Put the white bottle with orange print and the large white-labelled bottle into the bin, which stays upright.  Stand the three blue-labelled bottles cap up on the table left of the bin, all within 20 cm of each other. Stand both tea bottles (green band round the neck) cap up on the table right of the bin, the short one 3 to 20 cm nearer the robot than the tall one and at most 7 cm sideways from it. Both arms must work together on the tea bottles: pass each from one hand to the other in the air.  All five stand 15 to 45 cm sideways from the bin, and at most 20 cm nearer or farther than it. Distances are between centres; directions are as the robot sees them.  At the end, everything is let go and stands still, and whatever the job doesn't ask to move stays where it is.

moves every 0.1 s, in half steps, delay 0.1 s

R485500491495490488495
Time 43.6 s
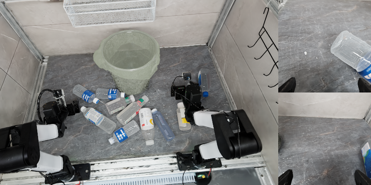C560 R550696376496534594600497505092 L403705357494552585599493511092

R469500482492482475495
R456498475489474465490
R448494472487470461490
R452498472485470457490
R456496475485470455493
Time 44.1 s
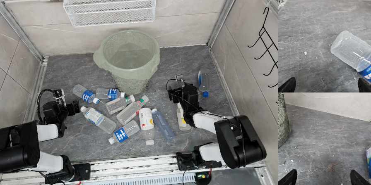C560 R543698369488542590596481522077 L403705357494552585599493511092

R460494477487470455500
R462492475487470455500
R464492473489470455500
R464490471489468455500
R466490469489468455500
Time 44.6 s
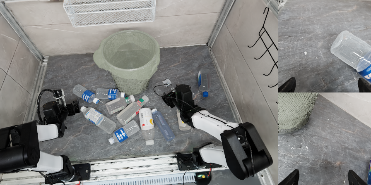C560 R536700363481552583582463543073 L403705357494552585599493511092

R468490467489468455500
R469490466489468455500
R473490464489468455500
R475490464491468455500
R477490464491468457500
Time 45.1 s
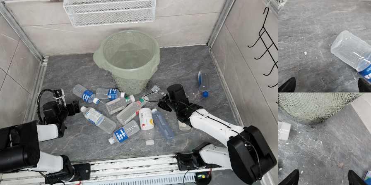C560 R530700355476563574559449563073 L403705357494552585599493511092

R477490462493466457500
R479490460493466457500
R481488460493464457500
R483488459493464459500
R485488459495462460500
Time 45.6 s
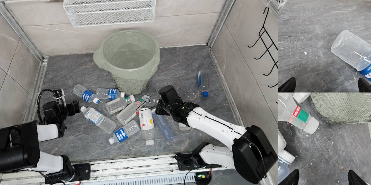C560 R526700346475573564528442577073 L403705357494552585599493511092

R485492457495462460500
R487494455495462460500
R489492457497462460500
R491494457497460460500
R493498455497460460500
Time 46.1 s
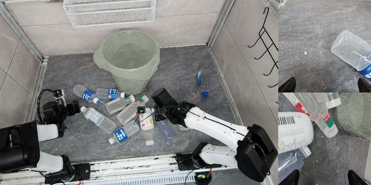C560 R523698337475580555492442581073 L403705357494552585599493511092

R493500455497458458500
R495500456497458458500
R497500456497458460500
R499500456497458460500
R500502454499458460500
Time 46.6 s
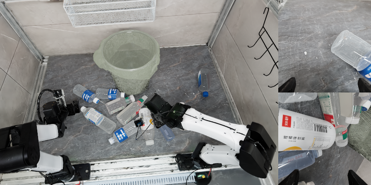C560 R521698330477585547462447576073 L403705357494552585599493511092

R502502454499456460500
R504502454499456460500
R505500456501456462500
R505500456501456462500
R507502454501454462500
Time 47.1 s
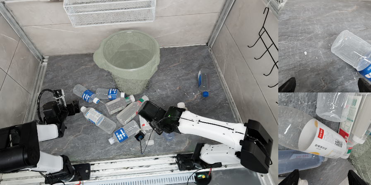C560 R519698321480589540431458559073 L403705357494552585599493511092

R509502457501454460500
R509500457501454462500
R511500457503454462500
R513500457503454462500
R515500457503452462500
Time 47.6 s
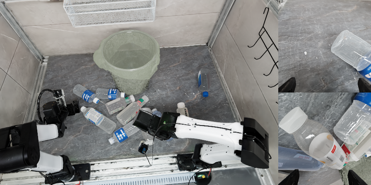C560 R518698315483592535412470537073 L403705357494552585599493511092

R515500459503452460500
R518498473502466468500
R520498475504470470500
R522498480504472472500
R518498475504470472500
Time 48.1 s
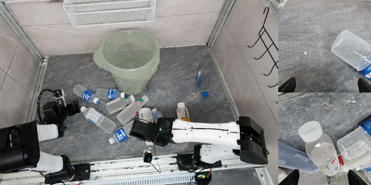C560 R516697309487594532402482512073 L403705357494552585599493511092

R519498485504478476500
R519496487504480476500
R521496490504480476500
R519496485504478476500
R519498483504478476500
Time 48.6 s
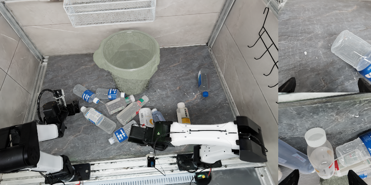C560 R516697306488595530401488500073 L403705357494552585599493511092

R519498485504480476500
R521496492504486478500
R522494498503492482500
R522494502505494484500
R522494502505496484500
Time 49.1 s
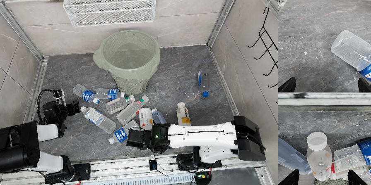C560 R515697304490595529401492492073 L403705357494552585599493511092

R522494504505496484500
R522494504503496486500
R520496504503498486500
R518500501503498490500
R512500501501500492500
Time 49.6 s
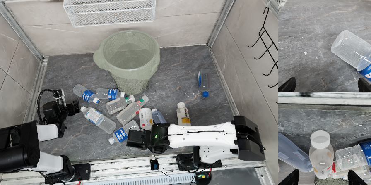C560 R517696305493595531401496490073 L403705357494552585599493511092

R508500501
hold
hold
hold
hold
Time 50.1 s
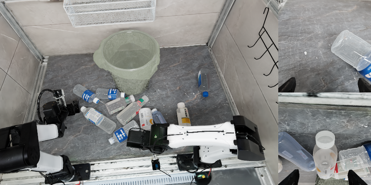C560 R518696305496595531401499490073 L403705357494552585599493511092

R498530500 L504496494490496493495
R498560500 L509492487483492485495
R498580500 L513484487479488482500
R502594500 L517476489476484478500
R494590500 L521486484466480475500
R490572499501500508500 L526496474456476471500
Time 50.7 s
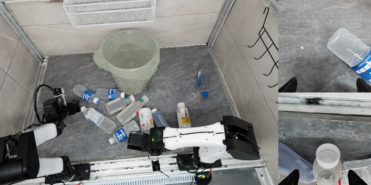C560 R519707304499595531401502490073 L406703355496561579598486516088

R488558499501500508500 L529500466452474470500
R488534501501500508495 L531502462450472472500
R492520499502500506495 L533502456448472472500
R500516500500500504490 L533500456448472474500
R506516498500500502490 L534500454446472474500
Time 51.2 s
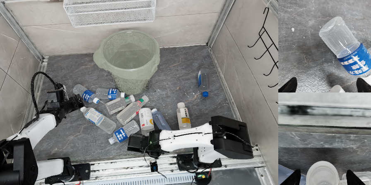C560 R517714305496595531401499490067 L413700353500579561592475532088

R510516499500500500490 L534506452444470476500
R510514497500500498490 L536506449442470475500
R510514497500500498490 L538502447444472478500
R510514499500500498490 L540498445444472478500
R510514497500500498490 L544496443444472476500
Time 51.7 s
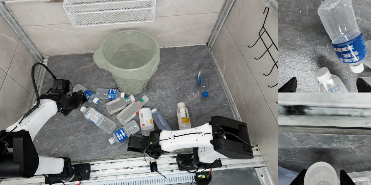C560 R517715305495595531401498490046 L420699350506594535580475554088

R510512499500500498490 L546496443442472475500
R506476498500500500490 L542494445446474478500
R502444498500500500490 L538494447451478480500
R502414498498500500495 L536492447455480483500
R494418500500500504495 L528494454463486487500
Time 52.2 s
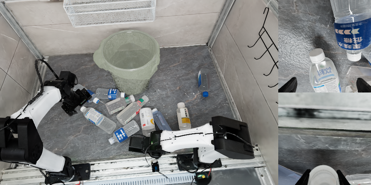C560 R519712305497595531401500490039 L427698346514598512569482570088

R498414504500504506495 L527490458463486487500
R508416507500508502505 L529490458463486487500
R507402511502510504500 L533486458459484485500
R503418508502508506500 L527490460467488487500
R506420521505518512500 L529488456461484487500
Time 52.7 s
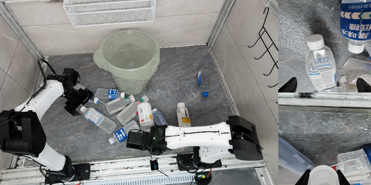C560 R516698305493595532401496490039 L431697344520598500563487577088

R510420533509528517500 L536484453455482485500
R505424535509528519500 L533484456457484487500
R497414542512532527500 L525486460467488489500
R496412548512536531500 L513488459474492494500
R496406554515542535500 L509490465478496496500
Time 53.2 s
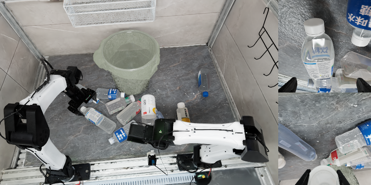C560 R517686309489592537401486505039 L435697342527596488556494583088

R492400558517544539500 L506490468482498497500
R492400556517544539500 L506490472484498497500
R494400558517544539500 L504494474486498497500
R492400558517544539500 L504496478488500499500
R494406554517540537500 L501498484492500499500
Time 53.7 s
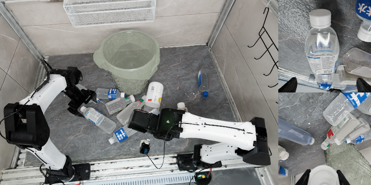C560 R515675317483587547408469524039 L436696340529595484555498584088

R493416546515534535500 L501500490
R493430540514528529500 L498500496
R491438535512524525500
R489442533510520525500
R490448531508518521500
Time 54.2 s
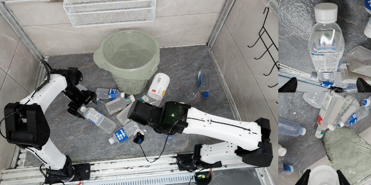C560 R514666322480581556418455536039 L436696338529594481555500584088

R490454527509516519500
R488454525509514519500
R490456523509512519500
R490454525508512521500
R490454525509512519500
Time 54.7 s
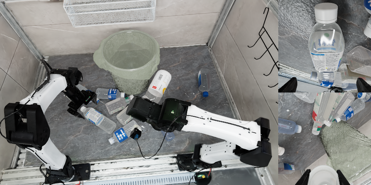C560 R513663324480579558422452539039 L436696338529594481555500584088

R488456521507510519500
R489460517507508517500
R491466515507508517500
R491468513507508515500
R491468513507508515500
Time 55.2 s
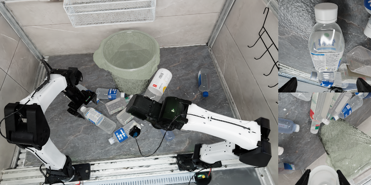C560 R513662325480578559424450540039 L436696338529594481555500584088

R491468513507506515500
R491472511505504512500
R493480510503504510500
R498486506502502506500
R500492502
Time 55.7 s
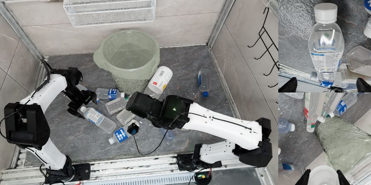C560 R511659327478576561427445541039 L436696338529594481555500584088

hold
hold
hold
R489480517503506508500
R477460534507512517500
R466446552508516523500
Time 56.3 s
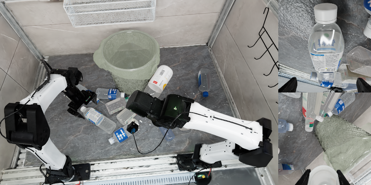C560 R511657328477574563430443542039 L436696338529594481555500584088

R458448557508516523500
R453456559506514521500
R449458558506512521500
R447458558506512523500
R445460560506510523500
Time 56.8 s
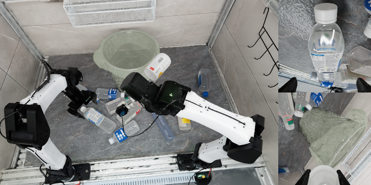C560 R503646339473567569444431545039 L436696338529594481555500584088

R443462560504510524500
R441464562502508526500
R439470564498508528500
R435476561494506532500
R431486563489504535500
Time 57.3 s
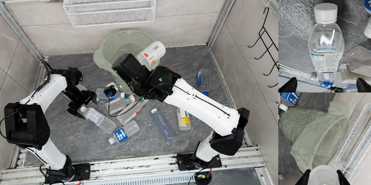C560 R494638352471560574458422547039 L436696338529594481555500584088

R429494563487504539500
R429504565483504543500
R427506565481504545500
R435512563476506548500
R443518562474508550500
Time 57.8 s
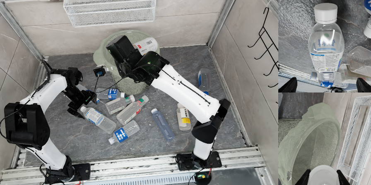C560 R484638366466559573480419555039 L436696338529594481555500584088

R456526557470512550500
R462528555468512550500
R464530551468514550500
R468532550466514550500
R470534548466514550500
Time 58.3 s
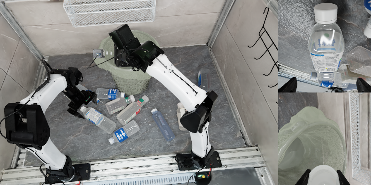C560 R479644379460561568511429570039 L436696338529594481555500584088

R472536548466514550500
R474538546466514550500
R474538546466512552500
R472540546466512552500
R472540546466512552500
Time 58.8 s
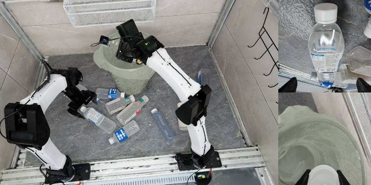C560 R479650387456563564535447577039 L436696338529594481555500584088

R471546544468512552500
R471548542468512552500
R471556538468512552500
R471570538466512552500
R471584536466510548500
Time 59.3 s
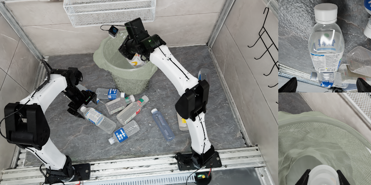C560 R478656396449561560558473577039 L436696338529594481555500584088

R468584530471508542500
R468570524477504536500
R467554516486500529500
R467542512490496523500
R469538508495494518500
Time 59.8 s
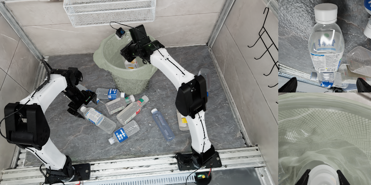C560 R476667401444560557568495573039 L436696338529594481555500584088

R472540504495494514500
R476544502493492512500
R476544500493492510500
R476544500495492508500
R478546498496492506500
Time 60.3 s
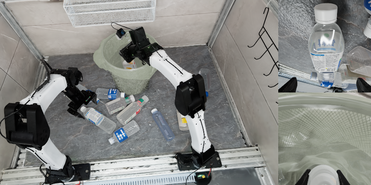C560 R474670403442558557569499572039 L436696338529594481555500584088

R478544496496492506500
R478538496496490506500
R480534494496490506500
R480530494496490506500
R481528492496490504500
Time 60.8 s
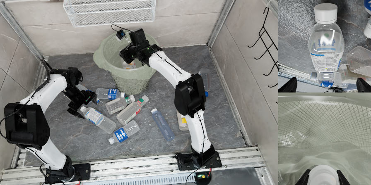C560 R474672404441557557570499572039 L436696338529594481555500584088

R483530493494492504500
R485528493494492504500
R488520493496494502500
R492508495
R496496498
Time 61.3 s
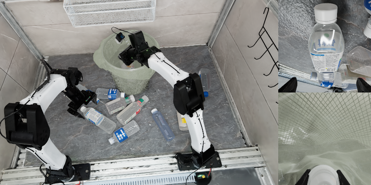C560 R472676403439558554567502574039 L436696338529594481555500584088

R498492500
R500494500
R500496498
R500496498
R502496500
R502496500
R502496500
R502496500
R502496500
R502496500
R502496500
R502496500
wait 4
R502496500500500500528 L500530500
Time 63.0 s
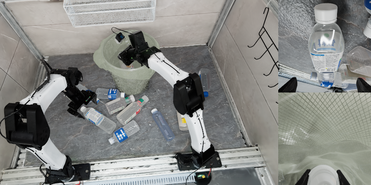C560 R472676403438558553567502575039 L436696338529594481555500584088

R500496500500500500528 L500560500
R502496500500500500517 L500576502
R513472487 L499572512
R528448476 L501570518
R539424465 L501570518
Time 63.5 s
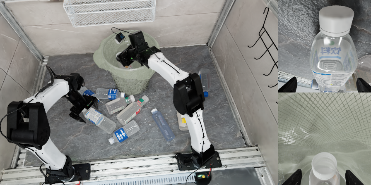C560 R472676402438558553567503575066 L436705336529594480555501584088

R536424469 L501556514
R541422465504504502500 L501544514
R543434459502506500500 L501536514
R548444452498508498500 L499536510
R539460463498508498500 L500532506
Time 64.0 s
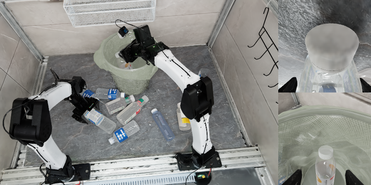C560 R478661397438556555567502574066 L436712338529594482555499584088

R543458461500510500500 L500526502496500500495
R547460457498512502500 L500518504496500500495
R556466448498512502500 L500518502496500500490
R562458445502514502500 L500520502496500500490
R567460441504514502500 L500518502496500500490
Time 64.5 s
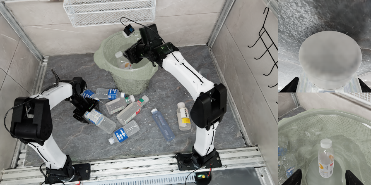C560 R485653388441555558571501571066 L436713338529594482555499584078

R567462443504514504500 L500516502498500500490
R567472443504514504500 L500510502498500500490
R566478445504512504500 L500510500498500500490
R566486445504512504500 L500508500498500500490
R564486447506510504500 L500508500498500500490
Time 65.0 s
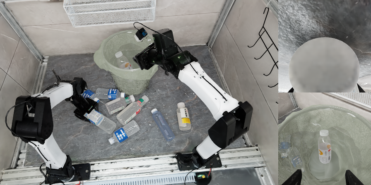C560 R497646375444553564575500566066 L436715338529594482555499584062

R558494454504508504500 L500478500498500500490
R551498464504506504500 L500448498498500500490
R544506469504506504500 L500418498498500500495
R528510480 L500422500500500500495
R528514480 L502408500506500498495
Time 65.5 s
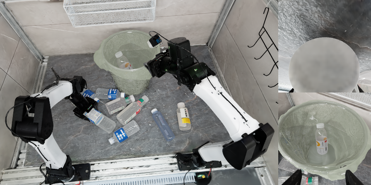C560 R508644366446551567578499563066 L436711338529594480555501584060

R530514480 L504398498510500499505
R538522473 L506386500514500499500
R543522463 L515380511526500496500
R545524459 L521382516535502493500
R533520468 L521408512531502494500
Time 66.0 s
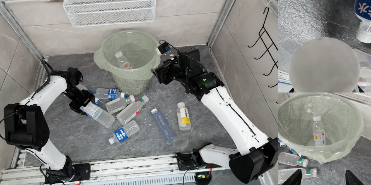C560 R517648360448551569580500560066 L436695341529595489555493583060

R533526468502494502500 L529410518537502491500
R537532465500492502500 L532408527543502489500
R549546458498494502500 L539396537553502486500
R552546452498492502500 L543384547560502482500
R527534462498490502500 L535408539547502486500
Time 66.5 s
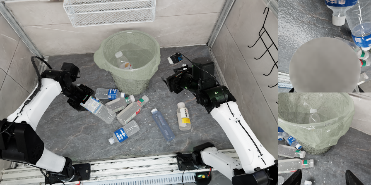C560 R528652353449549571581500558066 L440682343532595507556475579060

R523538462496488502500 L537406543547502484500
R527546460494488502500 L539398547549504484500
R527548466492490501500 L537402543547504484500
R525546460494490504500 L539386547552504482500
R521544457494488504500 L541376547556504480500
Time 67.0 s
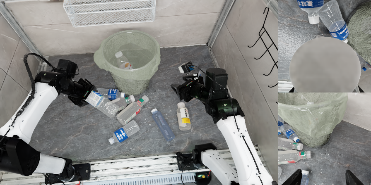C560 R537657346449548571581500559066 L444672347536590524556458572060

R523546460494490504500 L541380545552504480500
R508534471492490503500 L543370545554504478500
R491526481492488503500 L543364547554504476500
R487524489492488503500 L544358550554506476500
R490522493492492503500 L546350552554506476500
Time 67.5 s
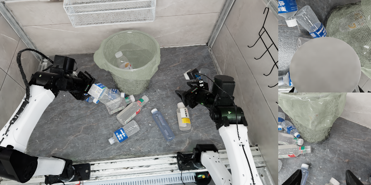C560 R541660342448547571580500560066 L449661352542581540553442562060

R492522493492494503500 L546348552552506476500
R492524495492494503500 L545356548548506478500
R494520496492496503500 L539376541542506479500
R496512496496496502500 L537394539535506483500
R498504498 L533408537531504484500
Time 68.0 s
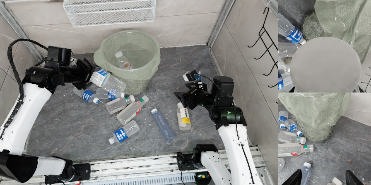C560 R540662340445548568579502562066 L454645359549570553549428550060

L531410536531504486500
L528410532531504486500
L526412528531504486500
L524414526529504486500
L524416524529504488500
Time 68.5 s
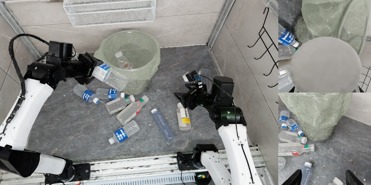C560 R540662340444548568578502563066 L457641363550566555547425547060

L524414524529506488500
L524416522529506488500
L521420518527504488500
L519426513527504488500
L517428511525504490500
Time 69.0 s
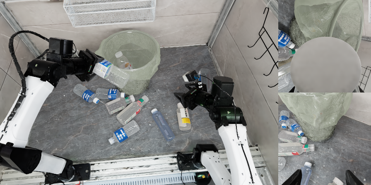C560 R540662340444548568578502563066 L458639365551565556547424545060

L517428511525504490500
L517430511525506490500
L515432509525504490500
L513440509523504490500
L510452507519504493500
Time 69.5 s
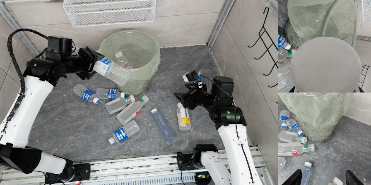C560 R540662340444548568578502563066 L459635366553561559545421542060

L506462502512502495500
L502472498510502497500
L500486496
L498496496
L498504496
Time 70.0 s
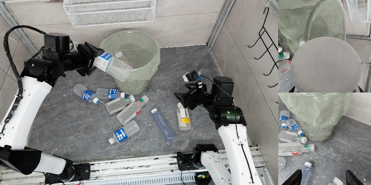C560 R540662340444548568578502563066 L460629367556555563543417534060

L498512498
L498512500
L498512500
L498512500
L498512500
L498510500
L498506500
hold
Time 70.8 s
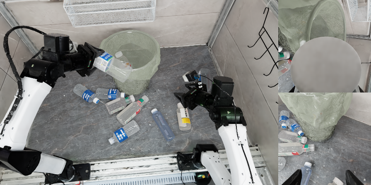C560 R540662340444548568578502563066 L460630367556555562543417535060

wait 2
L508486521504500500500
L521470542508500499500
L529458564512500501500
L536460579514500503500
L536476583513500509500
L534492585513498513500
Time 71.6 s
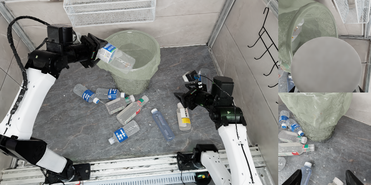C560 R540662340444548568578502563066 L465624375557551564544415529060

L532506585513498517500
L532516585512500521500
L532526581512500525500
L534534577514502527500
L537548565512504531500
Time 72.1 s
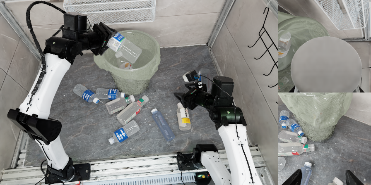C560 R540662340444548568578502563066 L473624391555550567552417520060

L540556559514506533500
L538562553513508537500
L538566549515510539500
L537566547519512542500
L535570543519514544500
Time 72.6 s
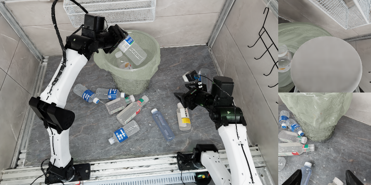C560 R540662340444548568578502563066 L482635400550555567568427509060

L533572541521516546500
L533570541523518546500
L531570534521520546500
L530572532521522546500
L532572527517522543500
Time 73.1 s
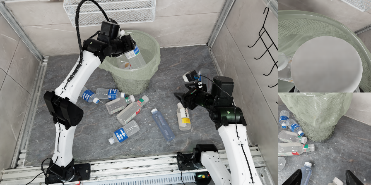C560 R540662340444548568578502563066 L489651404544563564585447493060

L532574523515522541500
L535570517513520535500
L533564511510516529500
L527552510508510523500
L519554513507506519500
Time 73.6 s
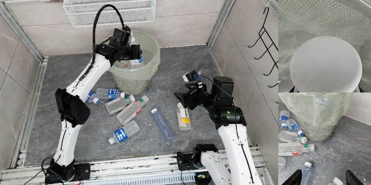C560 R540662340444548568578502563066 L497663404541568561591466477060

L513556517503502514500
L509556517501498512500
L507554517501496510500
L507548513501496508500
L505546512502496506500
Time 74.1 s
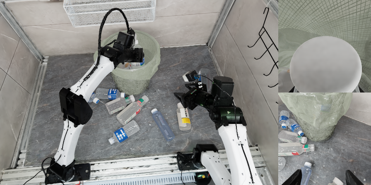C560 R540662340444548568578502563066 L499668405539569561592472473060

L503542514
L503538516
L503528516
L501520516
L501522512
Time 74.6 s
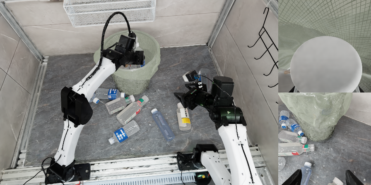C560 R540662340444548568578502563066 L500672405539569560592472472060

L499524512500496504500
L499524510500496504500
L499524510500496504500
L499522510
L500514506
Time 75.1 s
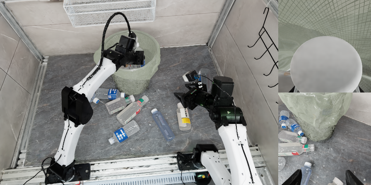C560 R540662340444548568578502563066 L500674406538570561593473473060

L500504504
hold
hold
hold
hold
L502500500500500500529
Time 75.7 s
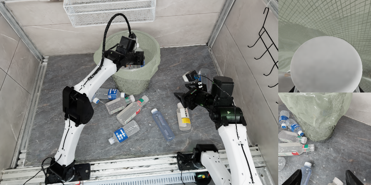C560 R540662340444548568578502563066 L500675407537570562593474474060

L502500500500500500529
L502500500500500500518
hold
hold
hold
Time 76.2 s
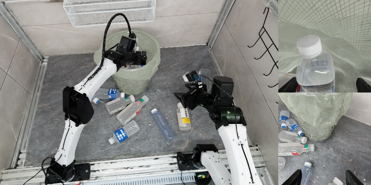C560 R540662340444548568578502563066 L500675407537569562593474474087

L490462477
L477424458
L469386437504506504500
L462348421511512509500
L467360435515512507500
L461374433517514511500
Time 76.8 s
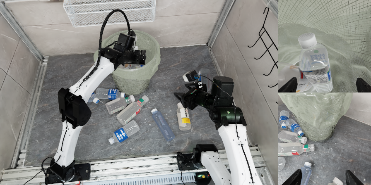C560 R540662340444548568578502563066 L498664401537569562593476471087

L455404428513516517500
L446434422508516521500
L442436419509516519500
L438434419511516515495
L438430421513516511495
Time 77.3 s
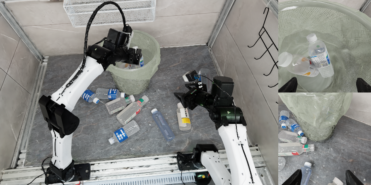C560 R540662340444548568578502563066 L492650390538567563591486461087

L436438423511516511490
L436444423511516509492
L434454423509516509495
L430464422509514509500
L432474423508516507500
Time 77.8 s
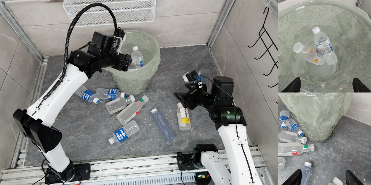C560 R540662340444548568578502563066 L483642377538566564588495453076

L434486421508518507500
L438502423506518506500
L443512427506520506500
L453524434506522504500
L459534439506524502500
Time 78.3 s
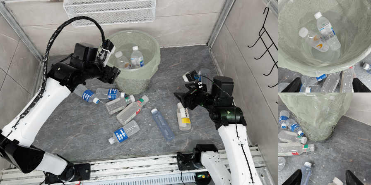C560 R540662340444548568578502563066 L471644363539569561584502446076

L466546447504524502500
L474550452504526500500
L483554461504528498500
L489558465502530498500
L494560469502530498500
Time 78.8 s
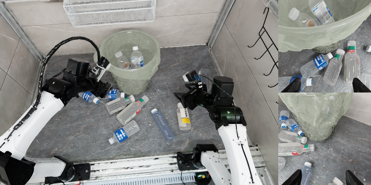C560 R540662340444548568578502563066 L464658354542572554577503436076

L498560472504532496500
L498562472504532496500
L498560472504532494500
L500558476502532494500
L504562478502532494500
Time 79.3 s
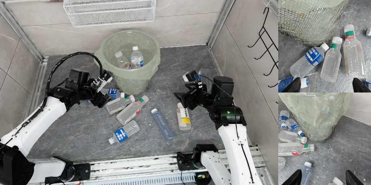C560 R540662340444548568578502563066 L462674350548575545566503425076

L505542484500526494500
L505548484498524496500
L505546486496522496500
L503550484496520496500
L501540482494516496500
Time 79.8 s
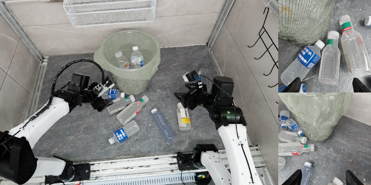C560 R540662340444548568578502563066 L463684350553576538555503417076

L501532484494514494500
L503524486496514494500
L503528486494512494500
L501528482492512495500
L501526482492510495500
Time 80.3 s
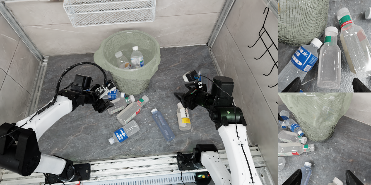C560 R540662340444548568578502563066 L463690350554577533550502413076

L499524482492510493500
L499522482492508493500
L499520482492508493500
L500516480494506494500
L500512480494506494500
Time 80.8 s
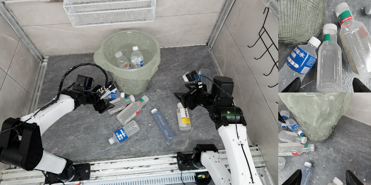C560 R540662340444548568578502563066 L463693350555578531547502412076

L498508478494504494500
L498508478492504493500
L498506478492504493500
L498508478492504493500
L498506480494504494500
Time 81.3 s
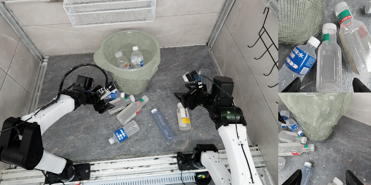C560 R540662340444548568578502563066 L463694350555578530546501411076

L501502484496502496500
L501496492
L502492496
L500492498
L500492498
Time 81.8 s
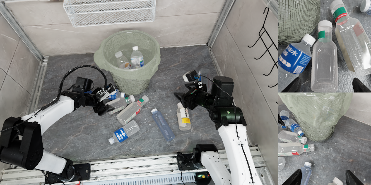C560 R540662340444548568578502563066 L463695348558577527545498411076

L500496498
hold
hold
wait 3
L500532498
L500562498
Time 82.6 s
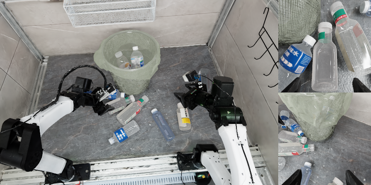C560 R540662340444548568578502563066 L463694348558577528545499411076

L502576500
L505582510
L507580519504500498500
L505572514
L502568502
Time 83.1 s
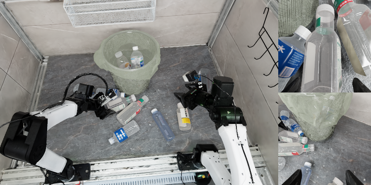C560 R540662340444548568578502563066 L463709347558577527545498411076

L504540504500500500495
L507510517506500498495
L507502517508500499495
L505506512
L503506508
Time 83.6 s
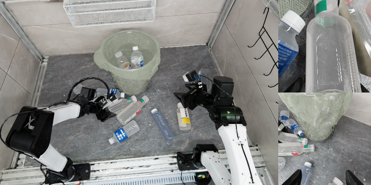C560 R540662340444548568578502563066 L463713346557577527545498411070

L503508508
L504508504
L502508502
L502506502500500500495
L500504502500500500495
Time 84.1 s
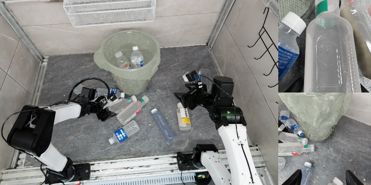C560 R540662340444548568578502563066 L463714347558577528545499411068

L498504500498500500490
L498502500500500500490
R488500493495508514507 L498500500500500500490
R475502486490516527507 L498500500500500500490
R471506484485520535500 L498470500500500500490
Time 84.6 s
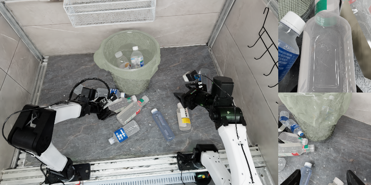C560 R539663340444548568579505561070 L463714347558577527545498411057

R469498482487520537500 L498440498500500500490
R479492490489522535500 L498416498500500500505
R479494492487522535500 L506392500502502498500
R477494492487522537500 L510384501504502494500
R478494494489520533500 L511402491
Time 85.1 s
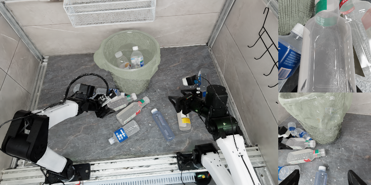C560 R533663336442542570581526552072 L463705347558577528545499411056

R478494494487522537500 L528422476503506486500
R478492494487524543500 L549434468506508478500
R475492492486526547500 L567438469510510469500
R475490492486526551500 L576442472515510463500
R476488496486528551500 L580442482517508457500
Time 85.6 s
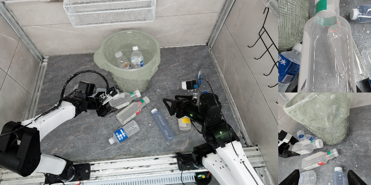C560 R526663332439536571577549541072 L470694343565571528541498409056

R480484498488530553500 L583436490522506454500
R480482502488530555500 L587428497524506450500
R482482505488530555500 L588422499528506448500
R479480516490530553500 L586418503528506448500
R478478522492528550500 L576424504526506452500
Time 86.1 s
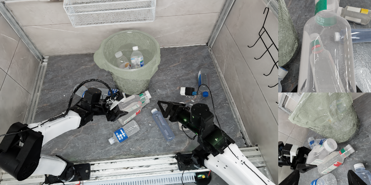C560 R520664330439528574564572525072 L484690338580553529537495407056

R482476525495524546500 L564432507523504458500
R486476531499520534500 L541444509518502469500
R488474531504514524500 L523450510516502479500
R486472529507510517500 L511456509513500485500
R486474525507506513500 L508466507511502489500
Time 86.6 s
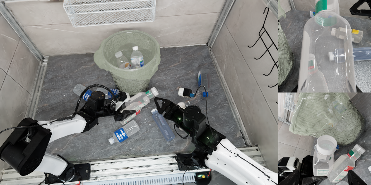C560 R516664335442523578552584514072 L492685338588536530534495406056

R488476521507504511500 L506472504509502491500
R489474519509504511500 L506476504509502493500
R489474517509502511500 L504480502506500494500
R487474515509502509500 L502486502
R491476511507502509500 L502490502
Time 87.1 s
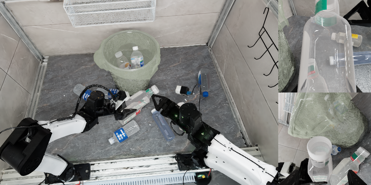C560 R513664338442522579551585513072 L493683338589533531534497406056

R495476508508502507500 L500494500
R500474504508502507500 L500496500
R500476504508502507500
R500474502508502507500
R500474502508502507500
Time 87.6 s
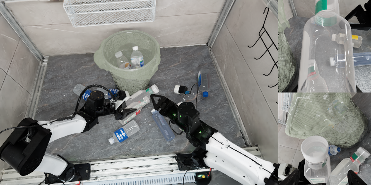C560 R512665339443523579551585513072 L493682338589532531534497406056

R500478502506502506500
R500482504506502504500
R500488504
R500494502
hold
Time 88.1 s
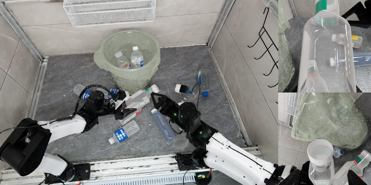C560 R513662339443519580549586515072 L493681338590531531534498406056

hold
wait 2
R504490500498500502500
R510480503496500506500
R499484518498498506500
R484488527498498506500
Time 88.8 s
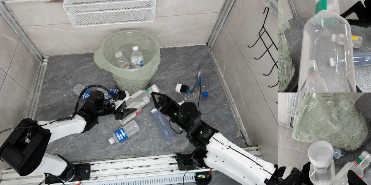C560 R513661340444518581548587514072 L493681338590531531534498406056

R472496528498494504500
R470498526498494504500
R474484520504494506500
R481470517507496509500
R481466517507496509500
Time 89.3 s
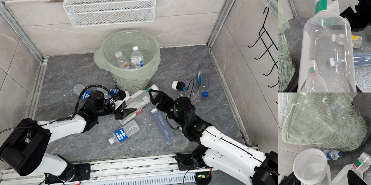C560 R510665345444522580549586510072 L493681338590531531534498406056

R483474517505496508500
R485478513504496506500
R487482511504496506500
R487480509504496506500
R489480507504496506500
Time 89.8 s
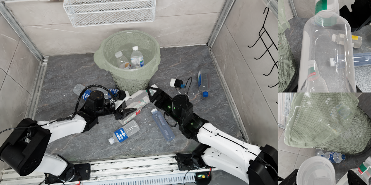C560 R508664348444520580548587512072 L493681338590531532534498406056

R494482506504496504500
R494480504504496504495
R494482506502496504495
R492484503502496504490
R494486504502496504490
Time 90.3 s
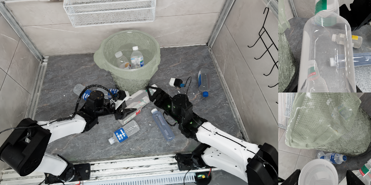C560 R508663348443519580547587512065 L493682338589532532534498406056

R494486502502496502490
R494486502502496502490
R494488502502498502490
R496490502502498502490
R498496500500498502490
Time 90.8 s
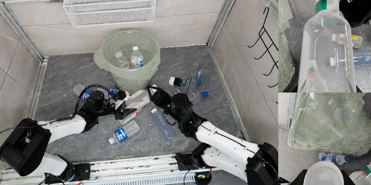C560 R507662349443518580547587513047 L493682338589532532534498406056

R496494498500498502490
R498494498500498502490
R498494500500500502490
R498494500500500502490
R498494500500500502495
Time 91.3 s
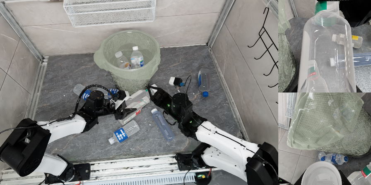C560 R507662349443519580547587513041 L493681338589531532534498406056

R498494500502500502495
R498494500502500502495
R500494500502500502505
R500496500
R500496500
R500496500
R500496500
R500496500
R500496500
R500496500
R500496500
R500496500
R500496500
L500502500500502500531
L500500500500502500531
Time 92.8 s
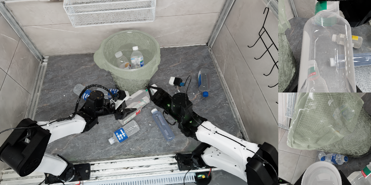C560 R507662349443518580546588513041 L493681338589531532534497406061

L500500500500502500520
R502514498496500494500
R502518498495500492500
R502520498495500492500
R504518498495500492500 L475494492
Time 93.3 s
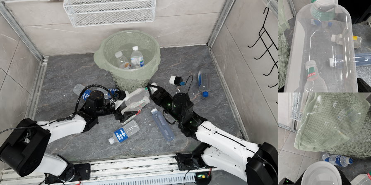C560 R507659349442515580543589515041 L493681338590531531533497406086

R502516498496500494500 L449486482
R502510498 L428476472
R500506500 L418468466
R523510518505500482500 L420480468503502508500
R543514535512500469500 L418498472503504518500
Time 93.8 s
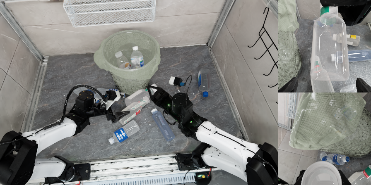C560 R507661349442518580546588514041 L482676336589530533535499406086

R562518549517500457500 L425522484505504535500
R560518551520496451500 L430534495507504545500
R555520546520492449500 L441534506512508549495
R553524546518490447500 L443528516516506553495
R555524544518490447500 L440534520516506555490
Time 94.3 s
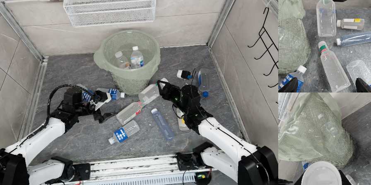C560 R520666359451524584567572519041 L469678336583544535533512406084

R555522546520488447500 L438538521516504559492
R557520544520488447500 L434542523514504559495
R557520544520488447500 L432540525513504561500
R557518544520488447500 L430536527511506561500
R557518546520488449500 L428532527511506561500
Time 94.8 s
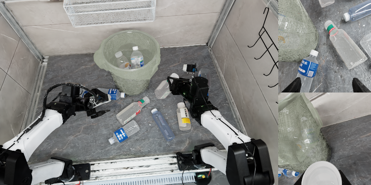C560 R534672368458530586586544526041 L461683341567564537521532408075

R559522547518488449500 L426530526511508561500
R559524547518488449500 L426528524509508561500
R555528544520486453500 L426526526509508561500
R549534542521486457500 L424524526509508561500
R528540528516488471500 L422522526507508563500
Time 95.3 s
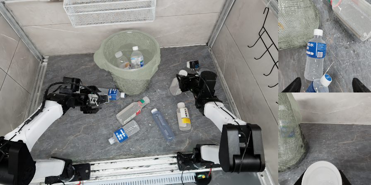C560 R548681377465536587594514532041 L451687347546580540502544410075

R507540517513490485500 L422520528507508563500
R496532506511492493500 L419516530507508563500
R496536500508496499500 L420514528507508563500
R496532494 L418512528505508563500
R496526494 L417510530505506561500
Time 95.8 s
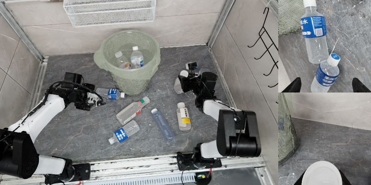C560 R551688380465534587593502536041 L439692353518589543476546414075

R497516492 L436506521502504546500
R497516492 L438502517503502542500
R497522490 L442498520503502540500
R497524490 L444498522503502540500
R497522492 L455496517504500530500
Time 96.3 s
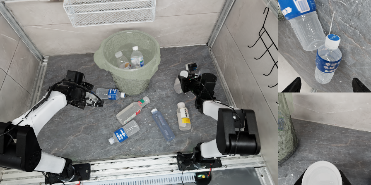C560 R551688380465532588593502537041 L432694356501590544462541417075

R498514496 L459494515504498528500
R498504498 L461492515504498524500
L463494517504498524500
L465494517504498524500
L464492519504498522500
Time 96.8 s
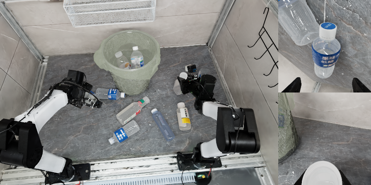C560 R550690380464532588593502537041 L428695358491589544454536419075

L464490519506498523500
L469488518505496518500
L473488512505496514500
L477490508503494512500
L479490506503494508500
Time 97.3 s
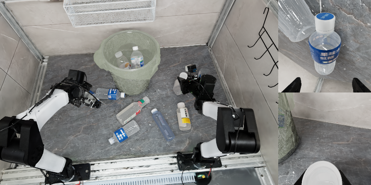C560 R550690380464532588593503537041 L425696360485588546449533420075

L479490506503494508500
L482492505504494506500
L486492505502494506500
L490494503502496504500
L494496502
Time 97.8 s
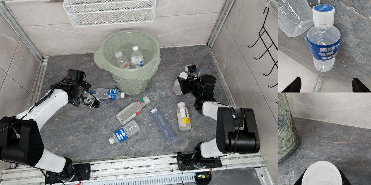C560 R550690380464532588593503537041 L423695361481586547449532420075

L498502498
hold
L500502496
hold
hold
hold
L500502498
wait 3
R500500500500500500530 L506530506
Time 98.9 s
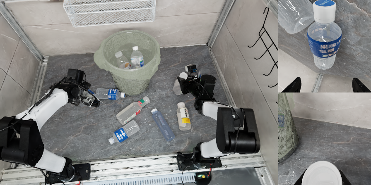C560 R550690380464533587593503537041 L423694361480586547449532420075

R500500500500500500530 L509558517
R500500500500500500518 L512574523
R509478481 L514584523
R517456461 L518580525
R517448457 L516560525508498497500
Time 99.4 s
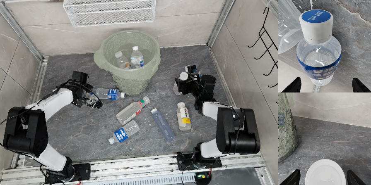C560 R551690378464534587593504537070 L423706363480588544449529419075

R520436451 L517544519508500497500
R518446447 L512540503
R520454443494496500500 L510536499
R511470459494496498500 L510526497
R502486478494496498500 L510520495
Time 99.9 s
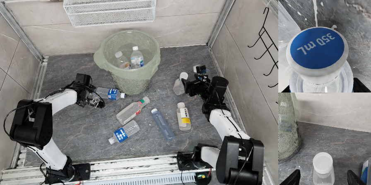C560 R556677368465531589594503535070 L424712368480586547450532419075

R496496494496496498500 L511516493500500500495
R498488502 L511518493500500500495
R500480504 L509518491498500500490
R500478506506498498500 L507518490498500500490
R499476508506498498500 L507516490498500500490
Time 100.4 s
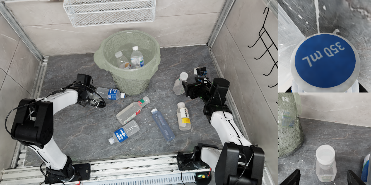C560 R556679366464535587593505536070 L425713368480586547450533420066

R502476506506498498500 L507514490498500500490
R502484504 L501486482498500500490
R502494502 L496460474498502500490
L492440469498502498505
L490428469
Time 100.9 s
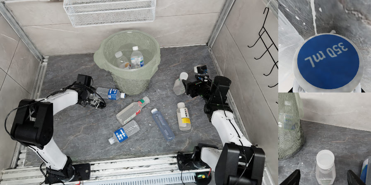C560 R555676367463533587593503538070 L424712366479586546450532419061

L491426481500500496500
L493438485498500494500
L494444494497500492500
L494442500501500490500
L496442504505500490500
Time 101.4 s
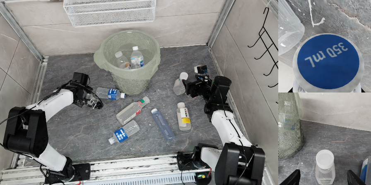C560 R556676367464533587593503537070 L423704362480588543451529418061

L498442504505500490500
L498444504505500490500
L497444508505500490500
L498446506507500490500
L500450506507500492500
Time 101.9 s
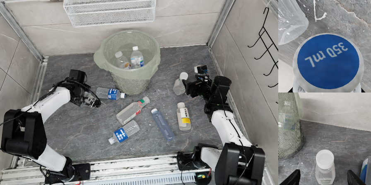C560 R556676367464533587593503537070 L422701362482589542453529417062

L500456506509500493500
L499458508508500495500
L499460510508500495500
L499460510508500495500
L499460512508500495500
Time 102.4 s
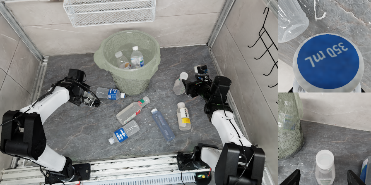C560 R556676367464533587593503537070 L422699361483590541453529417062

L499462512510500495500
L502476506506500496500
L502494500
hold
L500504500
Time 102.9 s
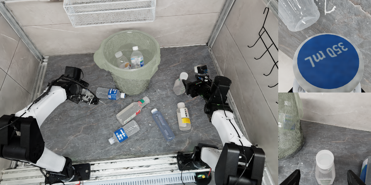C560 R556676367464533587593503537070 L422694362485588545454534418062

L500504502
hold
hold
hold
L500504500
L500504500
L500504500
L500504500
L500504500
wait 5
L501492510497496486500
L502484520492492469500
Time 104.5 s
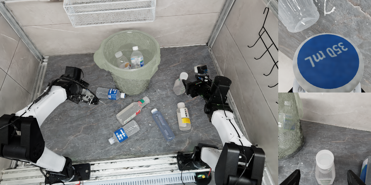C560 R556676367464533587593504537070 L423695362486588544454534418062

L504482528489488457500
L510488527486486449500
L521500518482488444500
L527506514478490442500
L529504514478490440500
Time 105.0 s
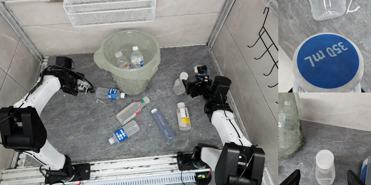C560 R556676367464533587593504537070 L421691371503591540471540413062

L529500516480490440500
L531498516480490440500
L533498517481490438500
L533496517481490438500
L533494517479490436500
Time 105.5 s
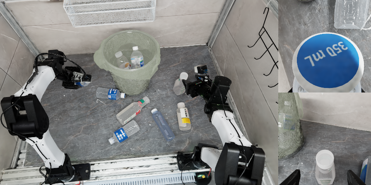C560 R556676367464533587593504537070 L422690379529590534492538408062

L533492517479490436500
L533490519479492434500
L535490517479492434500
L535488517479492434500
L533486517479490434500
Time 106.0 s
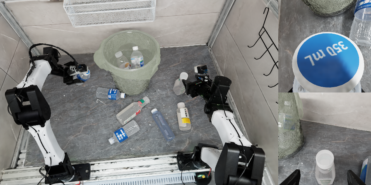C560 R556676367464533587593504537070 L423690387554579530511528405062

L531484516479490432500
L529484518479490432500
L529486520479492432500
L527496520479492432500
L525504518479494434500
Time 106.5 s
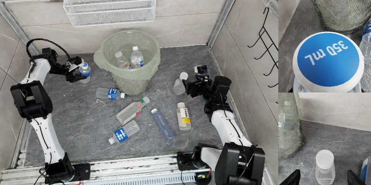C560 R556676367464533587593504537070 L424691394574561528526513404062

L521500508484496449500
L518500501491498463500
L514496495496500476500
L513500493499502482500
L511510491499502484500
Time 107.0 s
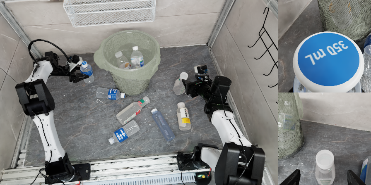C560 R556676367464533587593504537070 L425694397583548528531502405062

L511514489497502486500
L511520487495502486500
L511522487495502486500
L511524485495502486500
L511522485493502485500
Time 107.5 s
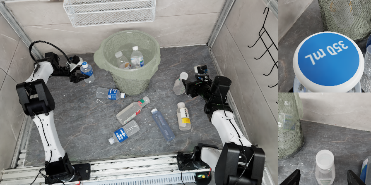C560 R556676367464533587593504537070 L425696398583547528531503405062

L511516485493502485500
L511510487495502486500
L511506487495502486500
L511506485495502486500
L511504485493502485500
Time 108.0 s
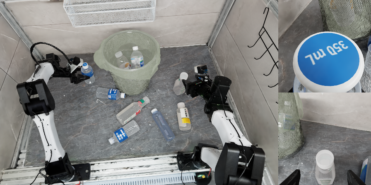C560 R556676367464533587593504537070 L425698398584547528531503405062

L509504487495502488500
L507500490497502492500
L503500492496502494500
L500500496
hold
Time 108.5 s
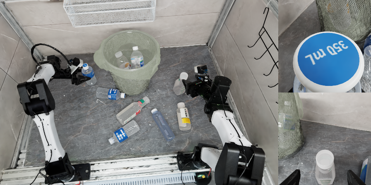C560 R556676367464533587593504537070 L427698396587542527530498405062

hold
hold
L500498504
L498498504
L500498504
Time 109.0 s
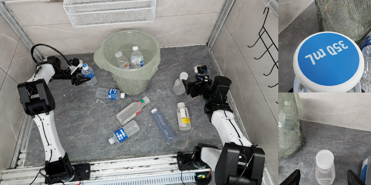C560 R556676367464533587593504537070 L427698396587541526530497405062

hold
hold
hold
hold
L500502502502500504530
L500502502502500504530
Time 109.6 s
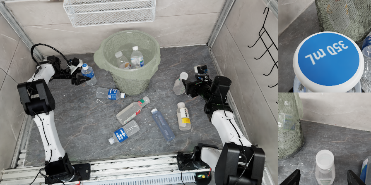C560 R556676367464533587593504537070 L426698396587541526530497405072

L500502502502500502519
hold
hold
hold
L471468490
L443438480
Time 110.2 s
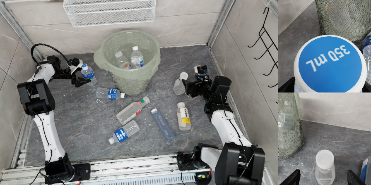C560 R556676367464533587593503537070 L426698396587542526530498405090

L426416472
L419420464
L455444436482500501500
L490464415474504502500
L530484400467504506500
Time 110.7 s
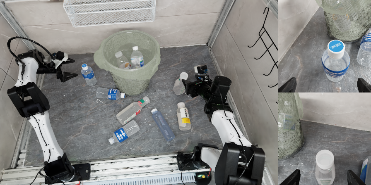C560 R556676367464533587593503537070 L412683394585544531532504405090

L550470401477504512500
L561462408485502515500
L562466424493500517500
L559484434495498518500
L555500436493494517500
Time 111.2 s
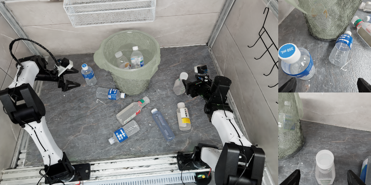C560 R556676367464533587593503537070 L423681375582554521529491405090

L553504438493492517500
L553502440495490518500
L554498444497490516500
L554500444497488516500
L552504444497488514500
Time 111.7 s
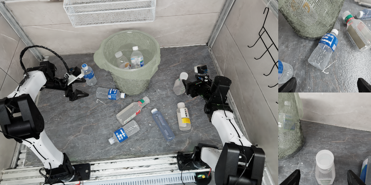C560 R556676367464533587593503537070 L434682362576562519532489406090

L551506442497486514500
L550508444499486514500
L550508444499486514500
L550508446499484512500
L548510446499484512500
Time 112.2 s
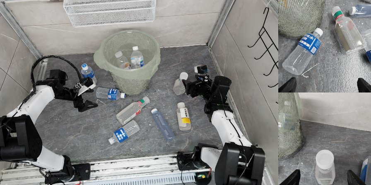C560 R556676367464533587593503537070 L446684348570569519536489407090

L546512445501482512500
L546512447501482510500
L544512447503480510500
L544512449503480508500
L544514449503480508500
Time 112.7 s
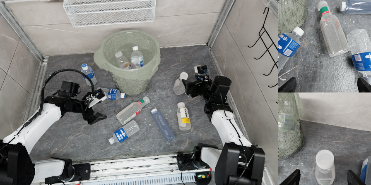C560 R556676367464533587593503537070 L457687333563574521541491409090

L544514453506478506500
L542514453506478506500
L540514455506476504500
L524506480506478502500
L521506486508478501500
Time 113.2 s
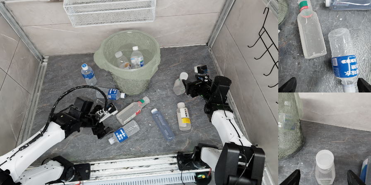C560 R556676367464533587593503537070 L469691317558578523544494410090

L519506487508478499500
L526506478508482499500
L517500489508484497500
L512496499510484497500
L512498501510484495500
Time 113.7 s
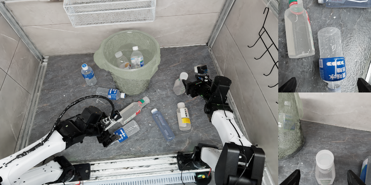C560 R556676367464533587593503537070 L472693312555580526549495413090

L514498495508488495500
L512498497508488495500
L512496501508488495500
L512496501508490495500
L512496501508490495500
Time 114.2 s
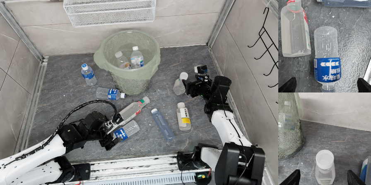C560 R556676367464533587593503537070 L474694308553580529551497414090

L510496501508490495500
L508494505508492495500
L505492508509492493500
L503492512509492493500
L505492510509494493500
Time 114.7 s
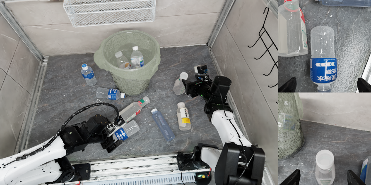C560 R556676367464533587593503537070 L475695307552580530553497415090

L505492510507494492500
L505492510507496492500
L503492508506496494500
L504494506504498496500
L502496504
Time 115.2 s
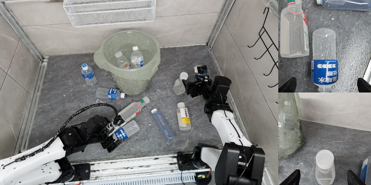C560 R556676367464533587593503537070 L475694308553578533554498416090

hold
hold
hold
hold
L500532500
L502562500
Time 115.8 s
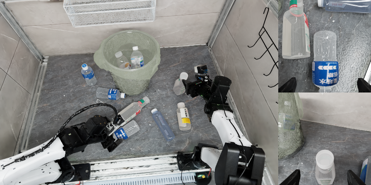C560 R556676367464533587593503537070 L476694308554577534555498416090

L502576500
L506576502
L513564509506500494500
L517546513507500490500
L517530513507500490500
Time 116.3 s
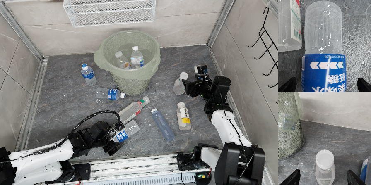C560 R556676367464533587593503537070 L474711306550581531555498416090

L521502516509500489495
L519492513507500490495
L513492509504500494490
L508498505502500498490
L504502502500500500492
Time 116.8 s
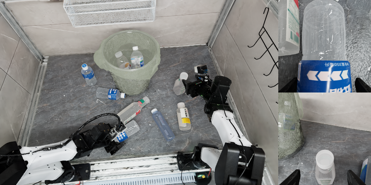C560 R556676367464533587593503537070 L476713308554577534555498416081

hold
hold
hold
hold
L502500500500500500495
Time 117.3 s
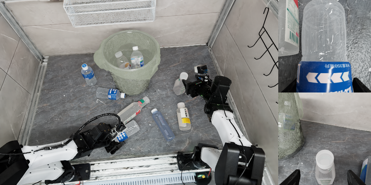C560 R556676367464533587593503537070 L476714308553577534555498416076

L502502500500500500495
L502500500500500500490
L500500502500500500490
L500498502500500500490
L500498502500500500490
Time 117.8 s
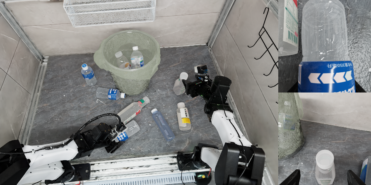C560 R556676367464533587593503537070 L476714308553578534555498416063

L500498502500500500490
L500498502500500500490
L500450500500500500490
L500402500500500500495
L496370506496494496495
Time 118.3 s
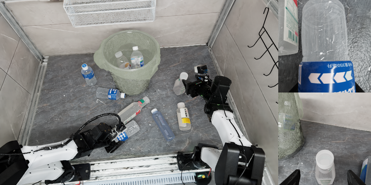C560 R556676367464533587593503537070 L476711308553578533555498416061

L487370509490488497495
L472440494481488507505
L469496486479492512500
L473522480483498513500
L483516485487500507500
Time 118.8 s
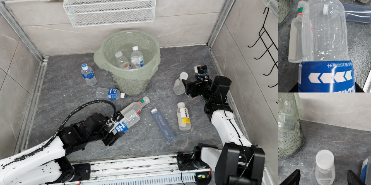C560 R556676367464533587593503537070 L476691311555575537559496419061

L491506491492500503500
L494502494
L498498494
L502494498
L504492500
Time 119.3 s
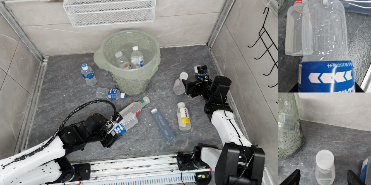C560 R556676367464533587593503537070 L474693309552579533559495420061

L504492502
L504492502
L502496502
L502496502
hold
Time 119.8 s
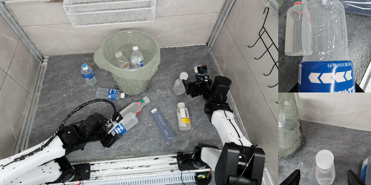C560 R556676367464533587593503537070 L475693309553578533559494420061

hold
L491486513492486493500
L480476525483474489500
L473472534475464486500
L472476530469462484500
L470488522465464485500
L469500518461464485500
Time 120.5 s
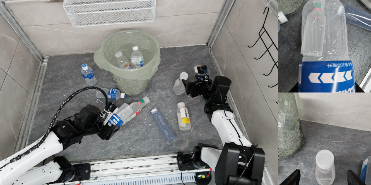C560 R556676367464533587593503537070 L471687317553577536573482434061

L469504518459464485500
L473504518459464483500
L473502518461464483500
L475500518461464483500
L475500518461464481500
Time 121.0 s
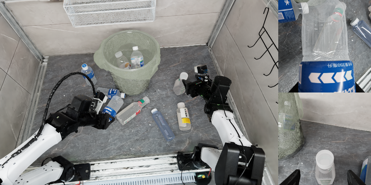C560 R556676367464533587593503537070 L463685325551579535584462461061

L474500520459464481500
L473502518459464481500
L473504518459464479500
L473504516459464479500
L473504516459464479500
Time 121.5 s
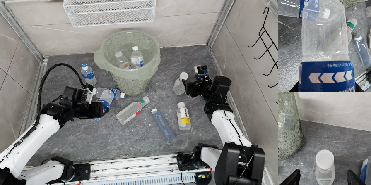C560 R556676367464533587593503537070 L456683333552579533585447494061

L475502516459464479500
L475500516460464477500
L475502516460464477500
L475504514458464475500
L475504514458464475500
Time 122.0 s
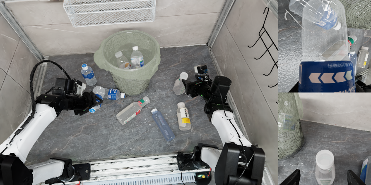C560 R556676367464533587593503537070 L448681341553579532575439526061

L475504514458464475500
L475504514458464475500
L475504514458464473500
L475504514456462473500
L475506512456462473500
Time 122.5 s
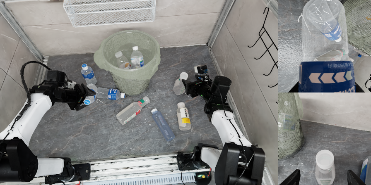C560 R556676367464533587593503537070 L440680348555577531556438555061

L477506512456464471500
L477508512456464471500
L479512514454464468500
L481512515454464468500
L481514515454464468500
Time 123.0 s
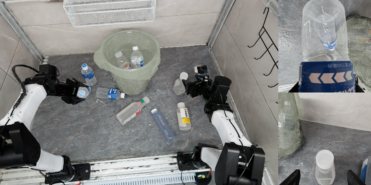C560 R556676367464533587593503537070 L432679356558575531530444578061

L481514515452464466500
L481516517452464466500
L481518517452464466500
L483518515453464464500
L483518515453464464500
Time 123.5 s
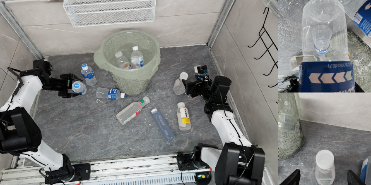C560 R556676367464533587593503537070 L424681364562572531502459591061

L483520515453462462500
L483522515451462462500
L483528515451462462500
L485530517451464462500
L494542506458472467500
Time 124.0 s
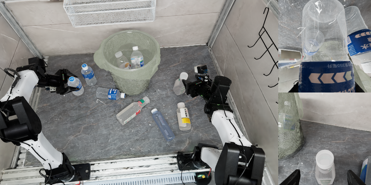C560 R556676367464533587593503537070 L416684372565568533472481594061

L502548496466480473500
L509548487474488478500
L511546485477492480500
L511550483479494482500
L514546479479496482500
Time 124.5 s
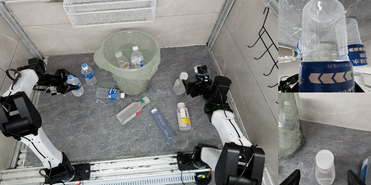C560 R556676367464533587593503537070 L415687374567567534463490592061

L516546477481498485500
L516544475481498485500
L516546473483500487500
L516550473481500487500
L516546473483500487500
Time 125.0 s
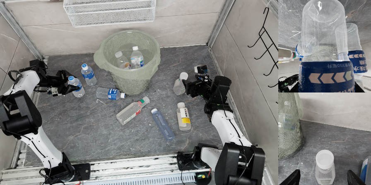C560 R556676367464533587593503537070 L414691375567566534461492592061

L516540473483500487500
L516534473483500487500
L516530473483500487500
L516530473483500487500
L516530471481500487500
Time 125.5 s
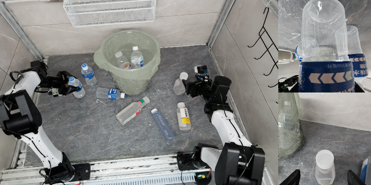C560 R556676367464533587593503537070 L414692375567566534461492592061

L514526475483500489500
L509516483489500491500
L507508485492500495500
L505510486492500497500
L503508488492500499500
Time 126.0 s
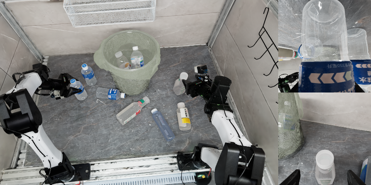C560 R556676367464533587593503537070 L416695373571563532461498592061

L501508490494500502500
L499508492494500502500
L498508496
L498508496
L498506498
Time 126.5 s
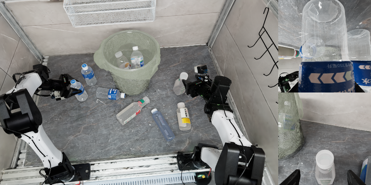C560 R556676367464533587593503537070 L417695372571563530461500592061

L498506500
L496506500
L496506500
L498506500
L498506500
L498506500
L498506500
L498506500
L498504500
L498504500
L498504500500500502531
L498504500500500502531
L500498504502500500519
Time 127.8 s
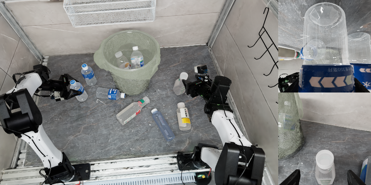C560 R556676367464533587593503537070 L416697371570566528461502592081

L503480508508500497500
L505472512512500497500
L505472512512500497500
L478442500510500497500
L449412486510500497500
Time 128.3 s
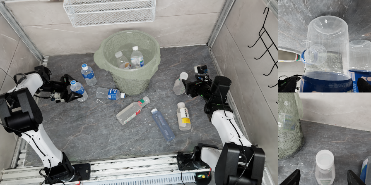C560 R556676367464533587593503537070 L416699370569567527460504592090

L431394479510500497500
L430390473510502497500
L465404463512516503500
L497416460515530509500
L523436464519540515500
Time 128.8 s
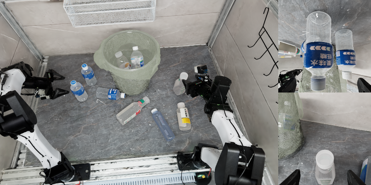C560 R556676367464533587593503537070 L402684368568566531460499591090

L536452469523546520500
L546466473524548524500
L550472478528548528500
L546476481530548528500
L544480481530548530500
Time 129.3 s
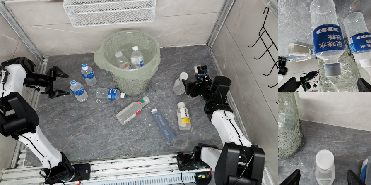C560 R556676367464533587593503537070 L410678365569569522485484598090

L542490481528548528500
L542496479526548528500
L540500477526548528500
L540500477526548528500
L538500479528548528500
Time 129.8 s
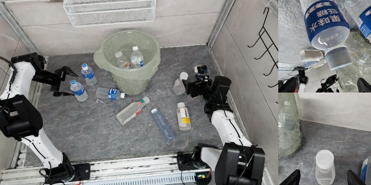C560 R556676367464533587593503537070 L420677363564576514516469594090

L536502481530550528500
L534504480532550529500
L534506480532550527500
L534506480532550527500
L534506480532550525500
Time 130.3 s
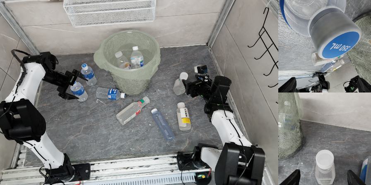C560 R556676367464533587593503537070 L429677359557582507546461580090

L532508480534550525500
L530510478534550525500
L530512478534550525500
L530512480536552523500
L530512478537552521500
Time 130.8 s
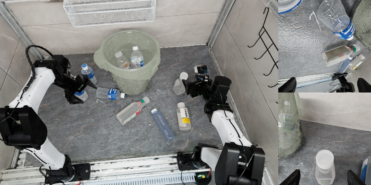C560 R556676367464533587593503537070 L439680352549587502571458556090

L530514480537552521500
L532514480537550521500
L532514480537550521500
L532514480537550519500
L532514480539550519500
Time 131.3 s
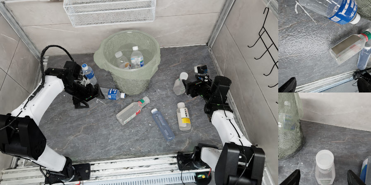C560 R556676367464533587593503537070 L448683344542591501588459525090

L531516482539550519500
L533516482539552519500
L533514486539550519500
L535514487539550519500
L537514489539550517500
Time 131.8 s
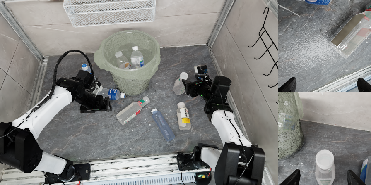C560 R556676367464533587593503537070 L457687334535594502593466491090

L539514491539550517500
L542512499537550517500
L544510505537548517500
L551510516535548519500
L554514522533548519500
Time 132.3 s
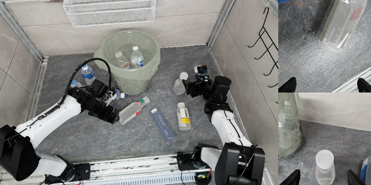C560 R556676367464533587593503537070 L467691327527596507586479454090

L557516536529546520500
L556510552525542518500
L555498562525536512500
L538490553521524508500
L531490544520520506500
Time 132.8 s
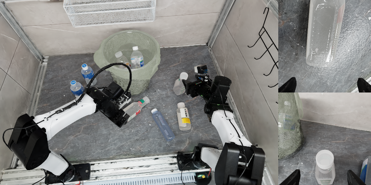C560 R556676367464533587593503537070 L476695329520598507575489434090

L527492542516516505500
L529494542514516505500
L525496540514514507500
L521496534512514507500
L520494532512514507500
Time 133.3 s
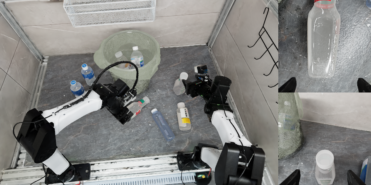C560 R556676367464533587593503537070 L480695333518598508570493429090

L520494532512512505500
L520494530512512505500
L516494525510510505500
L512494523510508505500
L508494521510506503500
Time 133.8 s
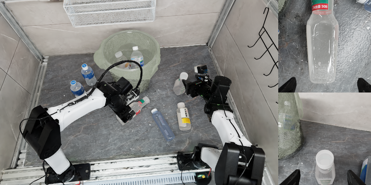C560 R556676367464533587593503537070 L483696335517598509566495425090

L507494519510506503500
L507494519510504503500
L507494519510504503500
L507494517508504503500
L507496513506502500500
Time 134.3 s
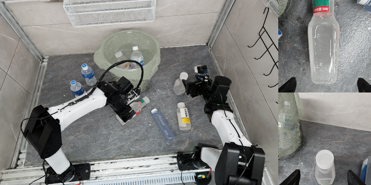C560 R556676367464533587593503537070 L483695336516598510565497424090

L505498508
L502500504
L504500504
L504500502
hold
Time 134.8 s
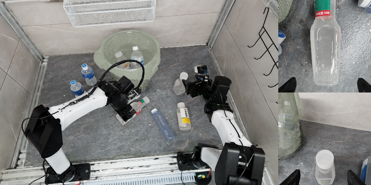C560 R556676367464533587593503537070 L484695337516598512565499424090

hold
hold
hold
hold
L500532498
L500562498
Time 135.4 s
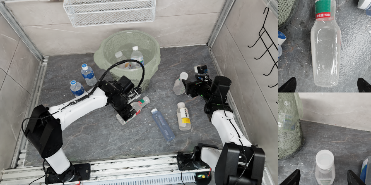C560 R556676367464533587593503537070 L484695338517598513565499424090

L500580496
L498592496
L502588500
L504568504
L504552502
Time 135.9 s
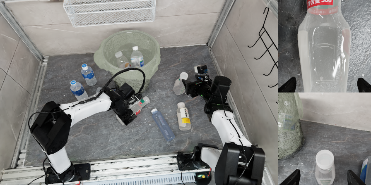C560 R556676367464533587593503537070 L484711337515598511565499424090

L504528504502500496495
L502516500502500498495
L498510498500500500490
L494512494498500502490
L491512491496500502490
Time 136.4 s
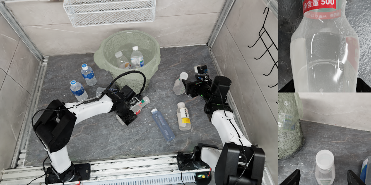C560 R556676367464533587593503537070 L485713338517598514564499424081

L491512491496500502491
L491512491496500502494
L494508494
L496504498
hold
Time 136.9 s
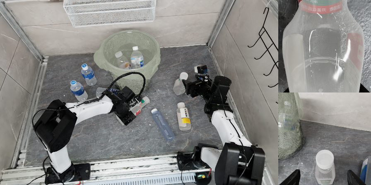C560 R556676367464533587593503537070 L484714337516598513564499424071

hold
L500502498500500500495
L500502498500500500495
L500502500500500500490
L500500502500500500490
R491498487495498516506 L502500500500500500490
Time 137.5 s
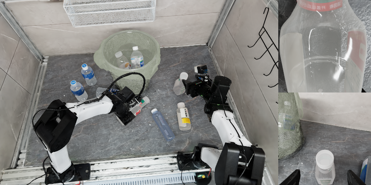C560 R556676367464533587593503537070 L484715337516598512564499424062

R484496477488496531506 L502500500500500500490
R477494466481492543500 L502500500500500500490
R471494458478490550500 L500500502500498500490
R469496458476490550500 L500470500500500500505
R469500460476488546500 L500440500
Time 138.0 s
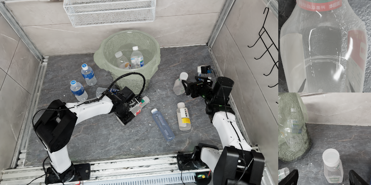C560 R553672363456531584589524538076 L484715337516598512564499423058

R469504460477488544500 L500412500
R469508460475488544500 L510388501504500496500
R469506458475488544500 L516372499509502493500
R471508460475490540500 L515382493509502493500
R471506456473488544500 L533400490513504487500
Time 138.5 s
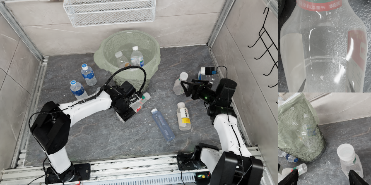C560 R550669359446528580580546538076 L485703338516598512564499423058

R467506453470488548500 L549416492515506481500
R466504449468486552500 L566426499520506475500
R464502447466484554500 L579422512527504468500
R464500449466484556500 L592414525531504460500
R462500451464482555500 L598408532534502454500
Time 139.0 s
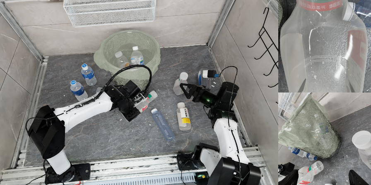C560 R546665352436522573563571533076 L494696335523596517559500420058

R457500459464482551500 L598408534532502452500
R456496469469482544500 L592410533530502454500
R458494475475484538500 L582414528525502458500
R459500487482488527500 L560424523521502465500
R462504497489490517500 L543434517516500473500
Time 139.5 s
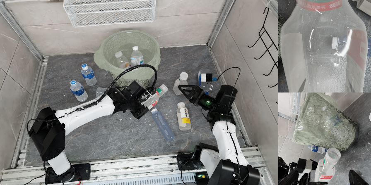C560 R542662347426516565539590522076 L506690339539588527558500418058

R467504506493494510500 L531442512512500479500
R475508508496498506500 L525446510511500483500
R481510509 L523448508509500483500
R483510511 L523448508509500483500
R485512511 L520450506509500485500
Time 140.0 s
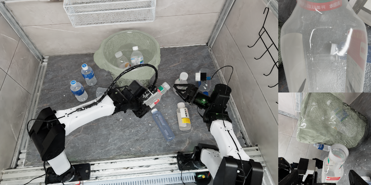C560 R536661348422514561532592520076 L508688340543585530558499418058

R485514511 L516456505507500486500
R489512507 L512466505507500490500
R494512504 L506482504
R498510502
R498512500 L498506500
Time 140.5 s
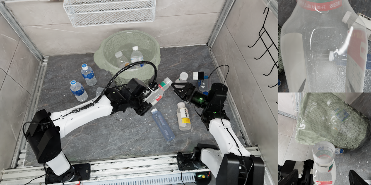C560 R534661350422513561532593520076 L511682340549581533558499418058

R496512498 L498506500
R496514498 L498506500
R498512498 L498506500
R498508500 L498506500
L498506500
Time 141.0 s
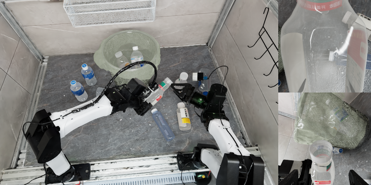C560 R534663350423514562532593519076 L511682340549581533558499418058

L498506500
L498506498
L498506498
L498504500
L498504500
L498504500
L498506500
L498504500
L498504500
L498504500
L498504500
L498504500
L498504500
L498504498
L498504498
L498504498
R487502511 L498504498
R474504520 L498504498
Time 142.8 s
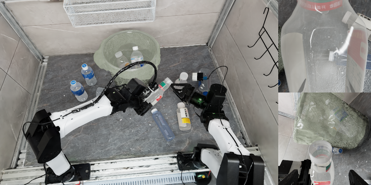C560 R534663350423514562532593519076 L511682340549581533558499418058

R470504526 L500504498
R476496526
R484486527506504500500 L498504498
R488482525508504501500 L500504498
R490480525508504501500 L500504498
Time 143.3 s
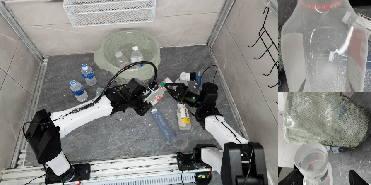C560 R528667352421517559532593516076 L511682340549581533558499418058

R490476525510504501500 L498504500
R492472523510504501500
R494470522510504501500
R494470522510504501500
R496470520510504501500
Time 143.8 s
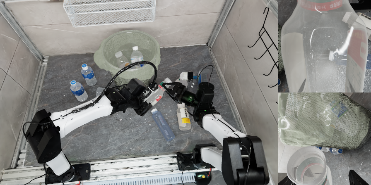C560 R525668354422517560532594515076 L510682340548581533558499419058

R499470518510502501500
R501470518510502501495
R501470518510502501495
R501470518510502501490
R501472516508502501490
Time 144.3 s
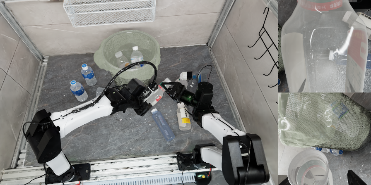C560 R525668355422516560532593516070 L510682340548581533558499419058

R501476512506502500490
R501482510506502500490
R501484508504502500490
R502488506504502500490
R502492506502502500490
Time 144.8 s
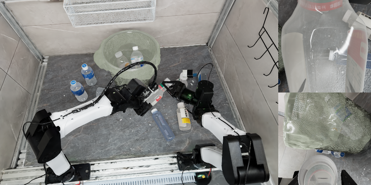C560 R525665356422515561532593518051 L510682340548581533558499418058

R502496502500500500490
R502500502500500500490
R502500502500500500490
R500500500500500500490
R500502500500500500490
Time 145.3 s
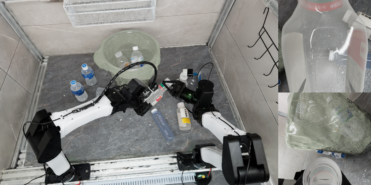C560 R525665356422514561532593519041 L510683340548581533558499418058

R500502500500500500495
R502500500500500500495 L502498500500500500530
R500502500500500500495 L502498498500500500530
R500500500500500500505 L502498500500500500519
hold
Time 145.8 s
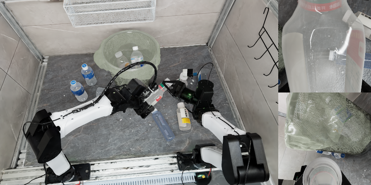C560 R525665356422514561532593519041 L510683340548581533558499418086

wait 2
L487474491
L471450480
L456428469
L462426473
L450424476504504502500
L437436479505506508500
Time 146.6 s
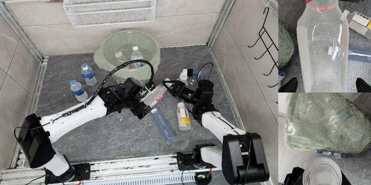C560 R525665356422514561532593519041 L507676337548581533557499418086

L443456482503506510500
R510496523509500487500 L432474497509510517500
R520494548518502475500 L423496508514516523500
R529492570525502466500 L412514519518520529500
R534502577525504460500 L404528523521522534500
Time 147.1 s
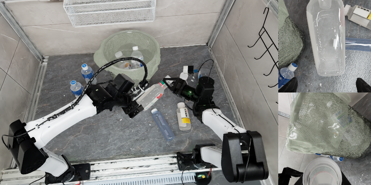C560 R526663361424515563537590524041 L497670337545583534552507415086

R535512573523502458500 L406538521521524538495
R535514571523502456500 L410542523523526540495
R537514573523502456500 L414540530525526540495
R537514573523502456500 L413536533525526538500
R536516575521502457500 L415530538527526536500
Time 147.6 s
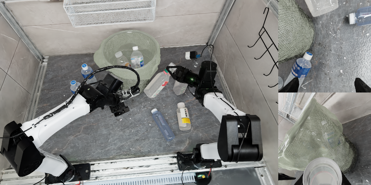C560 R531662376429521567557573538041 L482680342533587537535525410082

R534518575521502457500 L417528540527526536500
R532520577521502457500 L421528542527526536500
R534520575521502457500 L423528542527526538500
R534520577521500457500 L422528544527526538500
R536522577521500457500 L420528546527526538500
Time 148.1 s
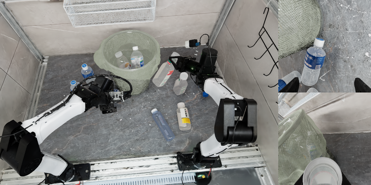C560 R536663392435526572572550548041 L468688348521588543514541410081

R538524577521500457500 L420530546527526540500
R538528575519500457500 L420530548525526540500
R538530575519500457500 L445518534520520532500
R537532573519500459500 L468510522512512521500
R528532548512500469500 L485506509507506513500
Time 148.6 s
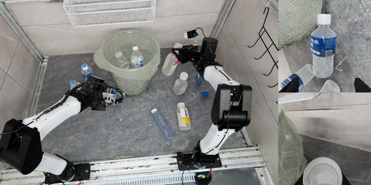C560 R543666409442529576582519555041 L455693356511584553490554417081

R525542538508500475500 L488510501501502508500
R522546532506500478500 L488512497500500506500
R519546536506500480500 L488514495
R516548525503502486500 L488514495
R513544513503502492500 L492508497
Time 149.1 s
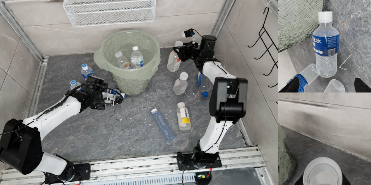C560 R546673415445532577583506556041 L455694356510583554486555418081

R510534507 L494504500
R508534503
R506540500
R506552498
R506558498492502499500
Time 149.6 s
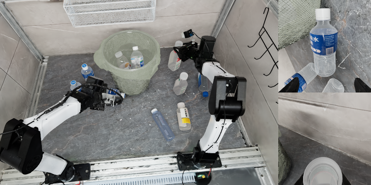C560 R546673417446530579583502556041 L454695356509584554487555417081

R506558496492502499500
R506552496494500500500
R506546496
R506540496
R506538494494500500500
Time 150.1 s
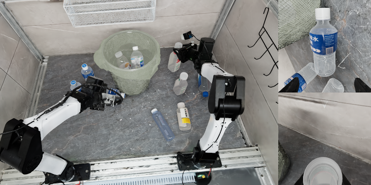C560 R546676417446530579583502556041 L454695356509584554487555417081

R504538494494500500500
R504538494492500499500
R504536494492500499500
R502524496
R500510496
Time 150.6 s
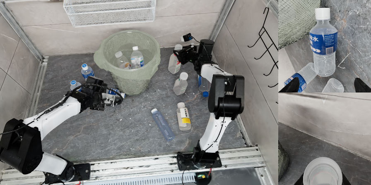C560 R547681417447533578583503556041 L454695356509584554487555417081

hold
hold
hold
R498498500500500502534 L504522520
R498498500500500502534 L507544539500498500500
R498498500500500500521 L508556549
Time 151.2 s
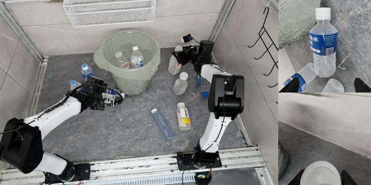C560 R547681416447533578583503556064 L454696357509584554487554417081

R509478483 L512556557
R521458465 L515546565508500497500
R528444454 L517540569510502497500
R532418444 L518522560510502495500
R531404440 L515522535504504498500
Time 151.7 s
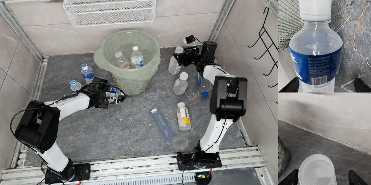C560 R551679413448534578584504554074 L454710367507584554490554417081

R522420444 L511516517
R509452459 L510510507498506500495
R498482474496496502500 L508502507498506500495
R491500483494496502500 L510498507500506500491
R491500485496496502500 L510496507500506500493
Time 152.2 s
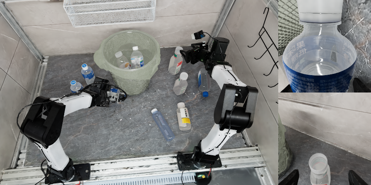C560 R556667407448532579584502554074 L455713369507584555490555417076

R493496487 L510494507
R493494489 L510494507
R495490492 L510494507
R496488494 L508494505
R496488494 L504496502500502500495
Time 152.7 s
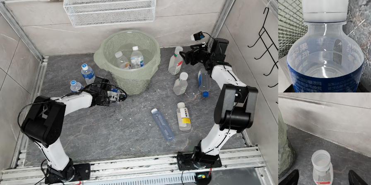C560 R555668406447533578583504555074 L455713370508583555488555417071

R498490498 L502500500498500500495
R498496500 L500502500498500500490
L500502500500500500490
L500502500500500500490
L500502500500500500490
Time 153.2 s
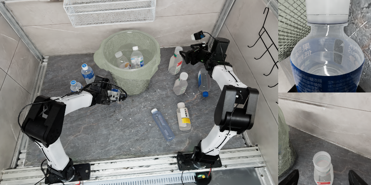C560 R555666405446532578583503556074 L456713370508584554488555417062

L497478482500500500495
L495452465500500500495
L492428449500500500495
L489434455502498498505
L488434453502498494500
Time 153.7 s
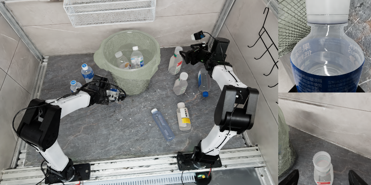C560 R555666405446532578583503556074 L455707368509583555488555418061

L482442446499498492500
L480442442497498490500
L471426456502500474500
L462424469505500462500
L456430479506500452500
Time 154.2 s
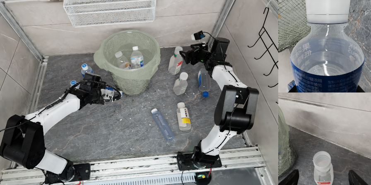C560 R555666405446532578583503556074 L452692362516581557492559419061

L465434483506504450500
L491458483503508462500
L499460486505510462500
L501462488505510464500
L497456492509508463500
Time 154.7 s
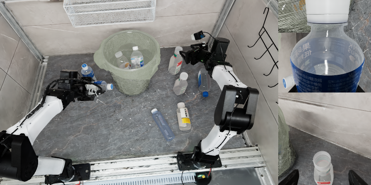C560 R555666405446532578583503556074 L443681362535572560509561421061

L498462494508504473500
L506464496508506475500
L508466499510504477500
L502464504510502477500
L502462506512502479500
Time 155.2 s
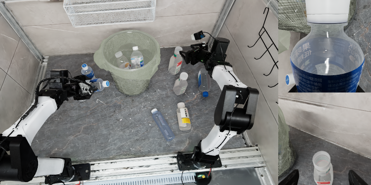C560 R555666405446532578583503556074 L441678362543567560516560421061

L504462506512502479500
L504460506511502481500
L501460508511502481500
L501464508511502483500
L504466506511502487500
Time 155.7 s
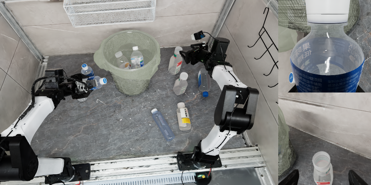C560 R555666405446532578583503556074 L440675363549562561522559422061

L508470505509502491500
L508474505509502493500
L506474504508500495500
L506476504508500495500
L504478504508500495500
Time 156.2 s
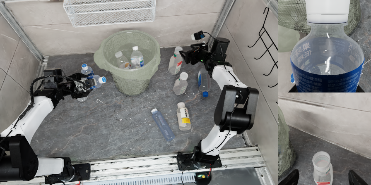C560 R555666405446532578583503556074 L440674364551560562524559423061

L504480502508500497500
L502484500
L500492498
hold
L500508498
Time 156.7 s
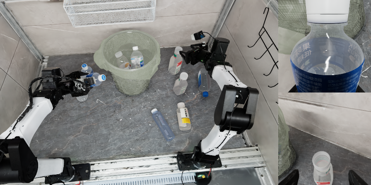C560 R555667405446532578583503556074 L440670364552556564525562426061

L500510498
L500510498
L500510498
L500510498
L500510498
L500508498
L500506498
L498504500
hold
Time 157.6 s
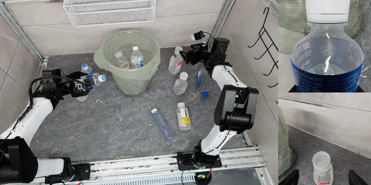C560 R555667405447532578583503555074 L440671364552556564525562425061

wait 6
L491482517501498484500
L479462533504498470500
L468448552505496456500
L467434566510496451500
L464430572512498451500
L462434571514498451500
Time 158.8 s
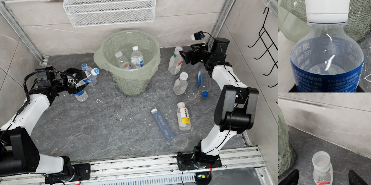C560 R555667405447532578583503555074 L434669371557548567540554426061

L453450567511498455500
L447462562509496457500
L443472558509496459500
L442478556509496461500
L444486554509498463500
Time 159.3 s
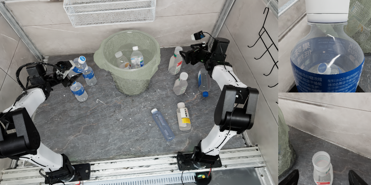C560 R555667405447532578583503555074 L420669384562530572561539431061

L444492552509498465500
L446500550509496467500
L448516546505494466500
L453538543501492466500
L457544539499492466500
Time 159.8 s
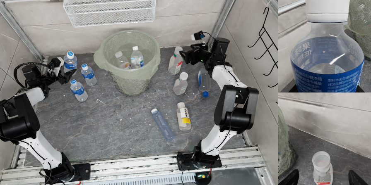C560 R555667405447532578583503555074 L410674392563518576571525435061

L459536537502490468500
L459532535506490470500
L461536533506488472500
L461538533508488473500
L470514526509490483500
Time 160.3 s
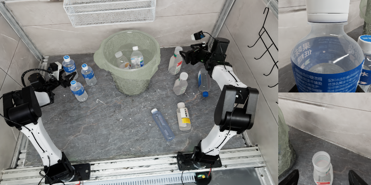C560 R555667405447532578583503555074 L404690397560510579579504439061

L472510524511490487500
L472504522513490491500
L472514524513490491500
L475514518509490493500
L479512514506492496500
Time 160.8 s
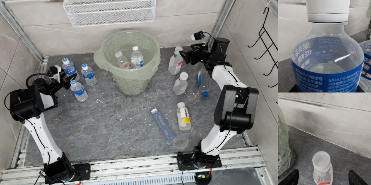C560 R555667405447532578583503555074 L402697400559503581581496441061

L481504513508492501500
L481506513510492505500
L483512513508494505500
L483512513506494502500
L483510513506494502500
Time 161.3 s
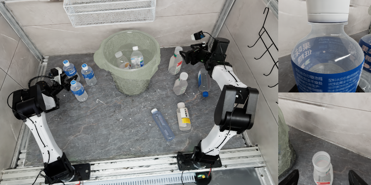C560 R555667405447532578583503555074 L401701400559502581581495442061

L483508511508494503500
L483512511506494502500
L483508511506494502500
L483502511506494502500
L483496511506494504500
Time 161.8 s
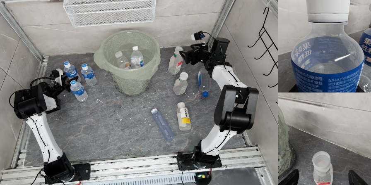C560 R555667405447532578583503555074 L401704400559501581581495442061

L483496511506494504500
L483498511506494502500
L483498511506494502500
L485498509504494502500
L490500505
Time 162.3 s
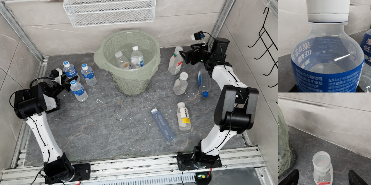C560 R555667405447532578583503555074 L400703401557500582582497443061

L496500504
hold
hold
hold
hold
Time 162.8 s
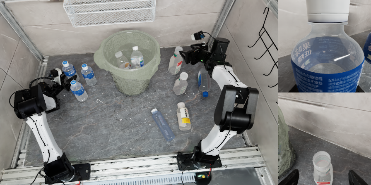C560 R555667405447532578583503555074 L399703401556500583583497444061

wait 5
L502500500500500500531
L502500500500500500531
L502500500500500500519
hold
hold
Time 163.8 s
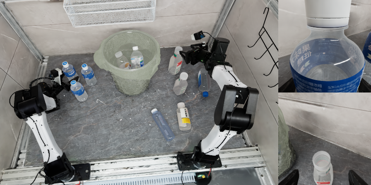C560 R555667405447532578583503555074 L399703401556500583583497444090

hold
L486472477
L470444452
L459418431
L452386424
L472404448506506502500
L496446468500508500500
L513490483494508496500
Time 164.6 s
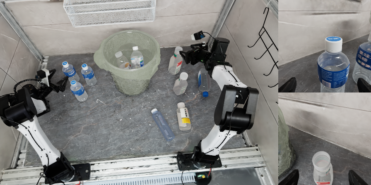C560 R555667405447532578583503555074 L389690392552498585585501448090

L519506487490508495500
L517502487492508495500
L517502489492508495500
L513496491494506498500
L508490495
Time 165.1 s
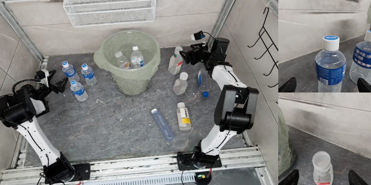C560 R555667405447532578583503555074 L390691390554500584584498446090

L506486498
L502490500
hold
hold
hold
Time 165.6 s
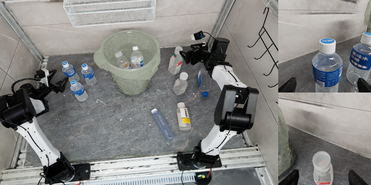C560 R555667405447532578583503555074 L391689390556501583583497444090

hold
hold
hold
hold
hold
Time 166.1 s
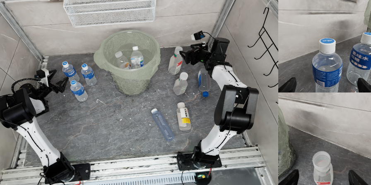C560 R555667405447532578583503555074 L391689390556501583583498444090

hold
hold
hold
hold
hold
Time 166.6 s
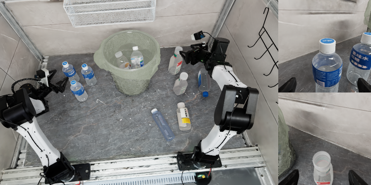C560 R555667405447532578583503555074 L391689390556501583583498444090

hold
hold
hold
hold
hold
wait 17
done
